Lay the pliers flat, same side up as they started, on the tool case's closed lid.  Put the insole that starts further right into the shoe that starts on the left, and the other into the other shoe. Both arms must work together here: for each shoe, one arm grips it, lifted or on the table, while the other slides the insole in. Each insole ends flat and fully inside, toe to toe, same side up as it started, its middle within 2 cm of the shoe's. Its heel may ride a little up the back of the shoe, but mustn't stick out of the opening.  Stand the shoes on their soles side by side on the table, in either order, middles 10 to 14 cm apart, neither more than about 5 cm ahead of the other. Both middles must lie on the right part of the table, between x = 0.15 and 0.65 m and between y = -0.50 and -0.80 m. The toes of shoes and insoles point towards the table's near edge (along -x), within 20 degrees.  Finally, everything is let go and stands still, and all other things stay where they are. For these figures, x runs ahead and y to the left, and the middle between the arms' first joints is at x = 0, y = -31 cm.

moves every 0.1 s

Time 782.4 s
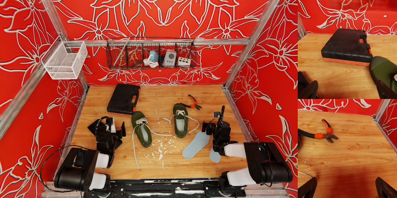C550 R601703376513545588599488492095 L450694370503521598600496498095

R490487490498501501500 L514488501
R481474480497503502500 L527475502
R468460465488512509500 L549457505495501498500
R463457454478523515500 L558447508488499495500
R463474442466532518491 L565459506472500493500
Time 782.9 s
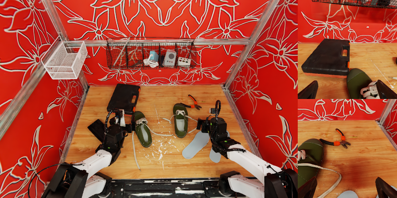C550 R586685371509549587599498490093 L471675372513519597599491488095

R467497426456539519491 L565480502457501492500
R467523411450543518489 L566506498447503493492
R465531403449545518494 L571522493442504494492
R468538405451547517493 L577536487441507493485
R474544410454548516495 L579540483443508491489
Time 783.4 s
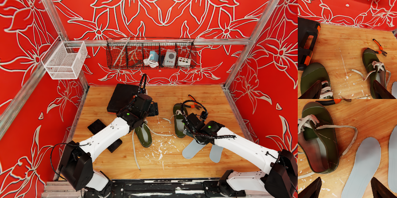C550 R565691348516588545589507456078 L506666379529561574595470488081

R487540428463542512500 L577547481444508489483
R494529447473533509500 L578549480446508488488
R498512468484522506500 L570550479449509487483
R500504481491513503500 L563547478451509487489
R503501487494507500500 L544535478461507490492
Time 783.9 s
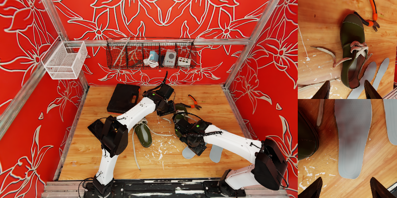C550 R560700334514598516570502429077 L536685380546585526588452501056

R505499490496504498500 L530523480470505492500
R506499492497502497500 L513510481480503495500
R506499492497501496500 L505501486488502497500
R505499494497500497500 L502498491493501498500
R503499496 L501499494495501499500
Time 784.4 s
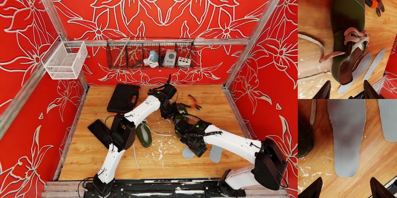C550 R562700332516598513568498427077 L542689375552585508585448507054

R502499499 L501500496496500500500
L501500497497500500500
R499499501 L500501498
R499499502 L499503498
L499503499
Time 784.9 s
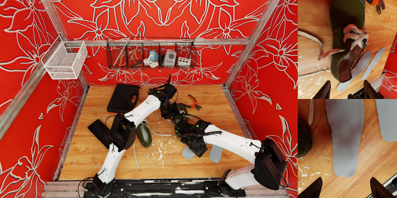C550 R562700331516598512568497427077 L542689374552585505585448509054

hold
hold
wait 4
R495513497 L504511498500500502500
R490525494501501500500 L508523495500500504500
R487535492 L509533494500500505500
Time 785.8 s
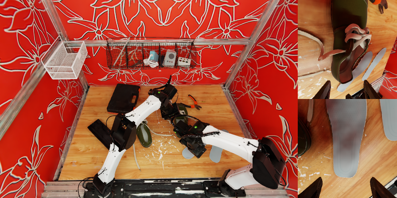C550 R560703330517598512569497428077 L543691374551586505585449509054

R487539491 L509541493500500506500
R489533496502504502500 L506542494500499506500
R491528499502504502500 L503538498501499504500
R494519501502503503500 L501526502502498503500
R496516501502502502500 L500522504503499501500
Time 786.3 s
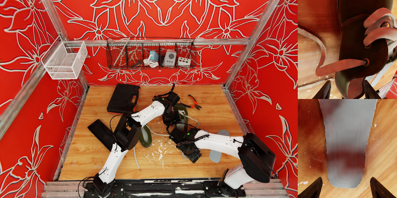C550 R558714329518598511568496427077 L545703371547588503588453510054

R498514499 L500520504503499501500
R499515498 L498522502
R500512497 L495517502502499501491
R500508498 L492513502502499501491
R501506498 L490509502502499501482
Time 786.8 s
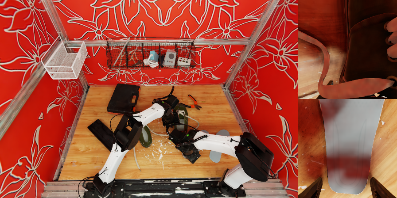C550 R557717329516598512568498427077 L544709371546589503588454510043

R501505497 L490504502502500501484
R502505496 L489499503503500500490
R503505496 L487497504
R502504497 L489496503
R502503497 L492490503503500499500
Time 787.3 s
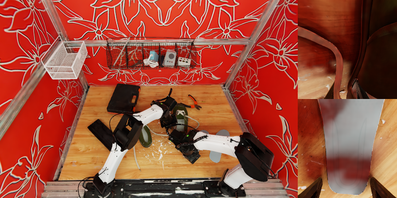C550 R557717329516598513567498426077 L541713371545590502589456512031

R502503497 L496486503504501499500
R502503498 L497486502504501499500
R502503498499500500491 L497486503504501498491
R502503498499500500491 L497486503504501499491
R503503496499500499482 L496487502503501499483
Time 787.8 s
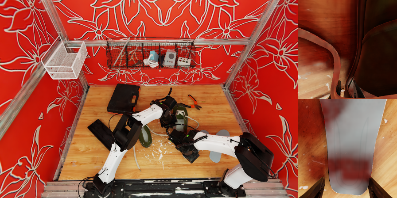C550 R556717329516598514567500426066 L541711371546589503588454510019

R504503496498500499482 L497491501502500499485
R504503496498500499482 L497498500501500500488
R503501496498500499482 L500498500501500500491
R503501496498500499482 L502497501501499499495
R503501496498500499482 L502497501500499499495
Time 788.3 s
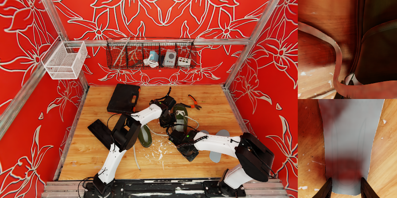C550 R557717329516598514567500426043 L540711371545589504589455509011

R503501496498500499491 L502497501500499499495
R503501496498500499491 L502497501
R503501496498500499491 L502497501
R503501496 L502497501
R502501496 L502497501
R503501496 L502497501
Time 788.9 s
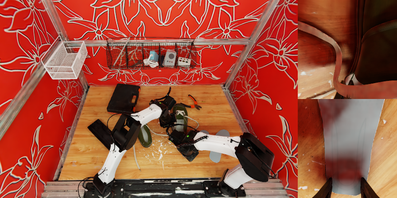C550 R557717329516598514567500426043 L540711371545589504589455509011

R503501497 L502497501
R503501496 L502497501
R502501496 L502497501
R503501496 L502498501
R503501496 L502498501
R503501496 L501498501
R503501496 L501498501
R503501496 L501498501
R503501496 L501498501
R503501496 L501498501
R503501496 L501498501
R503501496 L501498500
R503501496 L501498500
R503501496
R503501496
R503501496
R503501496
R502501497
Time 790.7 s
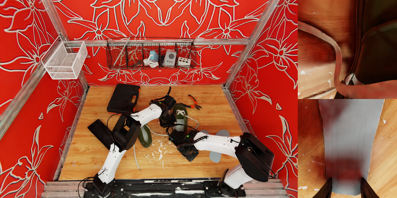C550 R557717329516598514567500426043 L540710371545589504588454510011

R503501496
R503501496
R502501496
R503487492 L500502500501501495490
R503473488 L499503500501501490490
R502451487 L498506500501501486490
R499431492501499500490 L497508501501500484490
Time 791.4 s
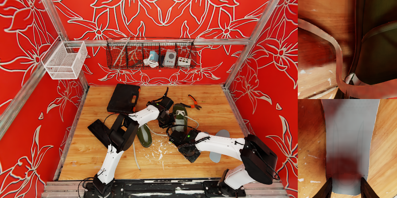C550 R557711326517598512568497427043 L539710370552585504584447510011

R497421498508489498490 L500502502502497487490
R502421498513480494490 L503493501502493491490
R507422500517472489490 L506496501502491494490
R509421506521467486490 L505504502502490496490
R507420515523465485490 L503511503502492498490
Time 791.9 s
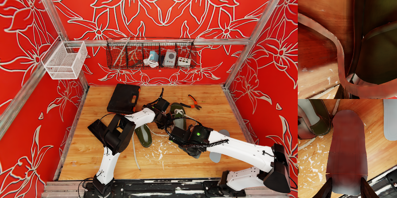C550 R553683326513594532586505449043 L538709370559580510579441517011

R505420519525464485490 L503511503502495499490
R500428529526464486490 L504506503503498499490
R491434536527463488490 L503505503503499499490
R489451536524469490490 L502507502
R488465533520475493490 L501507501
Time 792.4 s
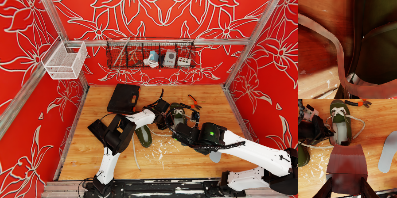C550 R551665333507582557600498490043 L539710371559580512577440519011

R490474524515484497490 L501506501
R495478518512491500490 L501505501
R498481512509496501490 L501503501
R500482510508499502490 L500503501
R501483509507500503490 L499503500
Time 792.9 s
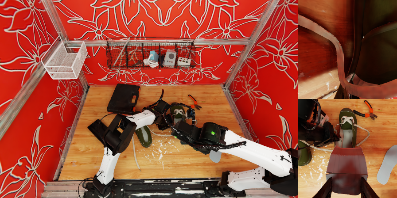C550 R549663337504579562600494502043 L539711371560579513577439518011

R500483509507500504490 L499503500
R500485507506501504490 L499503500
R499488505505501503490 L499502500
R499492503503501502490 L499502500
R498495502 L499502500
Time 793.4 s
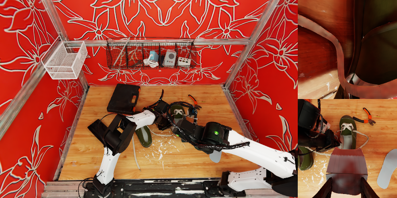C550 R549659339502575566600496501043 L539711371560579513577439518011

R498497500 L499502500
L499502500
L499502500
hold
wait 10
R498514498498502500490
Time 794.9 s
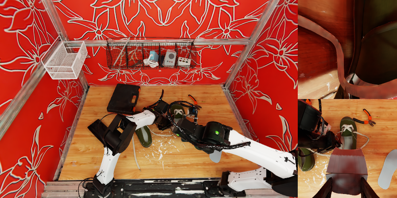C550 R549658339502575567600498500043 L539711371559579514577439518010

R495527496496505500490
R494534485492506500490
R493536474489506500490
R494535467485505502490
R498538465481504502490
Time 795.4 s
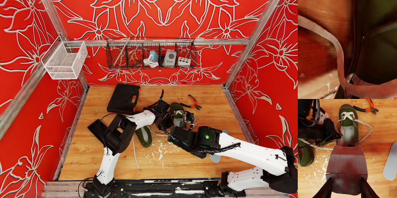C550 R546667333504580560600499494043 L539711371559579514577439518010

R500542469477503501490
R499544470475502501490
R497543475472500502490
R497542478470500502490
R498538487470500503490
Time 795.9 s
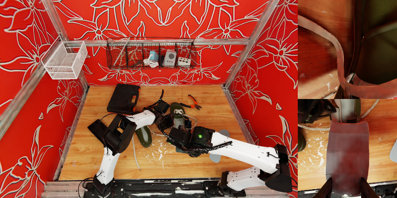C550 R545680326504594534599499489043 L539711371559579514577439518010

R498536490470497503490
R500529499472496504490
R501522507475494504490
R501516514480493504490
R499511518485492504490
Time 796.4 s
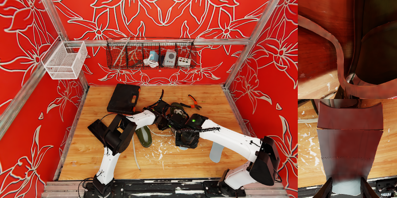C550 R547689332502600507599499486043 L539711371559579514577439518010

R500509519490491503490
R501510520492490503490
R502511523495490502490
R502512527496490502490
R502511532497490502490
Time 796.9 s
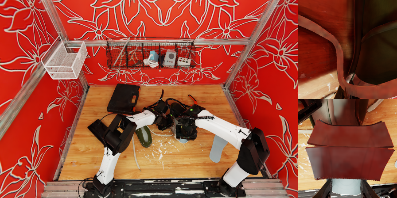C550 R549692342502600499600498491043 L539711371559580514577439518010

R502510537498490503490
R501509542499490504490
R501512546500491504490 L502499498
R500513541503493503490 L504498494
R500515546506495503490 L506498491499504499490
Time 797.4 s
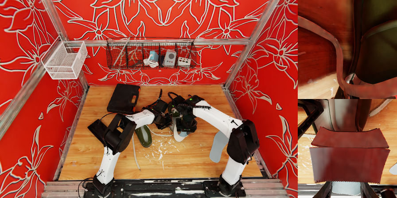C550 R549691349498599489600502499043 L537712374558580517577440521010

R500517550509496503490 L506497489498505499490
R499518555510498504490 L506497489498505499490
R498520555512499503490 L507497489498505499490
R498521557514499503490 L507497487498505499490
R497522559516500503490 L507497487498505499490
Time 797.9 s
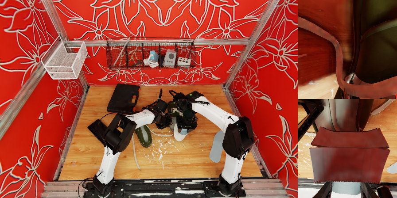C550 R550691351496598481600504502043 L537712375557580518577440521010

R497523562517501503490 L507497486498505498490
R497523564518501503490 L507497486498505498490
R496524566519501503490 L507497486498505498490
R496525568520502503490 L507497486498506498490
R496526569521502503490 L508497485498506498490
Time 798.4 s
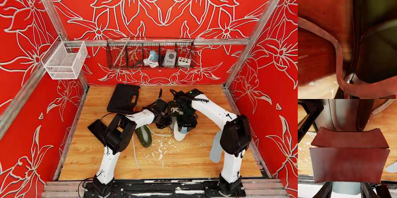C550 R550690353495597477600505503043 L537712375557580518577440521010

R496526568522502503490 L508497485498506498490
R496526567523502502490 L508497484497506498490
R496526567523502502490 L508497484497506498490
R496526567523502502490 L508497484497506498490
R496526567523502502490 L508497484497506498490
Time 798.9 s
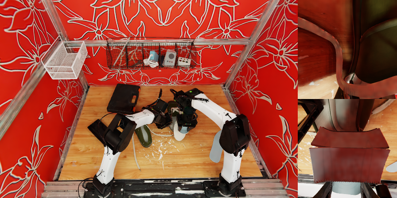C550 R550690353495597476600506503043 L537712376557580519577440521010

R496527567523502502490 L508497484497506498490
R496527567523502502490 L508497484497506498490
R496527567523502502490 L508496484497506498490
R496527567523502502490 L508497484497506498490
R496527567524502502490 L508497484497506498490
R496527567524502502490 L508497484497506498490
R496527567524502502490 L508496484497506498490
R496527567524502502490 L508496484497506498490
R496527567524502502490 L508497484497506498490
R496527567524502502490 L508497484497506498490
R496527567524502502490 L508497484497506498490
R496527567523502502490 L508497484497506498490
R496527567524502502490 L508497484497506498490
R496527567524502502490 L508496484497506498490
R496527567524502502490 L508497484497506498490
R496527567524502502490 L508497484497506498490
R496527567524502502490 L508496484497506498490
R496527567524502502490 L508497484497506498490
R496527567524502502490 L508497484497507498490
R496527567524502502490 L508496484497507498490
R496521553525502501490 L508497484497506498490
R496514540526502501490 L508497484497506498490
R496511532527502500490 L508497484497506498490
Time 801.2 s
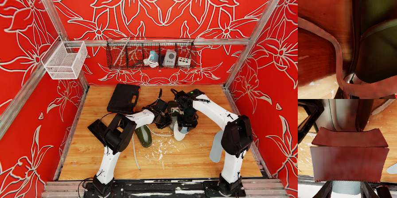C550 R550690353494598481600507502043 L537712376557580519577440521010

R496505520526502498490 L508496484497506498490
R496498507523501498490 L508497484497506498490
R497495503519501498490 L507497485497506498490
R497484496520502498490 L506497486497505498490
R495476491523503499490 L503496494498502498490
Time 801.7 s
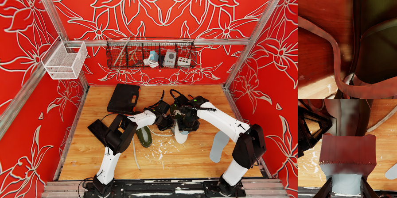C550 R550687351498600504600502503043 L540712370559580511578440516010

R495469485525503499490 L498496503
R496464482526504499490 L492497511501494500490
R499461486526505498490 L490498515502492502490
R501463489526505497490 L491498514502493502490
R503461494526504497490 L492499513502493502490
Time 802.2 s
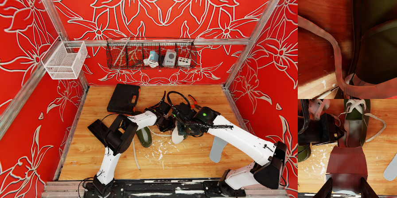C550 R547671344498593537600500504043 L541712368561579508578439515010

R505457498526503497490 L492499512502494502490
R506453501527502497490 L493499511502495502490
R505447503528501498490 L496499508502497501490
R505460503520501499490 L499499505
R507476503513502499490 L501499502
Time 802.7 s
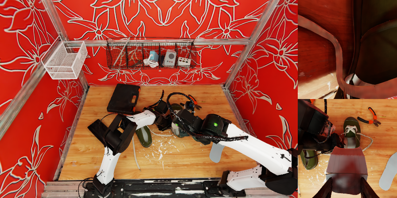C550 R546656343499578563600498504043 L539712370559580512578440519010

R507490503506503499490 L502499501
R505496501503501499490 L502499501
R503498499 L502499501
R502498499 L502499501
R502498499 L502499501
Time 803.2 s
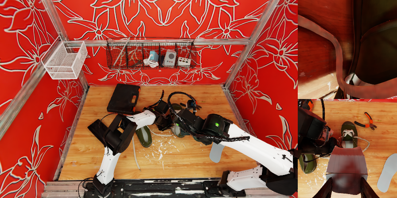C550 R547654344500576565600497502043 L539712370559580512578440519010

L502499501
L502499501
R500502499 L502499501
R499503499 L502499501
R499503500 L502499501
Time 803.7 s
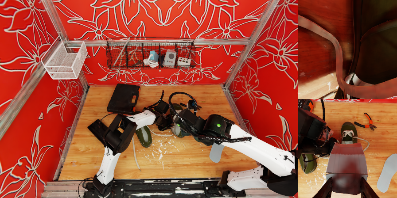C550 R548654344500575566600498503043 L539712370559580512578440519010

L502499501
L502499501
L502499501
L502499500
L501499501
R500509508500502500490
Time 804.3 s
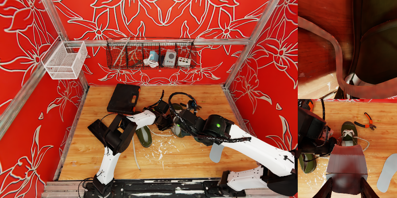C550 R548654344500575566600497503043 L539712371559580512578440518010

R501519514499505500490
R501527503497506500490
R499529490495507501490
R496529475493506502490
R495527467492506503490
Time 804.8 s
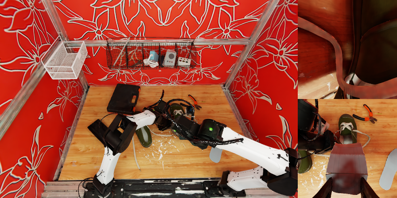C550 R547664341504578563600496499043 L539712371559580512578440518010

R498528463489506502490
R501530462486506502490
R502533465482505503490
R502534469480505503490
R502527476482504502490
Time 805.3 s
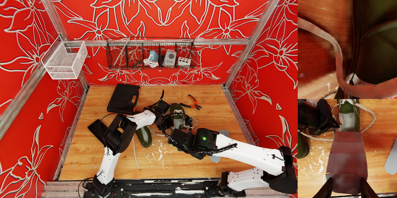C550 R546675330504586550600498496043 L539712371559580512578440518010

R500524480481503502490
R499523484481503502490
R500524485480502501490
R500521488483502500490
R499519489485501500490
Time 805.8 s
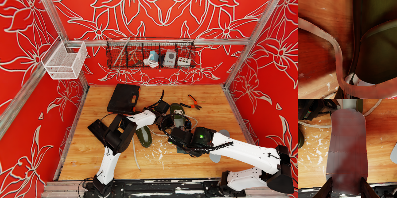C550 R546681326502594535600500494043 L539712371559580512578440518010

R498516491486500500490
R499516492486499500490
R499516493486499500490
R499515492486499500490
R499514492486499500490
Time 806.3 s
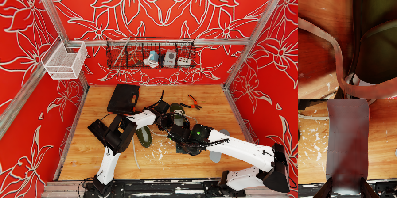C550 R545685325501597523600500493043 L539711371559580512578440518010

R500511492489499500490
R500508493491499500490
R501506493493499499490
R501505494494500499490
R502505495495500499490
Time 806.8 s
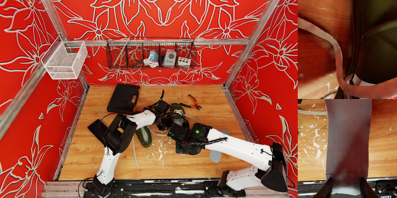C550 R545687324500598518600501494043 L539711371559580512578439518010

R502505495495500498490
R502505496496500498490
R502503497497500498490
R502501498
R502500499
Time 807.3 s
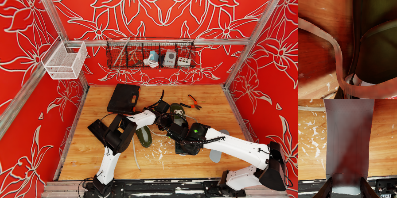C550 R545688323501599515600500494043 L539711371559580512578439518010

R502499499
hold
hold
hold
hold
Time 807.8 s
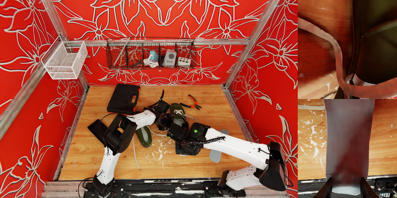C550 R545688323502599515600499494043 L539711371559580512578439518010

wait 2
R501502510494500501490
R503504519488500502490
R504506527486500503490
R501506526488497503490
R500506524492494503490
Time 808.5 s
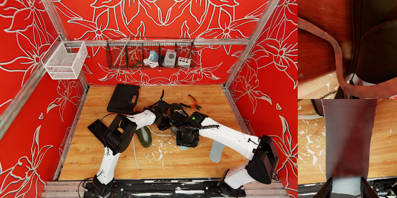C550 R548690332501600502599499490043 L539711371559579512577439518010

R500507525496493502490
R501508528498493502490
R500508532500493502490
R499507539501492503490
R499506544502492503490
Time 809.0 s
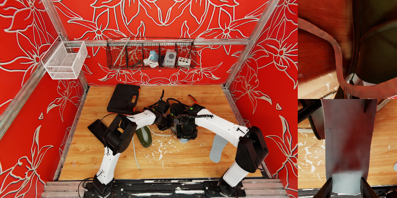C550 R550694344501600497600499495043 L539711371560579512577439518010

R498505547502492504490
R497503546502492505490
R496502532502493504490
R495501528502494504490
R495501525502495504490
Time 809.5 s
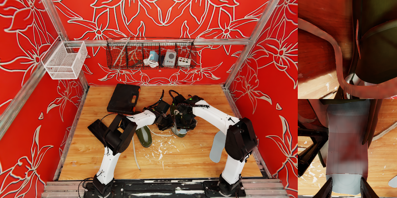C550 R550696358498600497600502501043 L539711371560579512577439518010

R495501527501496504490
R497502520501497504490
R496502515500497503490
R495501512500498503490
R495501514500498503490
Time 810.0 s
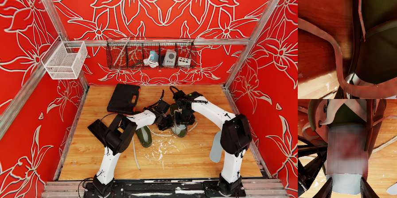C550 R550696365496600498600504503043 L539711371560579512577439518010

R496502513500499503490
R497502511500499503490
R497502511
R496501511
R496501510
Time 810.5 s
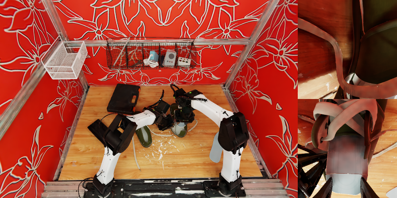C550 R550697369495600498600506503043 L539711371560579512577439518010

R496501506
R496501504
R497501503
R497501503
R497501503
R497500503
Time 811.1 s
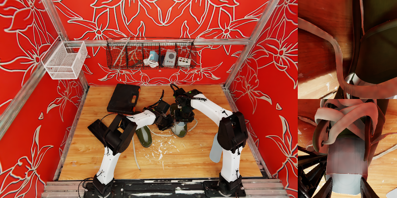C550 R550697370494600497600506503043 L539711371559579512577439518010

R497500503
R498500502
R498500501
hold
hold
R499500500500500501514
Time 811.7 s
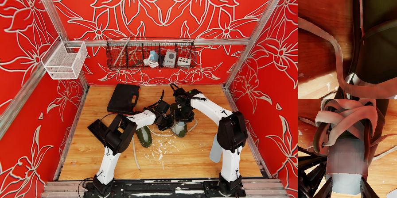C550 R549697370494600497600506503044 L539711371559580512578440518010

R499500500500500501512
R499500500500500501509
hold
hold
hold
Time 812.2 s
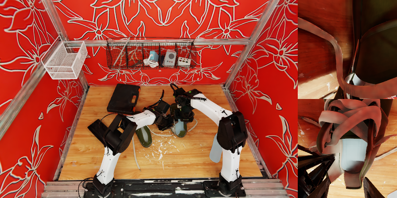C550 R549697370492600497600508504054 L539711371559580512578440518010

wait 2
R512489488500501499500
R523477476501502499500
R541469461503510497505
R553460451506516496505
R563472447508522494509 L504498500500500500514
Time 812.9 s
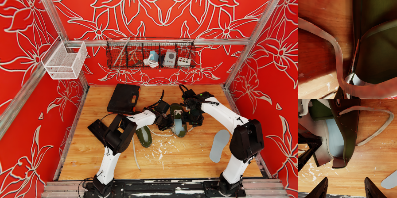C550 R561690359493600501600507495060 L539711371559580512578440518011

R568489448508525492507 L507497500500500500512
R570508450507527491510 L510496501500499500532
R569516454507527491507 L508502498498499502522
R565521460509526492509 L503490495497499503512
R561524464511526492506 L495480493495498504500
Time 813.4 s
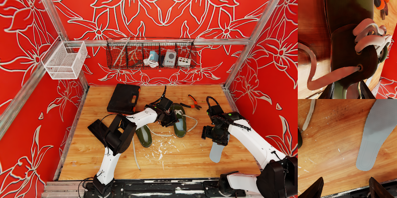C550 R589694337503600508593500463075 L545703374563576516575435513043

R546520475510520493500 L474470487492496510500
R533516484508515494500 L457459482491494514500
R518507497506508495500 L435464472489492519500
R510503501504505496500 L417478466488490523500
R505500503503503497500 L405499459485488527500
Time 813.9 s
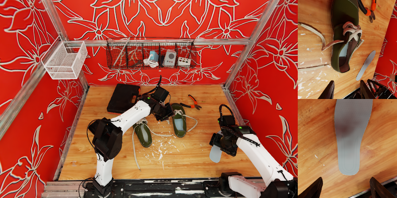C550 R598699331509599513586499450076 L531681370557580519578440518043

R504500502503502498500 L401514454483488529500
R504500501502502498500 L401522451482489530500
R504500500502502498500 L402520450482489530500
R503500499 L406517452483490529500
R502500499 L410514453484490528500
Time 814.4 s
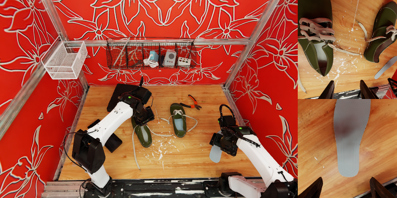C550 R599699331511598515586498449076 L500678359533593517587463534043

L427516458484492525505
L443518463485494521505
L462520470486496516500
L473520475488497513500
L480518479489498511500
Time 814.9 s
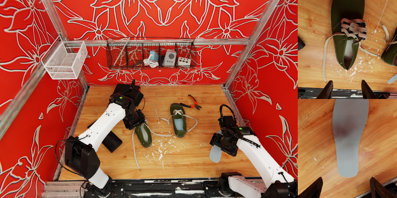C550 R599699331511598515585498448076 L487678353520597514589476540047

L483516481490498509500
L484516482490498508500
L485515483491498508500
L487513485492498507500
L490509489494498505500
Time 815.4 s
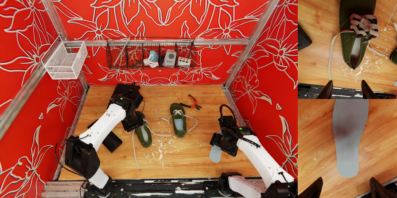C550 R599699331511598515585498448076 L484681350514599509590483541047

L494505494496498503500
L497503498498498501500
L499502500
hold
hold
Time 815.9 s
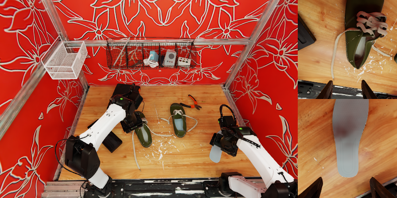C550 R599699331511598515585498448076 L482681348512599507589486543047

hold
hold
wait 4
R499513498 L505512499
R498527496 L508524497500501500500
R498535495 L511533496
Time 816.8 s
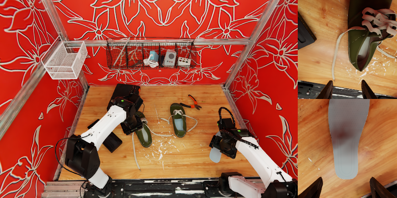C550 R600704329512599513585497448076 L482687346511599504589489544047

R498533499 L514533499502502499500
R497526506504500500500 L517531503504502498500
R497522509504500500500 L517531504504502498500
R498519509504500500500 L514531507504501498500
R499517508503500500500 L512531509504501498500
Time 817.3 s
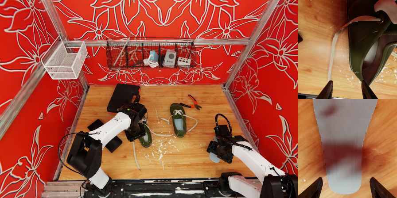C550 R599715327511598513585497448076 L485701344511599502590489542047

R499511507 L518521514504500498500
R499505507 L526512517504501498500
R499501506 L522513517504501498500
R499501503 L515513516504500498500
L508510513504500498500
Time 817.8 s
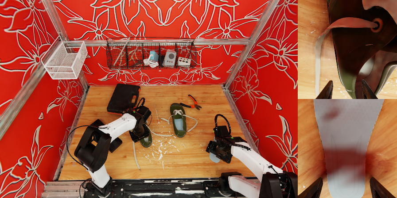C550 R599717329511598516585498448076 L490709348511599503590488542047

L502505512503500499500
L498502513
L496500514
L498498512
L500496512503502499500
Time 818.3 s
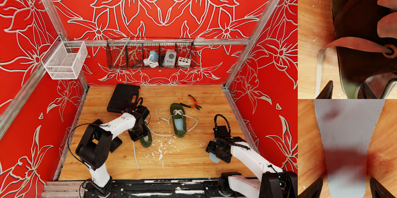C550 R599717329511598515585498448076 L488711350511599503589489544047

L501494513503503499500
L500494514503503499500
L499494515503503499500
L500494513502503499500
L501495510502502499500
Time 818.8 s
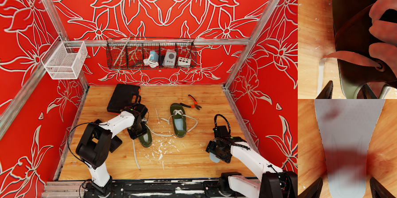C550 R599717329511598515585498448076 L487710353512599505589487543047

L503495508502502499500
R501500500500500500494 L503496505502502499494
R501500500500500500494 L503496505502502499494
R501500499499500500489 L503496505501502499489
R501500499499500500489 L502496504501502500489
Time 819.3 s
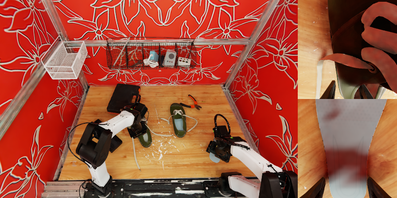C550 R599717330511598516585499448065 L488710354513599506590486542036

R501500498499500500489 L502497503501502500489
R501500498499500499489 L500499501500501501489
R501500498499500499489 L500500500500501501489
R501500498499500499489 L500501500500500501489
R501500498499500500489 L500502500500500500489
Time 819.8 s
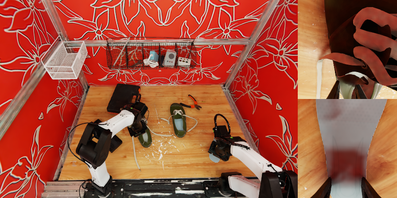C550 R599717330511598516585499448045 L488708355513599506590486541025

R500500499499500500489 L500502500500500500494
R500500499500500500489 L500502500500500500494
R500500499500500500494 L500502499500500500494
R500500499500500500494 L500502499500500500504
R500500499500500500494 L500502499
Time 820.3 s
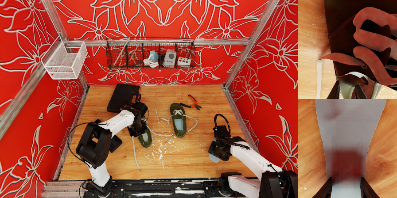C550 R599717330511598516585499448044 L488708355513599506590486541025

R500500499500500500504 L500502499
L500502499
L500502499
L500502499
L500502499
L500502499
L500502499
L500502499
L500502499
R499488501 L498500499504500494500
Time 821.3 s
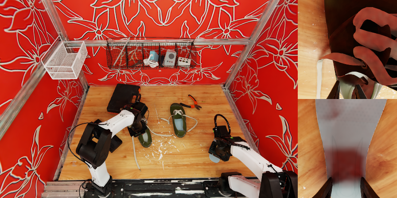C550 R599717329512598515585498448044 L488708355513599506590486541025

R497476501 L497498498508500488500
R491454502 L496496497512500482500
R485436505 L497495498514500479500
R479427503502499501500 L497495498514500478500
R478428496500499502500 L497497499514501478504
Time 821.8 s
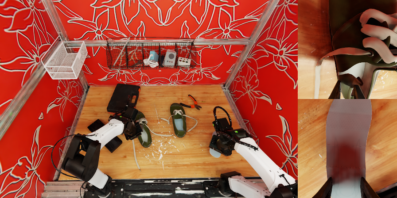C550 R593697331510598519587500451044 L486707353535591521584460537022

R476433491502490505500 L498498499514501478500
R474434490506482509500 L497498499514501479500
R463440490510474512500 L497499498514501479500
R450444491512468514500 L497499498514501479504
R436457493513464515500 L505494498511496485500
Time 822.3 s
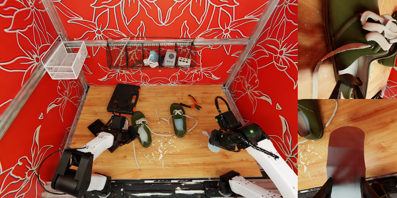C550 R581673329493595531596514477044 L484706352557574535569433528021

R429466496514464516500 L512488498507491492500
R424476498515465517500 L522488497503485496500
R419478503518466520500 L530488497502481497500
R416483506520466522500 L533490498503479496500
R415488507520466522500 L533492501504477495500
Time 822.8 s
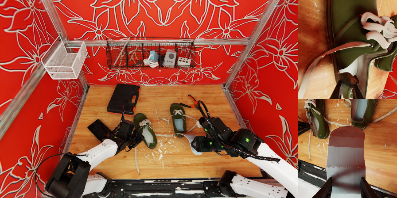C550 R555671324464588532593529524044 L493706349550575544565434537019

R422489508520468522500 L523495505505478494500
R427486509520469523500 L516499508505480494500
R441483509517475520500 L507498510505485494504
R452481508515479518500 L504497508504490495500
R465478506512485514500 L501497505503495496500
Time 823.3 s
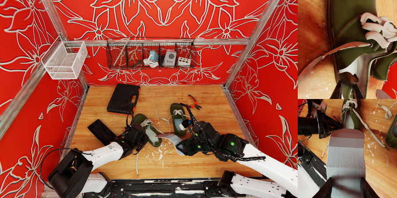C550 R538673325443577529576537553044 L499707350543572554557432546019

R474480505509490512500 L501496504503497496500
R480482504507493509500 L500497503503498497500
R483485503505494508500 L501497502502498497500
R485486502505495507500 L501497502502499498500
R485487502504495507500 L501497502
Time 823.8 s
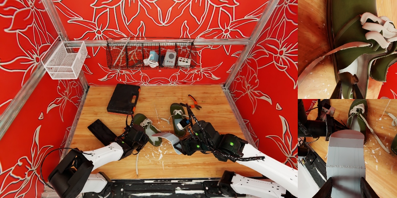C550 R535671325438573529572538558044 L499707350543571556555431546019

R487488502504496506500 L501497502
R490491502503498505500 L501497501
R494493502502499503500 L501497501
R497495501 L501497501
R500498501 L500497501
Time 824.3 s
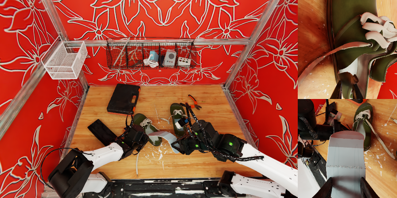C550 R532669326434569529568540561044 L499707350543571556555430546019

R501498501 L500497501
L501497501
L501497500
L501497501
L500497501
L500497501
L501497501
L501497501
L501497501
L501497501
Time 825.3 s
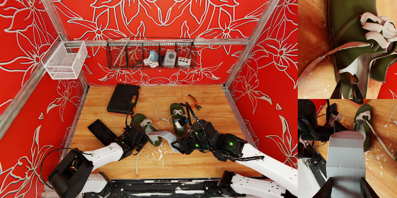C550 R532668326433568529568540562044 L499707350543571556555430546019

R501502499 L501498501
L501498501
L501498501
L502498501
L502498501
L501498501
R495515500497499497500 L501498501
R490529500494498495500 L501498501
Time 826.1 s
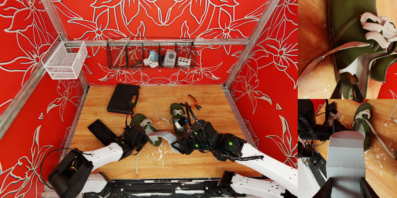C550 R532670326435570528569539561044 L498707350543571556555430546019

R487540497490496492500 L501498501
R486544493489495492500 L501498501
R491541485486492490500 L501498501
R495538479484490489500 L501498501
R503533481483489488500 L501498501
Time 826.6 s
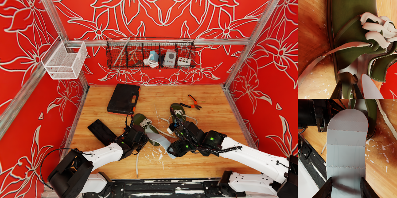C550 R528686324445583512571538559044 L498707350543571556555430546019

R509527484482488488500 L501498501
R514518495482488488500 L502498501
R518515505482488486500 L501498501
R513514510485488484500 L501498501
R508515511487489481500 L501498501
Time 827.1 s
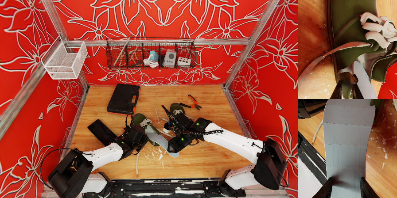C550 R530692328460591490570538560044 L498707350543571556555430546019

R501515512493492478500 L501498501
R497515516498495475500 L501498501
R493513519504498474500 L502498501
R489512521508499473500 L502498500
R489509525508501476500 L502498500
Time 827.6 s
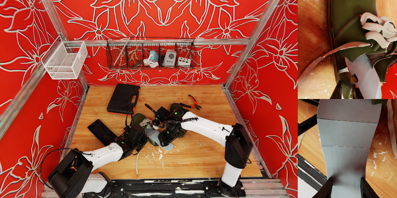C550 R521695338484598491572518567044 L498707350542571557555430546019

R487506528507502480500 L502498501
R486505530504503485500 L502498500
R486505529502503488500 L502498501
R495506516499502491500 L502498501
R497508512498502493500 L502498501
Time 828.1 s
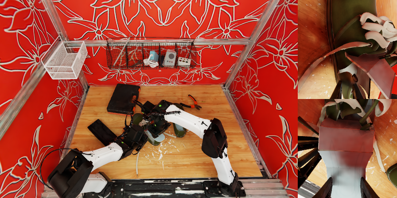C550 R512695349495600497574506567044 L497707351541571557554430547019

R495507514498502495500 L504498499
R491508518499501496500 L504498499
R493509516499501497500 L504498499
R493511516 L505498498
R493510515500501500500 L505498498
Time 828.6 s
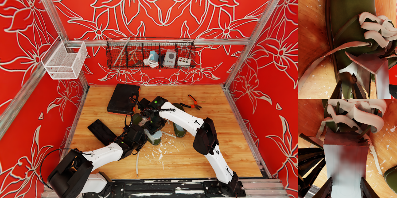C550 R508695353498600496574504567044 L497707351541571558554430547019

R494510512 L504499498
R493511513 L504499498
R491511515500501502500 L504499498
R490512516 L504499498
R488512518501501503500 L504499498
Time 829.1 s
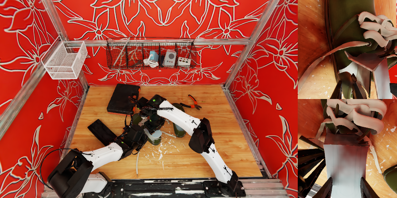C550 R508694354500600493575505566044 L497707351541571558554430547019

R488512519502501503500 L503499499
R489513517502501503500 L503499498
R491513515502501503500 L503500498
R491513514503501503500 L503500498
R491513514503501503500 L503500498
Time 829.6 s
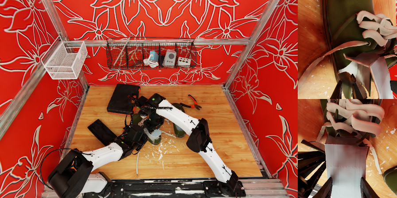C550 R507694355500600492575506566044 L497707351541570558554430546018

R492513514503501503500 L503500498
R491513514503501503500 L503500498
R491513514503501503500 L503500498
R491513514503501503500 L503500498
R501510502504501502500 L503500498
R510508491504500501500 L503500498
R511503490505500501500 L502500499
R514490485507500502500 L497499503
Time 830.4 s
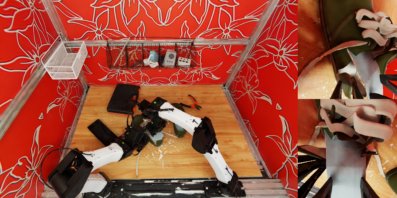C550 R511698353500600492575505566044 L501706349546570554556429544018

R520490478506501501500 L492500507501495501500
R519491477503501500500 L491501507501494502500
R523491473 L491501507501494502500
R526494472 L491502506501495502500
R525496473500502498500 L492502505501495502500
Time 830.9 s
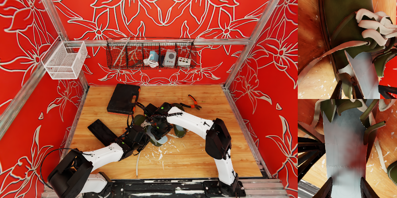C550 R517698346497600497574504567044 L501706349547570554555429544018

R525494474499502498500 L492502505501495502500
R523495476498502499500 L493502504501496502500
R526497474497502498500 L494502503501498502500
R522495478497502498500 L496502501
R520495480497502499500 L498502500
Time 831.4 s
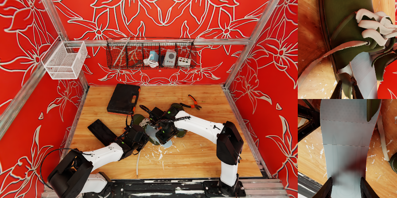C550 R522697341494600498574506567044 L499706350544570557554429546018

R520496481497502498500 L499502499
R521497479496502498500 L499502499
R520496480496502497500 L499502498
R520497481496501497500 L499502498
R520497481496501497500 L499502498
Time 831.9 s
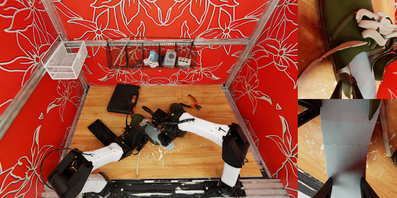C550 R525697338492600497574508567044 L499706350544569557554429545018

R521497480496501497500 L499502498
R519497482496502497500 L499502498
R517497485497502496500 L499502498
R516498487497502496500 L499502498
R515498487497502496500 L499502498
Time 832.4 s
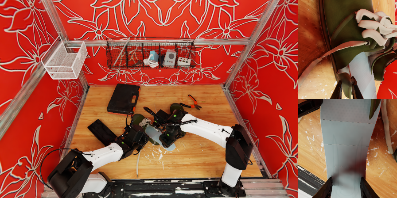C550 R526697337491600497573509567044 L499706350544569557554429545018

R515498487497501496500 L500502499
R515498488497501495500
R514498489497502495500
R512500491497502495500
R511501493497501496500
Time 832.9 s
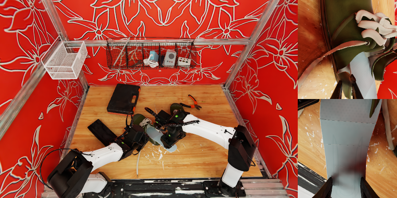C550 R528696335492600495574509567044 L499706350544569557554429544018

R508501495498501496500 L500502499
R506501497499501497500 L499502499
R504501499 L499502499
R503500500 L499502499
R503500501 L499502499
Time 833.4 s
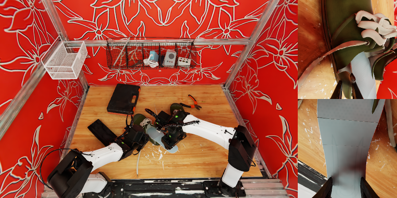C550 R529696333494600494574509567044 L500706350545569557554428544018

R502500501 L499502499
R502500501 L499502499
R502500501 L499502499
R502500501 L499502499
R502500501 L499502499
R502500501 L499502499
R502500501 L499502499
R502500501 L499502499
R502500501 L499502499
R502500501 L499502499
L499502499
L499502499
R495501509498500494500 L499502499
R488501516496500489500 L499502499
R481504524496500488500 L498502499
R477510530499500490500 L499502499
R477511535503500495500 L502501497
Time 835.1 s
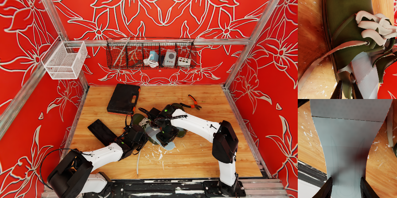C550 R524695337506599487575504566044 L498706351542569558553429546018

R475509539506500499500 L503501496
R473508541508500502500 L503501497
R471508543508500505500 L503501497
R478509535507500505500 L503501497
R478510533505500506500 L502501497
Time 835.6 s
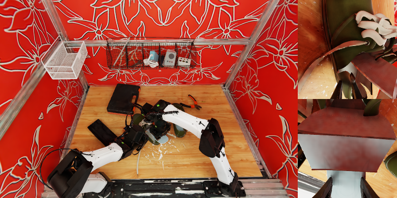C550 R517695346507599492575501566044 L498706351542569558554429545018

R479510532505500506500 L502501498
R476510535505500507500 L502501498
R480512531504499507500 L502501498
R481513530504499507500 L502500499
R479513532504499508500
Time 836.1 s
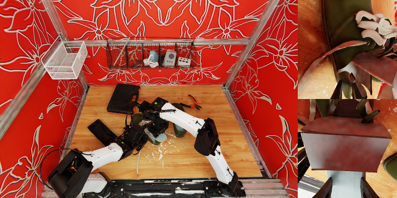C550 R514694348507599491575500566044 L498706351542570558554429545018

R478513534505499509500
R476514535506499509500
R476514536506498510500 L502500498
R475514538507498511500 L502500498
R474514539507498511500 L503500498
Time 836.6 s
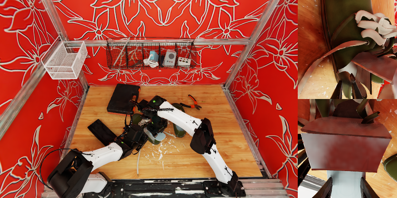C550 R513694349508599488576502565044 L498706351542570558554429546018

R475514538508499511500 L503500497
R475515538509499512500 L503500497
R476515537509499512500 L504500497
R476515537510499512500 L504500497
R476515537510499512500 L504500497
R476515537510499512500 L504500496
R476515537510499512500 L504500497
R476515537510499512500 L504500497
R485514524509498510500 L504500497
R494512512509497509500 L504500497
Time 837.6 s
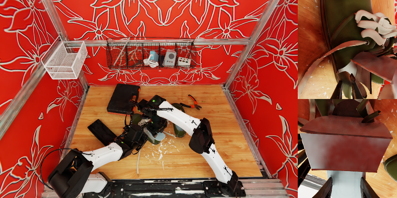C550 R514695349509599486576503565044 L497706351542570558554429546018

R494511512509497509500 L504499497
R496504507510496509500 L504499497
R499497499511495508500 L502499498
R498496500510496507500 L501499499
R499495496508496507500
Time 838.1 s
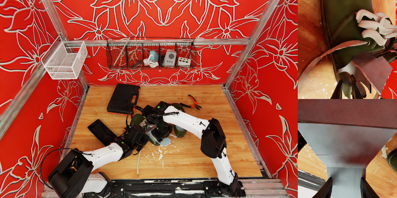C550 R520696343509599489574500567044 L499706350545570556555429544017

R500498492506496507500 L497500502
R506503484504496505500 L497500502
R507502480503496505500 L497500502
R499500490503497506500 L497500502
R493500497502497506500 L497500502
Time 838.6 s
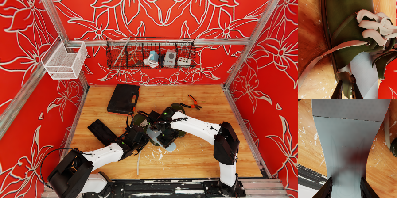C550 R527696335510599492572498569044 L500706349545570555555429544017

R482502509500498505500 L497500502
R477506516499498502500 L497499502
R471508522499498502500 L497500502
R469513527499498502500 L497500502
R471514527500497504500
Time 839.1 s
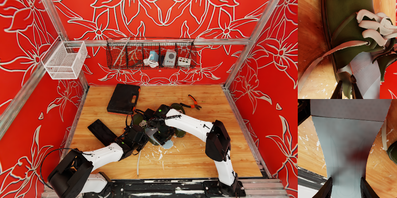C550 R522696339514599491573496569044 L499706350543570557554429546017

R473512527500497506500
R475511525501497507500
R479510520501497507500 L502499499
R479510519501497507500
R480510518501497507500
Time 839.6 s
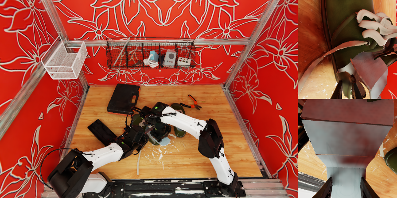C550 R519696343514599491573496569044 L499706350543570557554429546017

R479510520501497507500
R479512520501497507500
R479512520501497507500
R479512520501497507500
R481511517501496507500
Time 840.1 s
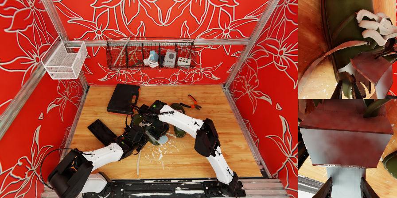C550 R517697346513599492573496568044 L499706350543570557554429546017

R483510515501496507500
R485510513501496507500
R484510513501496507500
R484510513501496507500
R484510512501497507500
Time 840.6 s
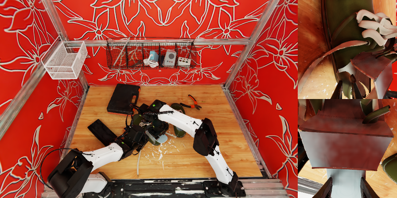C550 R516698348513599491572496569044 L499706350543570557555429545017

R486507509501497506500
R487505506501498505500
R488505506501499505500
R489504504501499504500
R490504503501500504500
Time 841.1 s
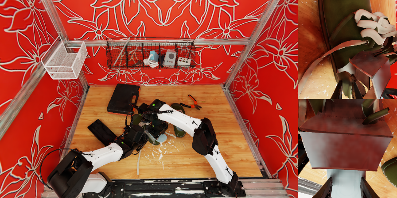C550 R515699349512599491571498570044 L498706351543570557555430545017

R491503503501500504500
R492503503501500503500
R493503503501500503500
R494503503
R495503503
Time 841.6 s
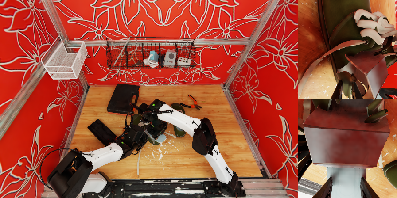C550 R514699349510599490571500571044 L498706351542570558555430545017

R496503503
R496502503
R506497494502502502500
R516491484502504503500
R517491484502504503500
R525488476500505500500
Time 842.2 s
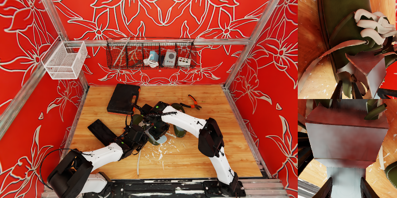C550 R515699348504600494571501570044 L499706350543570557554429545017

R530484471499505498500
R530483471498505497500
R531481470498504496500 L498500502
R528480471499503496500 L498500503
R531481468498503495500 L497500502
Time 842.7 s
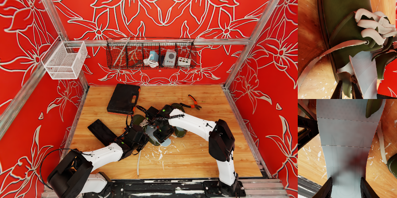C550 R521698343501600496573502568044 L500706350546570555554429545017

R529481470497503494500 L496500503
R525480472496502491500 L496501503501497502500
R522479473496500488500 L496501503500497502500
R519480475495500488500 L496501503500497502500
R517482477495499489500 L495501503501497502500
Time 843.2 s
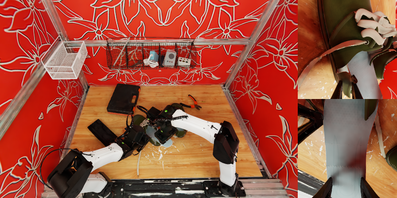C550 R522694341502600498573500568044 L500706349545570556554429545017

R514488479494499490500 L496501503
R513493479494498490500 L498501502
R511494479494497491500
R512492479494498491500 L500500500500501500504
R513491479494498492500
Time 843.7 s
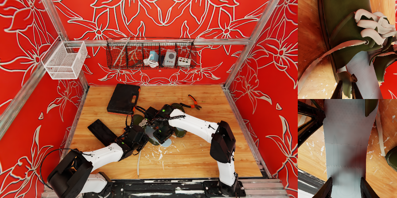C550 R521694341504600497573499569044 L499706350543570557554429546017

R514491480495498493500
R514491480495498493500
R514491480495498493500
R515491480495498493500
R514492481495499493500
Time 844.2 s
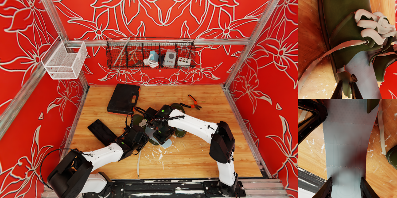C550 R521694339506600495572499570044 L499706350543570557554429546017

R513492484496500494500
R511493489497500496500
R509494493498501498500
R506494496
R503495498
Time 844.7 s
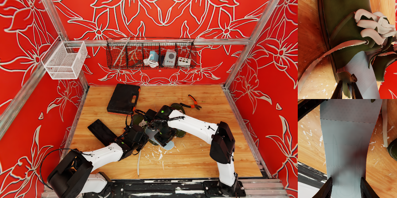C550 R524693336511599492571497570044 L499706350543570557554429545017

R502496499
hold
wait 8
R494505507
R489508513
R483511520
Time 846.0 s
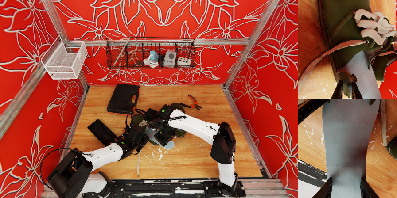C550 R524691336511599492572498570044 L499706350544570557554429545017

R480516526
R477521531500499501500
R476521534501499503500
R476518534502498504500
R476514534503498505500
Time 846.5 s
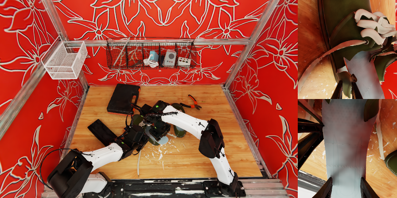C550 R516695345508599492573499568044 L499706350543570557554429545017

R476512532503498505500
R479512529502498505500
R483513524501498504500
R489513517
R490513514
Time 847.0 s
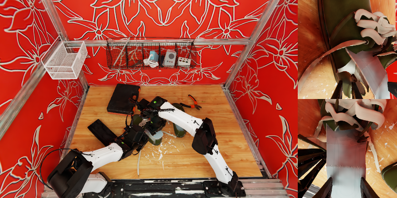C550 R510695353502600496573501568044 L499706350543570557554429545017

R490512513500498501500
R489512514500498502500
R489513514
R489513514500498502500
R489514514500498502500
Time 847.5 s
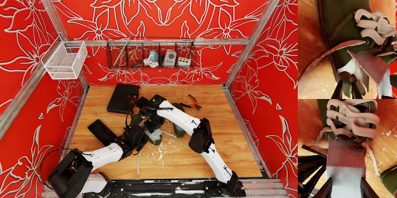C550 R508695356500600497574502567044 L499706350543570557554429545017

R490514512500498502500
R491514510500498502500
R492514509
R492514508
R493513508
R493514508
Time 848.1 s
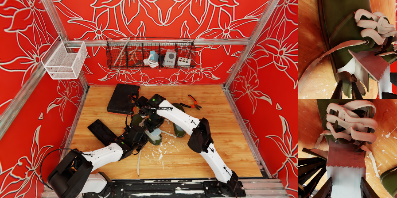C550 R507695357499600497574503567044 L499706350543570557554429545017

R492513508
R494512506
R495508504
R496502503
R497500502
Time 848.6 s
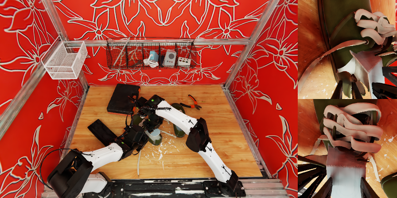C550 R506698358500600495573503568044 L499706350543570557554429545017

R497500502
R497500502
R497500502
R497500501
R497500501
R498500501
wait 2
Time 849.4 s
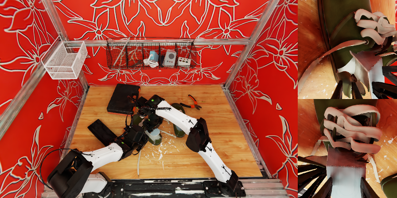C550 R506698359499600496573504569044 L499706350543570557554429546017

hold
hold
R500500500500500500514
R500500500500500500511
R501500499499500499507
R506500495498500497500
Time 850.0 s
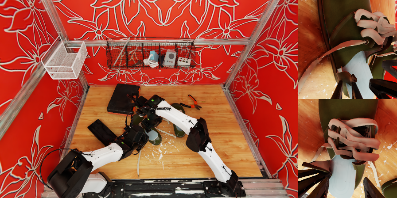C550 R503698361495600499572504569055 L499706350543570557554429546017

R507501494497500497500
R508500494497500497500
R507500494497500497500
R506500495498500497500
R505495496498499506494
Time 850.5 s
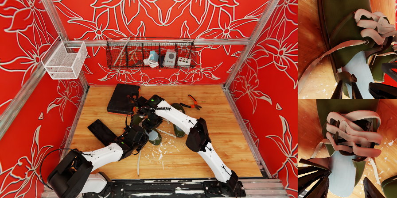C550 R505699359498600496572505569054 L499706350543570557554429546017

R503489497498497514494
R502480498499496522489
R494463506503496530489
R489464499506496527489
R487474489506497520489
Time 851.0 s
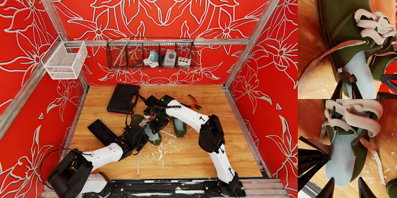C550 R511697355483598488569521569035 L499706350544570557554429545017

R487493486505497513489
R486505489504498509489
R486514497505499508489
R487517503505500507489
R484520503505500508489
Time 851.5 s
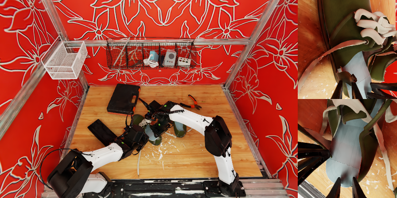C550 R512701351479597490568522570015 L499706350544570557554429545017

R482529502503500507491
R482510498502499507493
R482491493500499506495
R489489479499498505495
R497489467499498505500
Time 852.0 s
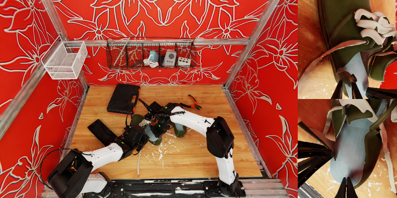C550 R511702348478597490566523572000 L499706350544570557554429545017

R503489472500500504500
R506488477502502505500
R504489482505502507500
R501503487504502506500
R494511496504502506500
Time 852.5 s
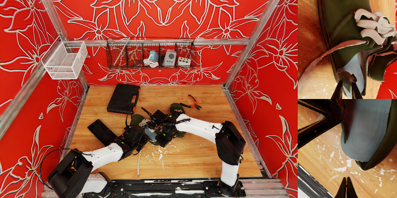C550 R518704337479597487566523572000 L499706350544570557554429545017

R487510511505502507500
R486506519504502506500
R487503524503502505500
R488502527503502504500
R488497530503501505500
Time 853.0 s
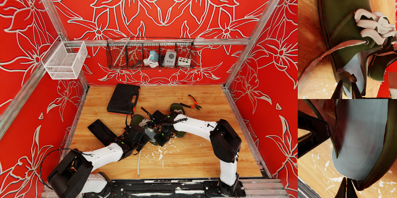C550 R515709341477597488566524571000 L499706350543570557554429546017

R489494530503500505500
R489496531504500504500
R492498534505500503500
R496507532506501502500
R500514529506502501500
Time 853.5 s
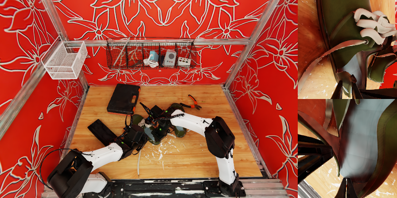C550 R511707346473595484563530571000 L498706351543570557553429546017

R505496521506502499500
R507477517507503498500
R510459512507503498500
R511445506507503499500
R508453501505502500500
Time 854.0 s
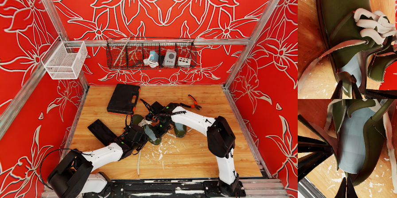C550 R512700349474596488565526571000 L499706350543570557554429546017

R505464499505501501500
R503479500504501501500
R502487501503501501500
R501488503503501502500
R499488504504501502500
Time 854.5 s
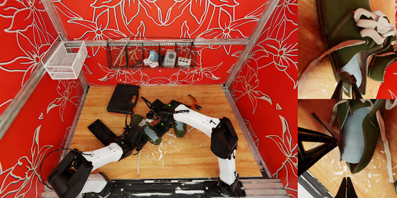C550 R514696348475596488565525571000 L499706350543570557554429546017

R498488503504501503500
R498489503503501503500
R499492503
R499498502
R499501501
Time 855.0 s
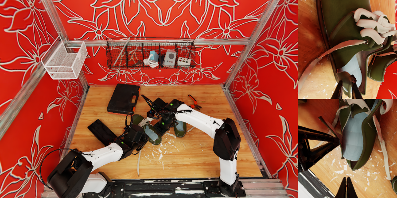C550 R514693349473596491565525572000 L499706350543570557554429546017

R499501501
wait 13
R504501501499508499500
R508501502498516498500
R518500504496530496500
R527499505494542494500
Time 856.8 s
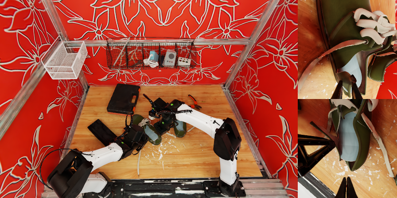C550 R515694350474596492577525559000 L499706350543570557554429546017

R533496506494550494508 L501500502493500505500
R533493507495554494508 L503500504486500509500
R533493507495555493513 L504500506480500513500
R533495507494556493508 L502501506478499514500
R535497506493557492511 L498504502476499515500
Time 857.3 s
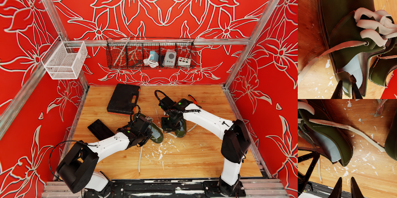C550 R525691353478597501597522499014 L503704354537581545561442555017

R538498504492557492507 L494508498474499517500
R539498502492557491511 L491511496473498518500
R540498500492557490508 L490511495472498518500
R540498499492557490511 L489510493472498518500
R541498499491557490507 L487510492472498518500
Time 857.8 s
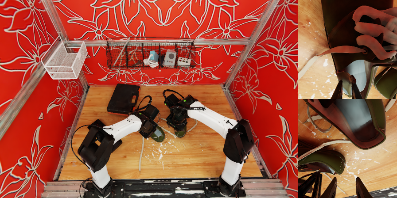C550 R536691356487599503575512435031 L506705358522595521568470566017

R541496499492556490510 L485508489478499515500
R540494500492556490507 L483507486484499511500
R535494499493549490500 L481506483488499508500
R531495498494543491500 L483506485490498507500
R526500495494532491500 L484505488491497506500
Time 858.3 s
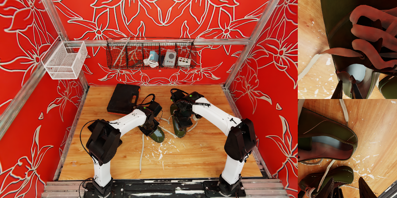C550 R545688359493600502525503403039 L506706357516598511571481568017

R521502493494523491500 L485505490492497505500
R516503493495514492500 L487504491493497505500
R513504493496508493500 L490504492495498504500
R513505493496504493500 L493503494497499503500
R512505493497502493500 L496501496
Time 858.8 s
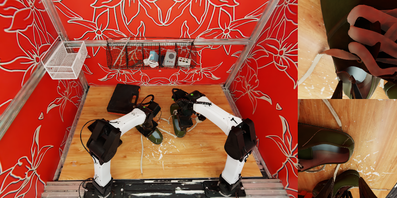C550 R547688359494600501510501400039 L503707355513599506570487570017

R512505493497501493500 L497501498
R512505493497501493500 L498501499
R510505494497501494500
R507505495497500496500
R504504496498500497500
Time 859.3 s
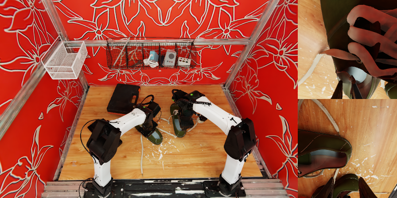C550 R549688358500600499508499400039 L503707355512599505570488570017

R502503497
R501502498
hold
hold
hold
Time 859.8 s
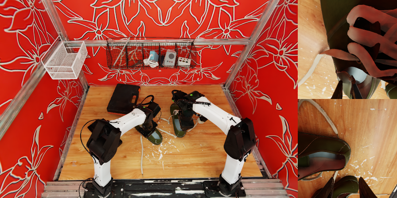C550 R550689357501600498508498400039 L502707355512599505570488570016

hold
hold
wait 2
R498507501 L501498501500500500514
R497515502 L502497502500500500506
R496522503 L503496502500500500523
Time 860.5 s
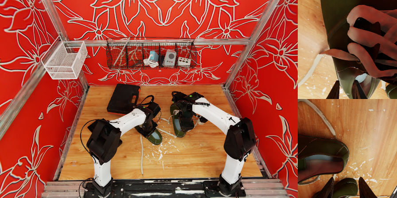C550 R551692356502600496508496400039 L502707355511599505570488571029

R493524505501499502500 L503495503500500500518
R493526507502499502500 L501490501500500500512
R492528507503499502500 L499486499
R493529507503499502500 L495476495
R492530507503499503500 L491466492
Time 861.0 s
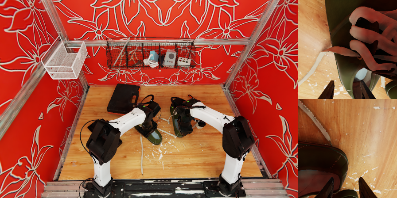C550 R551703355503600495508495400039 L501705354511599504569490571043

R492520508503499503500 L487458490
R492510508503499503500 L485456487501502499500
R492502507503499503500 L480461488507514500500
R494501505502499502500 L476466491512525501500
R495501504502499502461 L472473500519537502506
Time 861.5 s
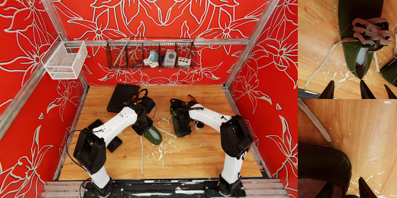C550 R551706357502600497508497400028 L495689351514598512576481562044

R495501503502499502461 L469480508523544503506
R496501502501499501484 L470485518525549503513
R496500502501499501489 L474486526528552502510
R496500502501499501489 L479485530530555501515
R496500502501499501489 L484484530531557500510
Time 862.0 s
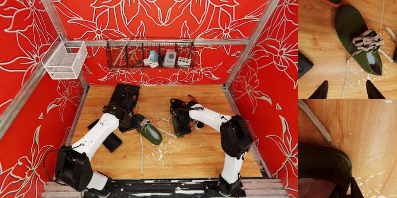C550 R550707357502600497508497400013 L478685356521593529596475512065

R496500502 L487482531532558500515
R497500502 L489481532533559499510
R497500501 L491481531534560499515
R497500501 L493481529535560498510
R497500501 L498484525533557498514
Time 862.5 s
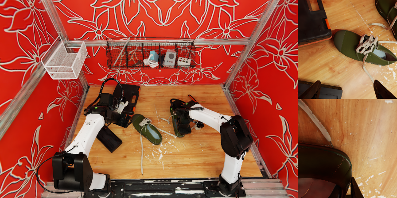C550 R550707357502600497508497400013 L466681365541583538585482450088

R497500501 L502486522531553498509
R497500501 L507484519526544497505
R497500501 L509482515522534496500
R498500501 L511484509516524496500
R498500501 L512488504511516496500
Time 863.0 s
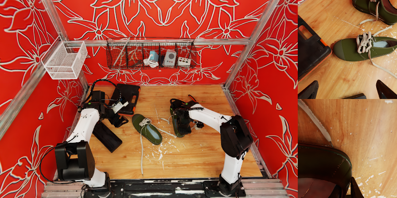C550 R550707357502600497508497400013 L464680370555575536558496419094

R497500501 L511490503507511496500
R498500501 L510491504505508496500
R498500501 L509491504504506496500
L508491505504505495500
L507493504503504496500
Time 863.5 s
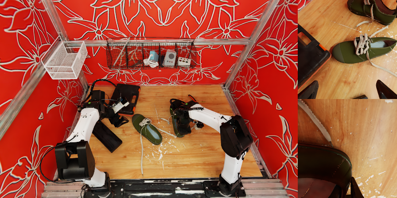C550 R550707357502600497509497400013 L466679370559573535553498415094

L506496503502503497500
L503497502
L501498502
L500499502
hold
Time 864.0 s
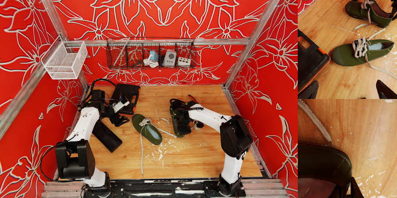C550 R550707357502600497509497400013 L467678371561571535551498414094

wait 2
R500495501
R500491501
R504478502501498501490
R510466502501497501490
R522460506501486501490
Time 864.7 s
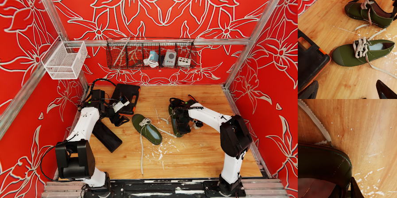C550 R549704357500600495512496401013 L467678371561571535551499414094

R536457509502475499490
R549464510503463499490
R555468510504454499490
R556472509505447499490
R554474509506443500490
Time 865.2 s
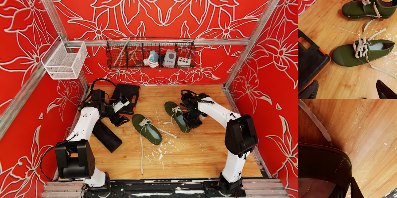C550 R563699362499600493554495416013 L467678371561571535551499414094

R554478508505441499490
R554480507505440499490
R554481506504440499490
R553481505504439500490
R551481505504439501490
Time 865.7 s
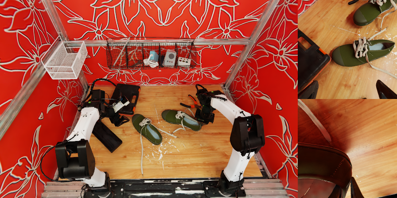C550 R583699368502600495595496469013 L467678371561571535552499414094

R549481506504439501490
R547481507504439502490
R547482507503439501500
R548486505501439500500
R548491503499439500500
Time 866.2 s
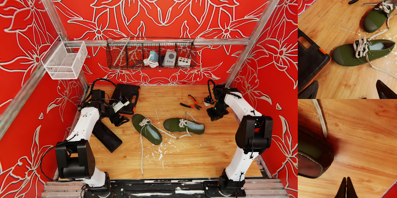C550 R600695375501600501593498538000 L467678371561571536552499414094

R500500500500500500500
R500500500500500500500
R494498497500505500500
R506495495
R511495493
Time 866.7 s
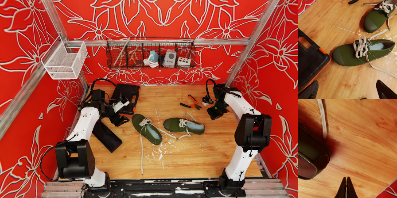C550 R600696378501600503589498546000 L467678371561571536552499414094

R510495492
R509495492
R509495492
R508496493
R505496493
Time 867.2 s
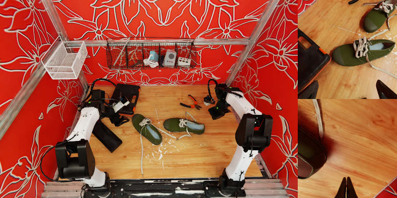C550 R602696378501600503590498544000 L467678371561571536552499414094

R502496494
R500496495
R500496497
R500496498
R500496499
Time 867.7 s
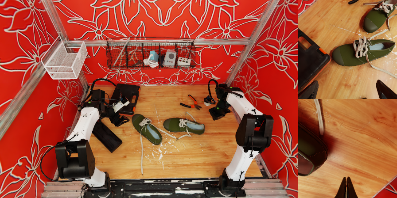C550 R602695376501600501590498544000 L467678371561571536552499414094

R500498500
hold
hold
hold
R490495497499507501540
R479488495499514501540
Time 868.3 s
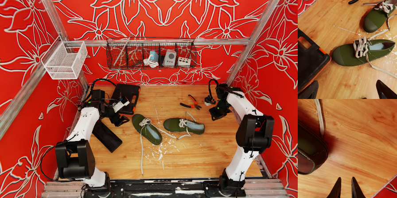C550 R601695376501600501591498542027 L467678371561571536552499414094

R469486487498530501525
R461484481498543501500
R465487479498548501500
R472493477497549501500
R484500483497537501500
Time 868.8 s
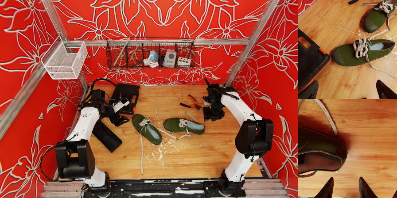C550 R589689369501600500600499501040 L467678371561571536552499414094

R492503490497524501500
R496503496498514501500
R497502498499508501500
R497502498499505501500
R497502498499503501500
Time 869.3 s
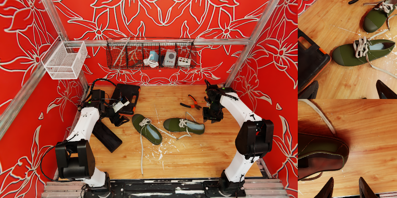C550 R589689367501600498599499486040 L467678371561571536552499414094

R497502498
R498502499
R498501499
hold
hold
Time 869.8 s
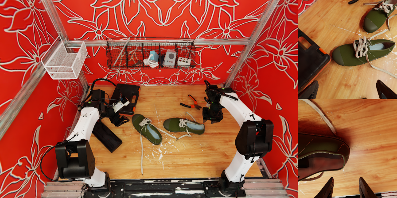C550 R588690367500600497599499484040 L467678371561571536552499414094

hold
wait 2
R499508500
R497516500500500499500
R495521501
R494522504503501499500
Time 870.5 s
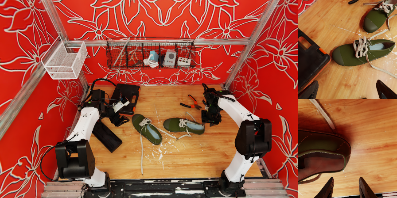C550 R587695364501600494599498485040 L467678371561571536552499414094

R496522508504501499500
R499521509504501500500
R500518511505501500500
R501513510504501500500
R501513508503501500500
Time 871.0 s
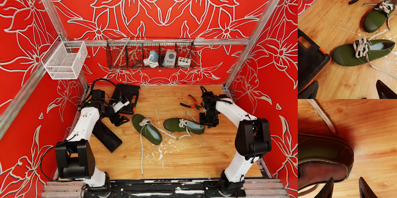C550 R586700366501600498599499485040 L467678371561571536552499414094

R501516505
R501518502
R501520498497501500500
R501521494495501500500
R501523491494501500500
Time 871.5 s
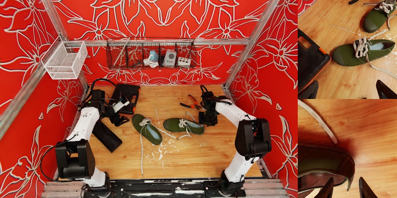C550 R586702369501600505599500484040 L467678371561571536552499414094

R501521489492500500500
R502521488492500500500
R502520488492500500500
R502520488492500500500
R501520488491500500500
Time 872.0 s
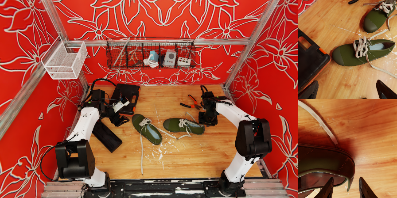C550 R586702369501600506599500484040 L467678371561571536552499414094

R501520488491500500460
R501520488491500500460
R504520488491500498483
R501519489492500500500
R501519489492500500500
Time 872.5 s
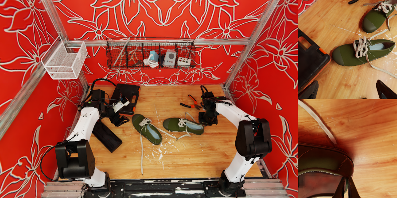C550 R586702369501600506599500484005 L467678371561571536552499414094

R501519489492500500500
R501519489492500500496
R501519489492500499496
R501519489492500500496
R501519489492500500496
R501519489492500500496
R501519489492500500496
R501519489492500499496
R501519489492500500496
R501511490492500500496
R500504492492499499496
R500504492492499499538
R500504492492500500538
R500504495495500500525
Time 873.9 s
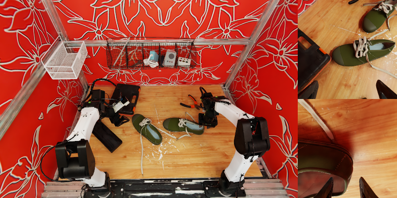C550 R586704366501600498599498484041 L467678371561571536552499414094

R500499501
R501497504
R501497504
R501501504
R500504505
R500506504
R500509504
R500511503
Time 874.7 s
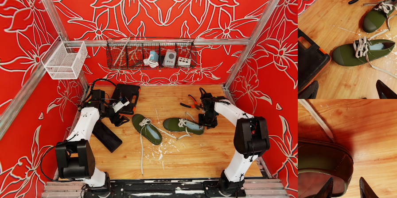C550 R586705366501600498599499484042 L467678371561571536552499414094

R500513502
R500511503
R500508503
R500505503
R500504502
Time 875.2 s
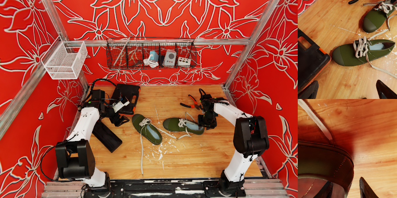C550 R586707366501600498599499484042 L467678371561571536552499414094

R500504502
R500504502
R500504501
R500503501
hold
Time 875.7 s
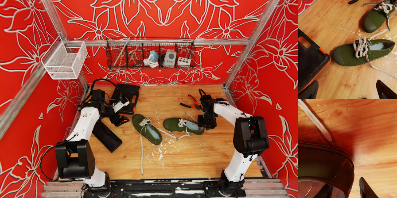C550 R586708366501600498599499484042 L467678371561571536552499414094

hold
hold
hold
R500500500500500500460
R500500500500500500460
R500499500500500500481
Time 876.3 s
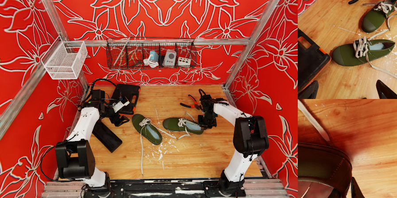C550 R586708366502600498599498484014 L467678371561571536552499414094

R499500500499500501487
R499499500500500501487
R499499501500500501487
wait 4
R499491501
R500483501
R505470502500489501490
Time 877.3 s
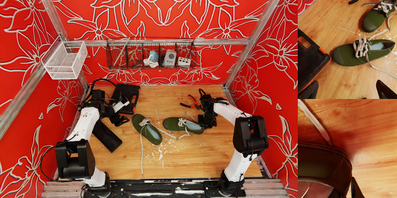C550 R586707366502600497599497485014 L467678371561571536552499414094

R510459504501479501490
R522462507502465501490
R534470508501456501490
R542481506500450500490
R543487506499446500490
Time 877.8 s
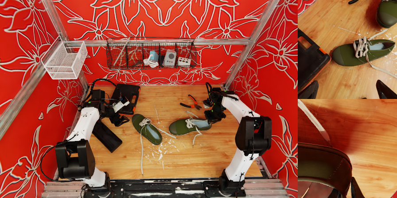C550 R597698372502600499597498525014 L467678371561571536552499414094

R542491508500443500490
R541492508500442500490
R541492508500441500490
R541492507499441500490
R540497505498441500490
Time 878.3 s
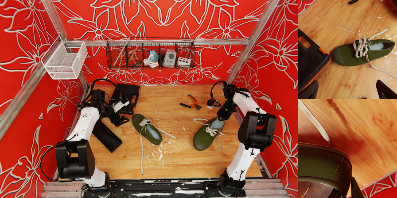C550 R615698379502600502562497578014 L467678371561571536552499414094

R538502502497441501490
R528509498496445501490
R520513496497449501490
R509511494497460501490
R503508494498470500490
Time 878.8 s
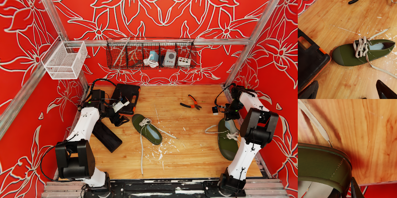C550 R625703383500600502510497600014 L467678371561571536552499414094

R499509491497481500490
R499511488496489500490
R500513487495494500490
R500514488495497500490
R501509488496498499490
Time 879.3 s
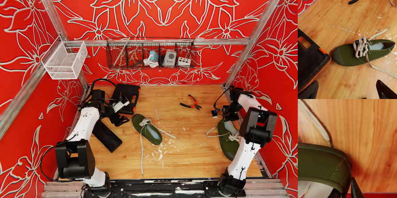C550 R624708383499600503498497600014 L467678371561571536552499414094

R501504487496499499490
R501502487496499499529
R501502487496499499530
R501502488496499499523
R502499490497499499500
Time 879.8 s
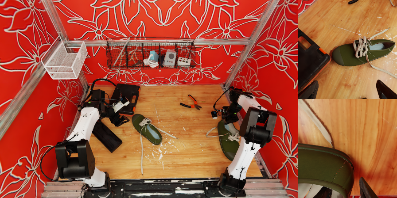C550 R624709382499600502497498600042 L467678371561571535552499414094

R502499491497500499500
R502498492497500499500
R501497493
R501497495
R501497497
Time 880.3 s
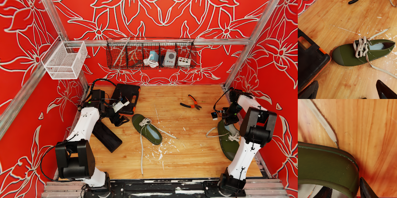C550 R624710380499600499496501600042 L467678371561571536552499414094

R501497499
R501497500
R501497501
R501497501
R501498501
hold
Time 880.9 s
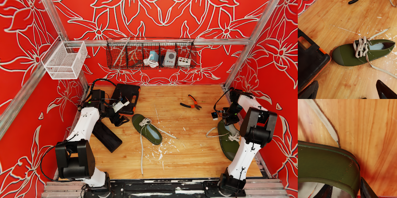C550 R624709379499600499496501600042 L467678371561571535552499414094

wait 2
R500488501
R500476501
R499451501
R498430501
R471441491501512500500
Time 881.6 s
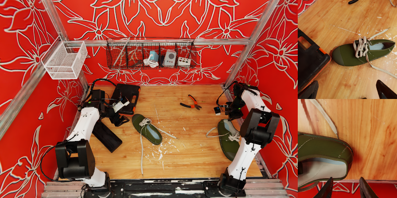C550 R625694382501600502498498600042 L467678371561571535552499414094

R443463478498523501500
R420488467495537503500
R412499473496547503500
R417504478498556502500
R422504481500562501500
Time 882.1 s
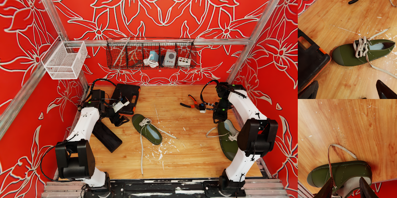C550 R596687369501600498536501593042 L467678371561571535552499414094

R422504482501565500500
R421504484502567500500
R420504485502567500506
R419505485503569500506
R417505484503569501500
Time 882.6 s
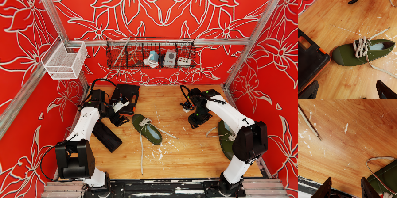C550 R565687358503600497586499551047 L467678371561571535552499414094

R415506484503570501500
R412507485503570501500
R409509486502571501500
R413511484500570501500
R419511484500569501500
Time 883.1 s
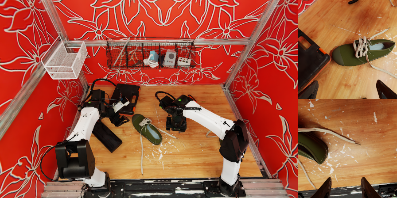C550 R534687349502600499598498483047 L467678371561571535552499414094

R433511486499562501500
R446510488499555500500
R463510492498542499500
R474510494499531499500
R484511496499520499500
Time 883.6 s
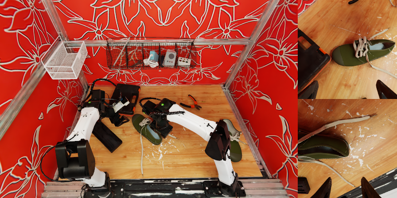C550 R517687344501600499576499435047 L467678371561571535552499414094

R489511497499512499500
R491510499499507499500
R491510500499504499500
R491510500
R490511500
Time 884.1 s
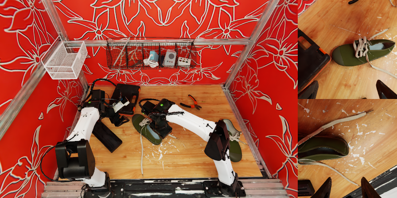C550 R516688344502600499571498430047 L467678371561571535552499414094

R492510500
R494506500
R495501501
R496498502
R497499502
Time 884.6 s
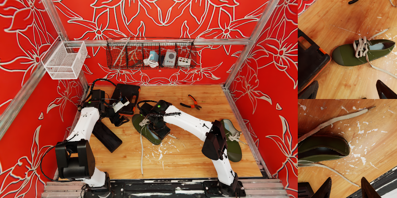C550 R515690344502600498571497429047 L467678371561571535552499414094

hold
hold
hold
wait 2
R498515499
R494530499
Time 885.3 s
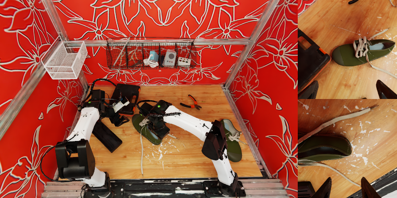C550 R514691344502600499571498429047 L467678371561571535552499414094

R492543498
R493544500
R495540502
R497529503
R503517507
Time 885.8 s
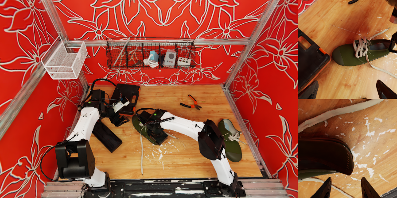C550 R513706343503600498571496430047 L467678371561571535552499414094

R507509510
R512505511
R513502511
R511503508
R507505504
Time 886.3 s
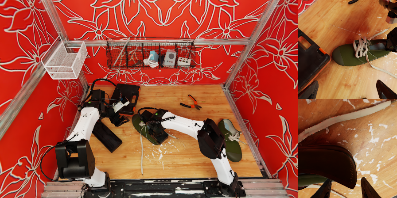C550 R514708345502600498570497429047 L467678371561571535552499414094

R505507501
R504509500
R504510499
R504508499
R505507500
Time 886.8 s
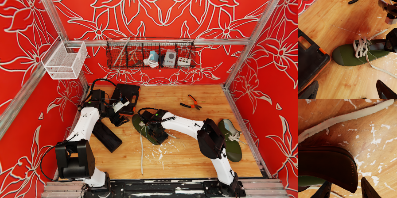C550 R514709346501600499570498429047 L467678371561571535552499414094

R505507500
R505507499
R505507499
R505507499
R506507499
R506507499
R506507499
R505507499
R506507499499500499460
R506507499499500499460
R507506498499500498473
R506506499499500498473
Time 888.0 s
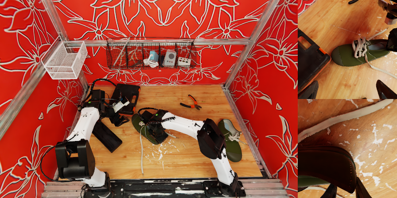C550 R514709346501600499570499429028 L467678371561571535552499414094

R506506499499500499473
R506506499
R506506498
R505506498
R505506498
R505506498
R506506498
R505506498
R505506498
R505498499
R505490500
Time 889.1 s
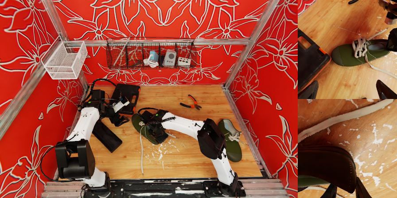C550 R514709346500600499570499429028 L467678371561571535552499414094

R513474504499495498490
R521459508499490498490
R535458516500475500490
R546461524502463502490
R554467526503452504490
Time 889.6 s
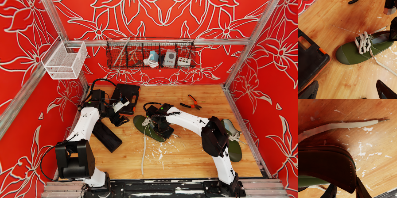C550 R525704350506600493583491445028 L467678371561571535552499414094

R556470525504445506490
R554474525504441506490
R551478526505438507490
R549480527505437507490
R550480527505437508490
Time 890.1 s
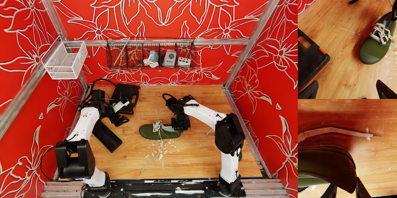C550 R549702359507599491600493506028 L467678371561571535552499414094

R549480527506436508490
R549480527506436508490
R549481525505436508490
R549482524504435507490
R549485522503435507490
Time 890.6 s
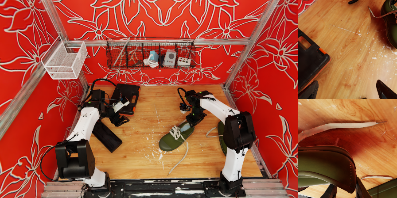C550 R571701370505600494573500568028 L467678371561571535552499414094

R549486521503435506490
R545490520503437506490
R541495519502439505490
R531504514501446504490
R523510510499452503490
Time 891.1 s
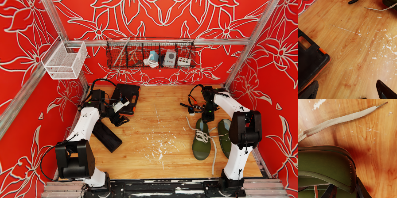C550 R589702379503600498516501599028 L467678371561571535552499414094

R511509504499463503490
R504507499498473503490
R500506496498483503490
R500508492497490502490
R500511490496494502490
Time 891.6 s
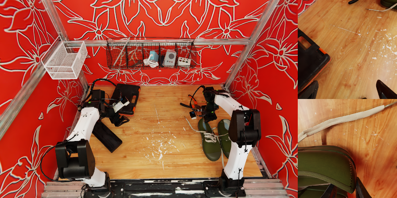C550 R591707381503600501490500599028 L467678371561571535552499414094

R500511491496497502490
R500507492497498502490
R500504493497498502490
R500501493497499502515
R500501493497499502515
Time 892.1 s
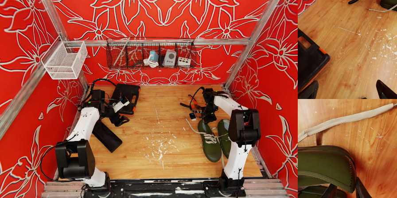C550 R591709381503600500488500599034 L467678371561571535552499414094

R500501493497499502514
R500501492497499502500
R500501492497499502500
R500501492497500502500
R500500493
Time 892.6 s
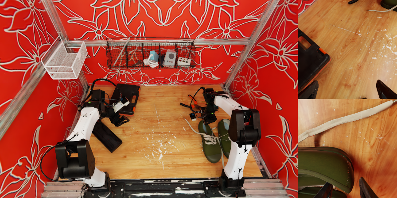C550 R591709380501600499487501599041 L467678371561571535552499414094

R500500494
R500499495
R501499496
R501499497
R501499498
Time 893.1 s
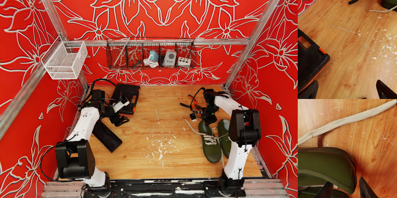C550 R591709379501600497487503599041 L467678371561571535552499414094

hold
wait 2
R507489500
R514478500
R513459501502503503500
R509441505506505507500
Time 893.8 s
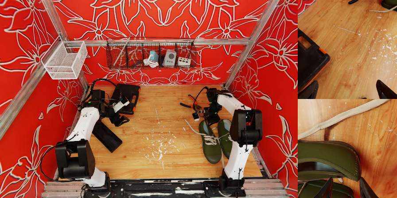C550 R595705377499600493490507599041 L467678371561571535552499414094

R502442520511514518500
R496450534515521529500
R494476550517527537507
R492496561517530541507
R489512572518531542506
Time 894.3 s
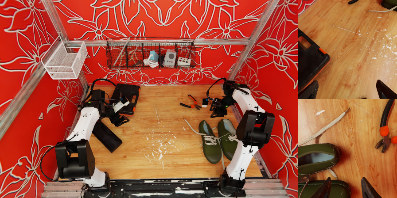C550 R598693387466593511520496598048 L467678371561571535552499414094

R488518580520532543500
R489516579521532543505
R492510580523532542500
R495499571522526534500
R497491562521520527500
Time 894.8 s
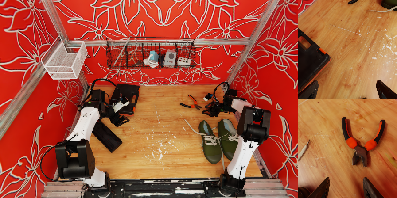C550 R595707405439569539558505581053 L467678371561571535552499414094

R499482548519512517500
R500480536516506510500
R501483527513503505500
R501487521510501503500
R501490517509501502500
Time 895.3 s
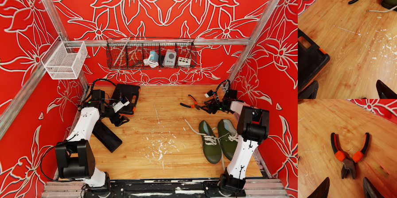C550 R595704411436559550564505576053 L467678371561571535552499414094

R501492516508500501500
R501493514507500501500
R501494512506500500500
R502493510506500499500
R502492508505500499500
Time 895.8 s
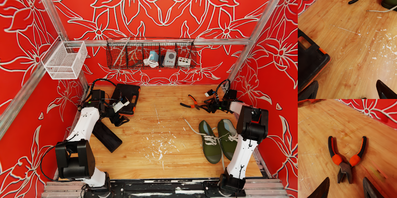C550 R595704414435555553565503576053 L467678371561571535552499414094

R501493505503500499500
R501496503
hold
hold
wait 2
R493509502500501500500
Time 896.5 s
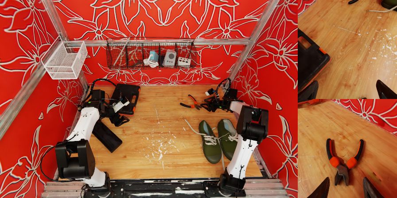C550 R595702416436554554565501576053 L467678371561571535552499414094

R486518504500502500500
R482526506499503499500
R479532505498503499500
R483528505498503499500
R490523505499504499500
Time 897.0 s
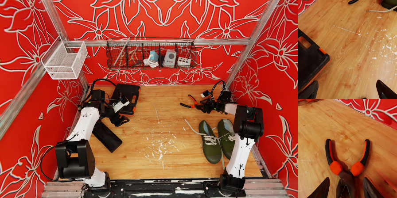C550 R589709417436554555566502575053 L467678371561571535552499414094

R495519505500504498500
R496518503500503498500
R495518501
R495518500
R495518499
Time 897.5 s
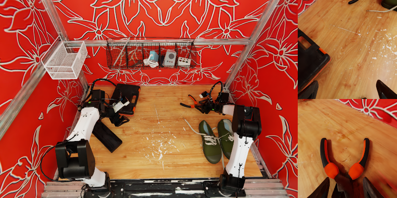C550 R588712419437553557567500574053 L467678371561571535552499414094

R495518499
R495519499
R496517498
R496514497
R497511497
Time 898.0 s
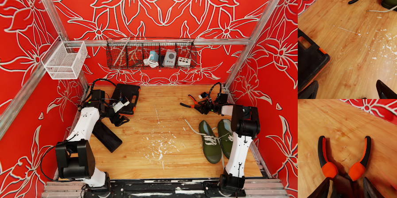C550 R588714420437553557568500574053 L467678371561571535552499414094

R497511497
R497511497
R497511497
R497511497
R497509497497501499492
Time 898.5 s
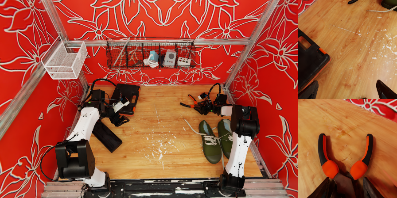C550 R587716419438554557568500573052 L467678371561571535552499414094

R499505498498501500492
R500504498498501500484
R501504498498501500484
R501504497498500500484
R501504497498500500484
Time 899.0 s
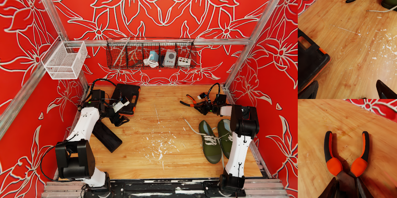C550 R587716419438554558568500573031 L467678371561571535552499414094

R501504497498500500484
R502504497498500500484
R502504498498500499492
R501504498498500499492
R501504498498500500492
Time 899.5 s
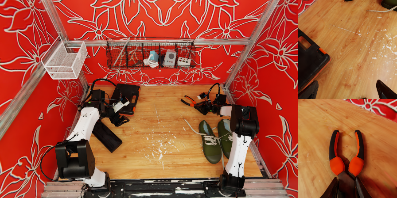C550 R586716419438554557568500573028 L467678371561571535552499414094

R501503498
R501503498
R501503498
R500503499
R500502499
R500502499
R501502499
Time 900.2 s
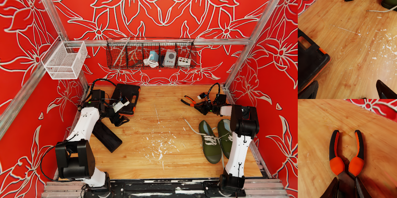C550 R587716419438554557568500573028 L467678371561571535552499414094

R500502499
R500502499
R499502499
R500502499
R500502499
R500502499
R500502499
R498481498 L522508511501510496500
R495460496 L544517523502521491500
R477441487500492500490 L566525536504531486500
R460424478501483500490 L577526543508537483500
R435420472506473501490 L570517539510534482500
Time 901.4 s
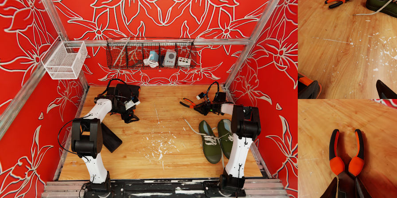C550 R582713412436562545564510577028 L485690382575565513525491404094

R418418471512466503490 L562508533511531483500
R410420468516462506490 L538498518509520487500
R408424467517460508490 L520492505506512491500
R411431467518461510490 L507492495502506494500
R414437467517462512490 L504493496501503496500
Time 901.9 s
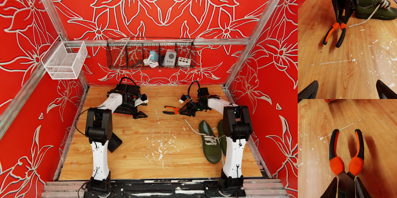C550 R550704396425565511524512596028 L498692388583556502504498400094

R431446475516469513490 L503494497500502497500
R448454484514476514490 L502494498500502497500
R469462495512485513490 L501495498
R483464504511492513490 L501496499
R488461509511495513490
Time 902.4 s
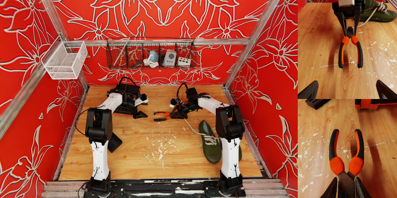C550 R536703387423564493501512599028 L498691388585553501501499400094

R488457511512496513490
R487457512513496514490
R487458512512497514490
R488461511511497513490
R490465509510498511490
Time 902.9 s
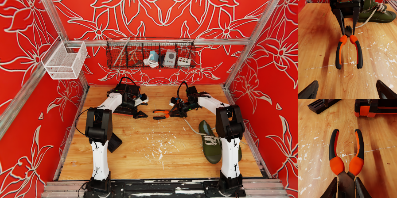C550 R534698389420560495499507600028 L498690388585553500501499400094

R493471506508498509490
R496478502505499506490
R498486500503499503490
R500494500
hold
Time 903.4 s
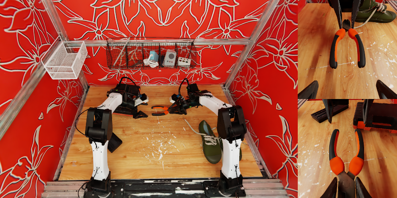C550 R532691390416554497497501600028 L498690388585553500501499400094

R501503500
R501503500
R501503500
R501503500
R501503500
R501503500
R501503500
R501503500
R501503500
R501503500
R501503500
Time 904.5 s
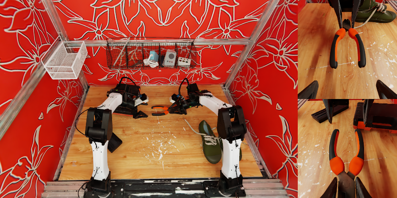C550 R533691390416554497497501600028 L498690388585553500501499400094

R501503500
R501503500 L511504500
R501503500 L522507499500499500500
R501502500 L530508499
R500502500 L535510498
L531507500
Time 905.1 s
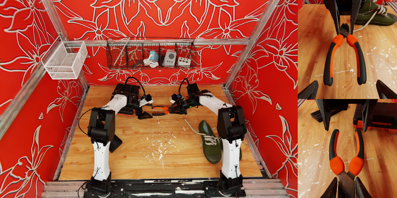C550 R533692390416555497497501600028 L507691387585552499501498400094

L521505503501497501500
L515507504500497502500
L512508503500497502500
L512508502
L513507502
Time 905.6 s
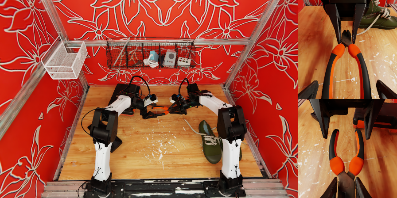C550 R533692390416555497497501600028 L513691388585552501502498400094

L512508501
L511509501
L510508502
L508507502
L506507502
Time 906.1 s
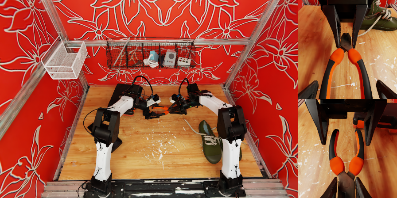C550 R533692390416555497497501600028 L516692388585553501503497400094

L504506502
L503505502
L503505502
L502505502502500501491
L502505501501500501491
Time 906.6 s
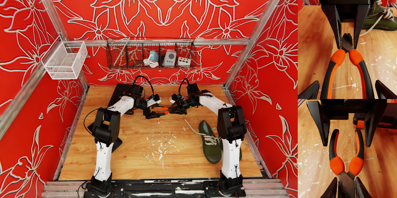C550 R533692390416555497497501600028 L517693388585553502503498400089

L501504500501500501482
L500503500500500501482
L500502499500500500482
L499502499500500500482
L499502499500500500491
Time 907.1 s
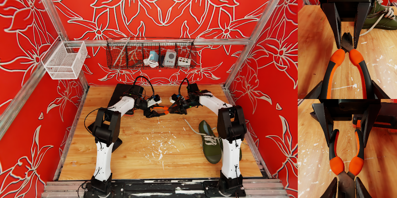C550 R533692390417555497497500600028 L517693389585553502503499400073

L499501499500500500491
L499501499499500500491
hold
hold
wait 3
R500500499499500501528
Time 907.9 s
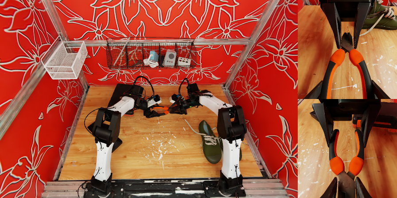C550 R533692390416555497497500600033 L517694389585553502503499400073

R500500499499500501528
R500501500499501500518
R502504500 L502492501
R502505501 L503488502503501497490
R503504501 L503488503503501497490
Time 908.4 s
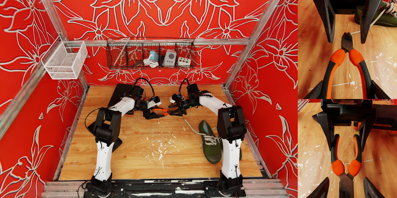C550 R532691390415553496497502600055 L516697387583556501504495400073

R502502501 L503488502503501497490
R502502501 L503488502503501497490
R530495499 L503488502503501497490
R559488497 L503489502503501497490
R576476492 L489486503503501498490
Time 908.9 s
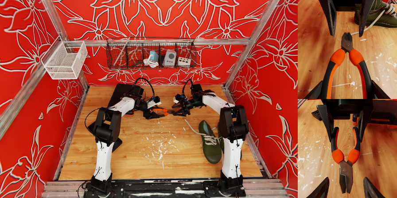C550 R542691391416555498500503600055 L517696388584555501504495400073

R577463486 L474484504503501498490
R545468482502495501500 L453482509502498499490
R515477479501493502500 L435482513501496499490
R495485481500493502500 L428482518501481500490
R493488486500495502500 L430483520501469500490
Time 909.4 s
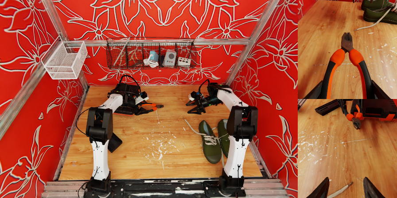C550 R560686390417556500501502600055 L495692395584553512516497401072

R494488491501496502500 L436487523500459500490
R495488492501497502500 L439490536501452501490
R496488495501498502500 L439494551502447502490
R497489498 L435498558501444502490
R498492500 L429500562502441502490
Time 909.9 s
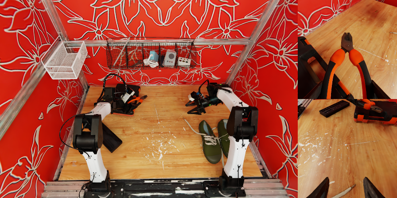C550 R558683387416554497498501600055 L474691405565555552565495424073

R499496501 L425500562503439503490
L428505556504442503490
L433512550504445503490
L447520537503458502490
L459525526502468502490
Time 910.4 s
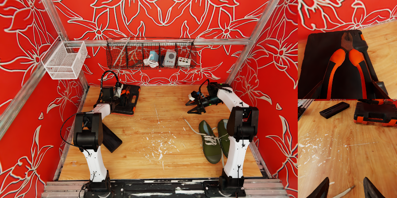C550 R558682388416554497498501600055 L455694420527556578595496470072

L472520517503479503490
L479514512505485504490
L483514509505489504490
L485518507504491504490
L486521507503492504490
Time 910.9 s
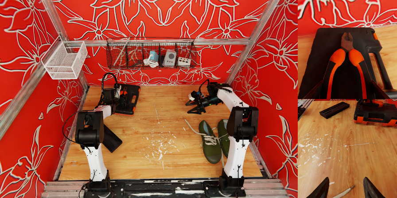C550 R558682388416554497497501600055 L452699422520555581598496479072

L486522506502492504490
L487517506503492504490
L487511505503492504490
L487507505503492504523
L486507505503492503523
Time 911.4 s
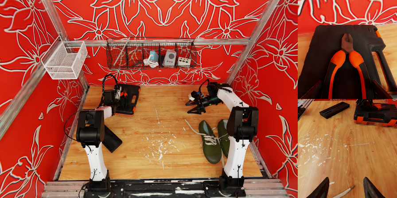C550 R558682388416554497497501600055 L451701423520554582598496479086

L486509504502492503517
L487514500499493504500
L489518498497493504500
L490520496495495503500
L492517496496496502500
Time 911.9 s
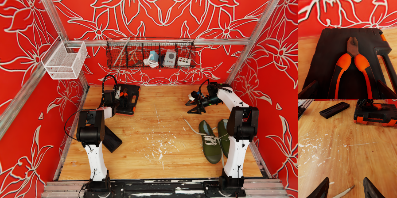C550 R558682388416554498497501600055 L449702425515552584599499483094

L495510497497498501500
L499505498
L499505498
L499505498
L499505498
L500505498
L500505498
L500505498
L500504498
L500504498
L500504498
L500504498
L500504498
L500504498
L500504498
L500504498
L500504498
L501504498
L501488498
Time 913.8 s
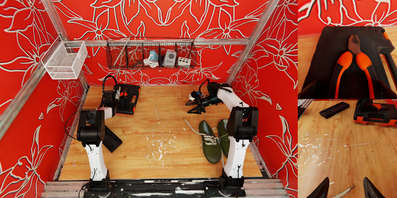C550 R558682388416554498498501600055 L449702425514553584599500484094

L500472498
L500451496
L500432495
L501427486506500500500
L500425479511500499500
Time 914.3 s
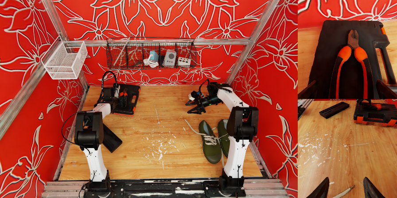C550 R558682388416554498498501600055 L448696419513563577599498485094

L500433473513501499500
L500446471512501499500
L500455476512501499500
L499459481512501500500
L499458487514501500500
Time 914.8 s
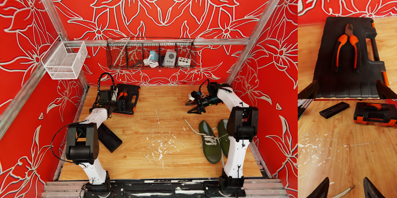C550 R558682388416554498498501600055 L448690405512564575599498486094

L499456492515501500500
L499457498515501500500
L499458500515501500500
L499459501515501500500
L499460500515501500500
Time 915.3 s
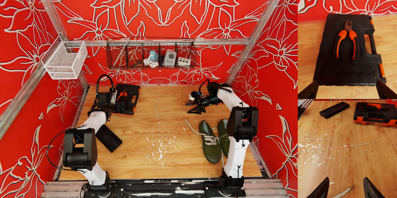C550 R558682388416554498498501600055 L448689399512565575599498486094

L500459501515501500500
L500458501515501500500
L500459503515501500500
L500460505515501500500
L500462507515501500500
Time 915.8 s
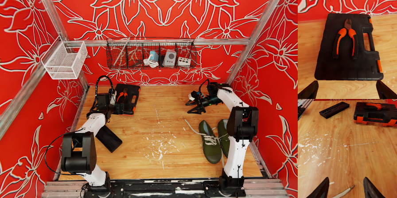C550 R558682388416554498498501600055 L448688397512564576599498486094

L500462509515501499500
L500462509515501499500
L500461510515501500500
L500461510515501500500
L501464510515501500500
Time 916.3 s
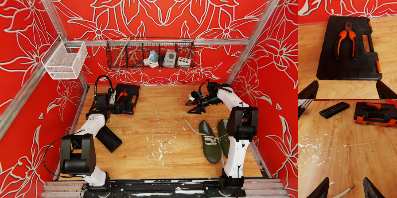C550 R558682388416554498498501600055 L448684397512562578599498486094

L501472510513501500500
L501482509509501500500
L501491507505501500500
L501495504503501500500
L501498503
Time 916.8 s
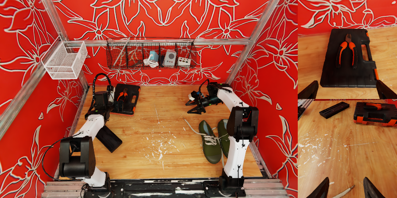C550 R558682388416554498498501600055 L448678399512554583599499486094

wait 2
L500502500
L500503500
L500503500
L500503500
L500503500
L500503500
L500502500
L500502500
L500502500
L500502500
hold
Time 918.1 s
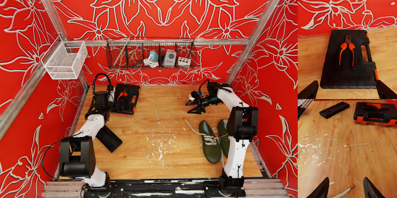C550 R558682388416554498498501600055 L448678399513554584599500485094

hold
hold
hold
hold
hold
hold
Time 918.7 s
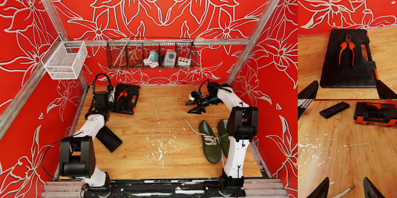C550 R558682388416554498498501600055 L448679399513554583599500485094

hold
hold
hold
hold
hold
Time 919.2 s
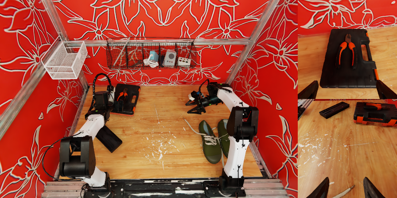C550 R558682388416554498498501600055 L448679399513554583599500485094

hold
hold
hold
hold
hold
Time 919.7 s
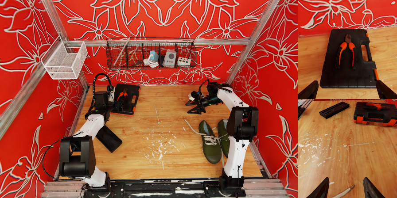C550 R558682388416554498498501600055 L448678399513554583599500485094

done
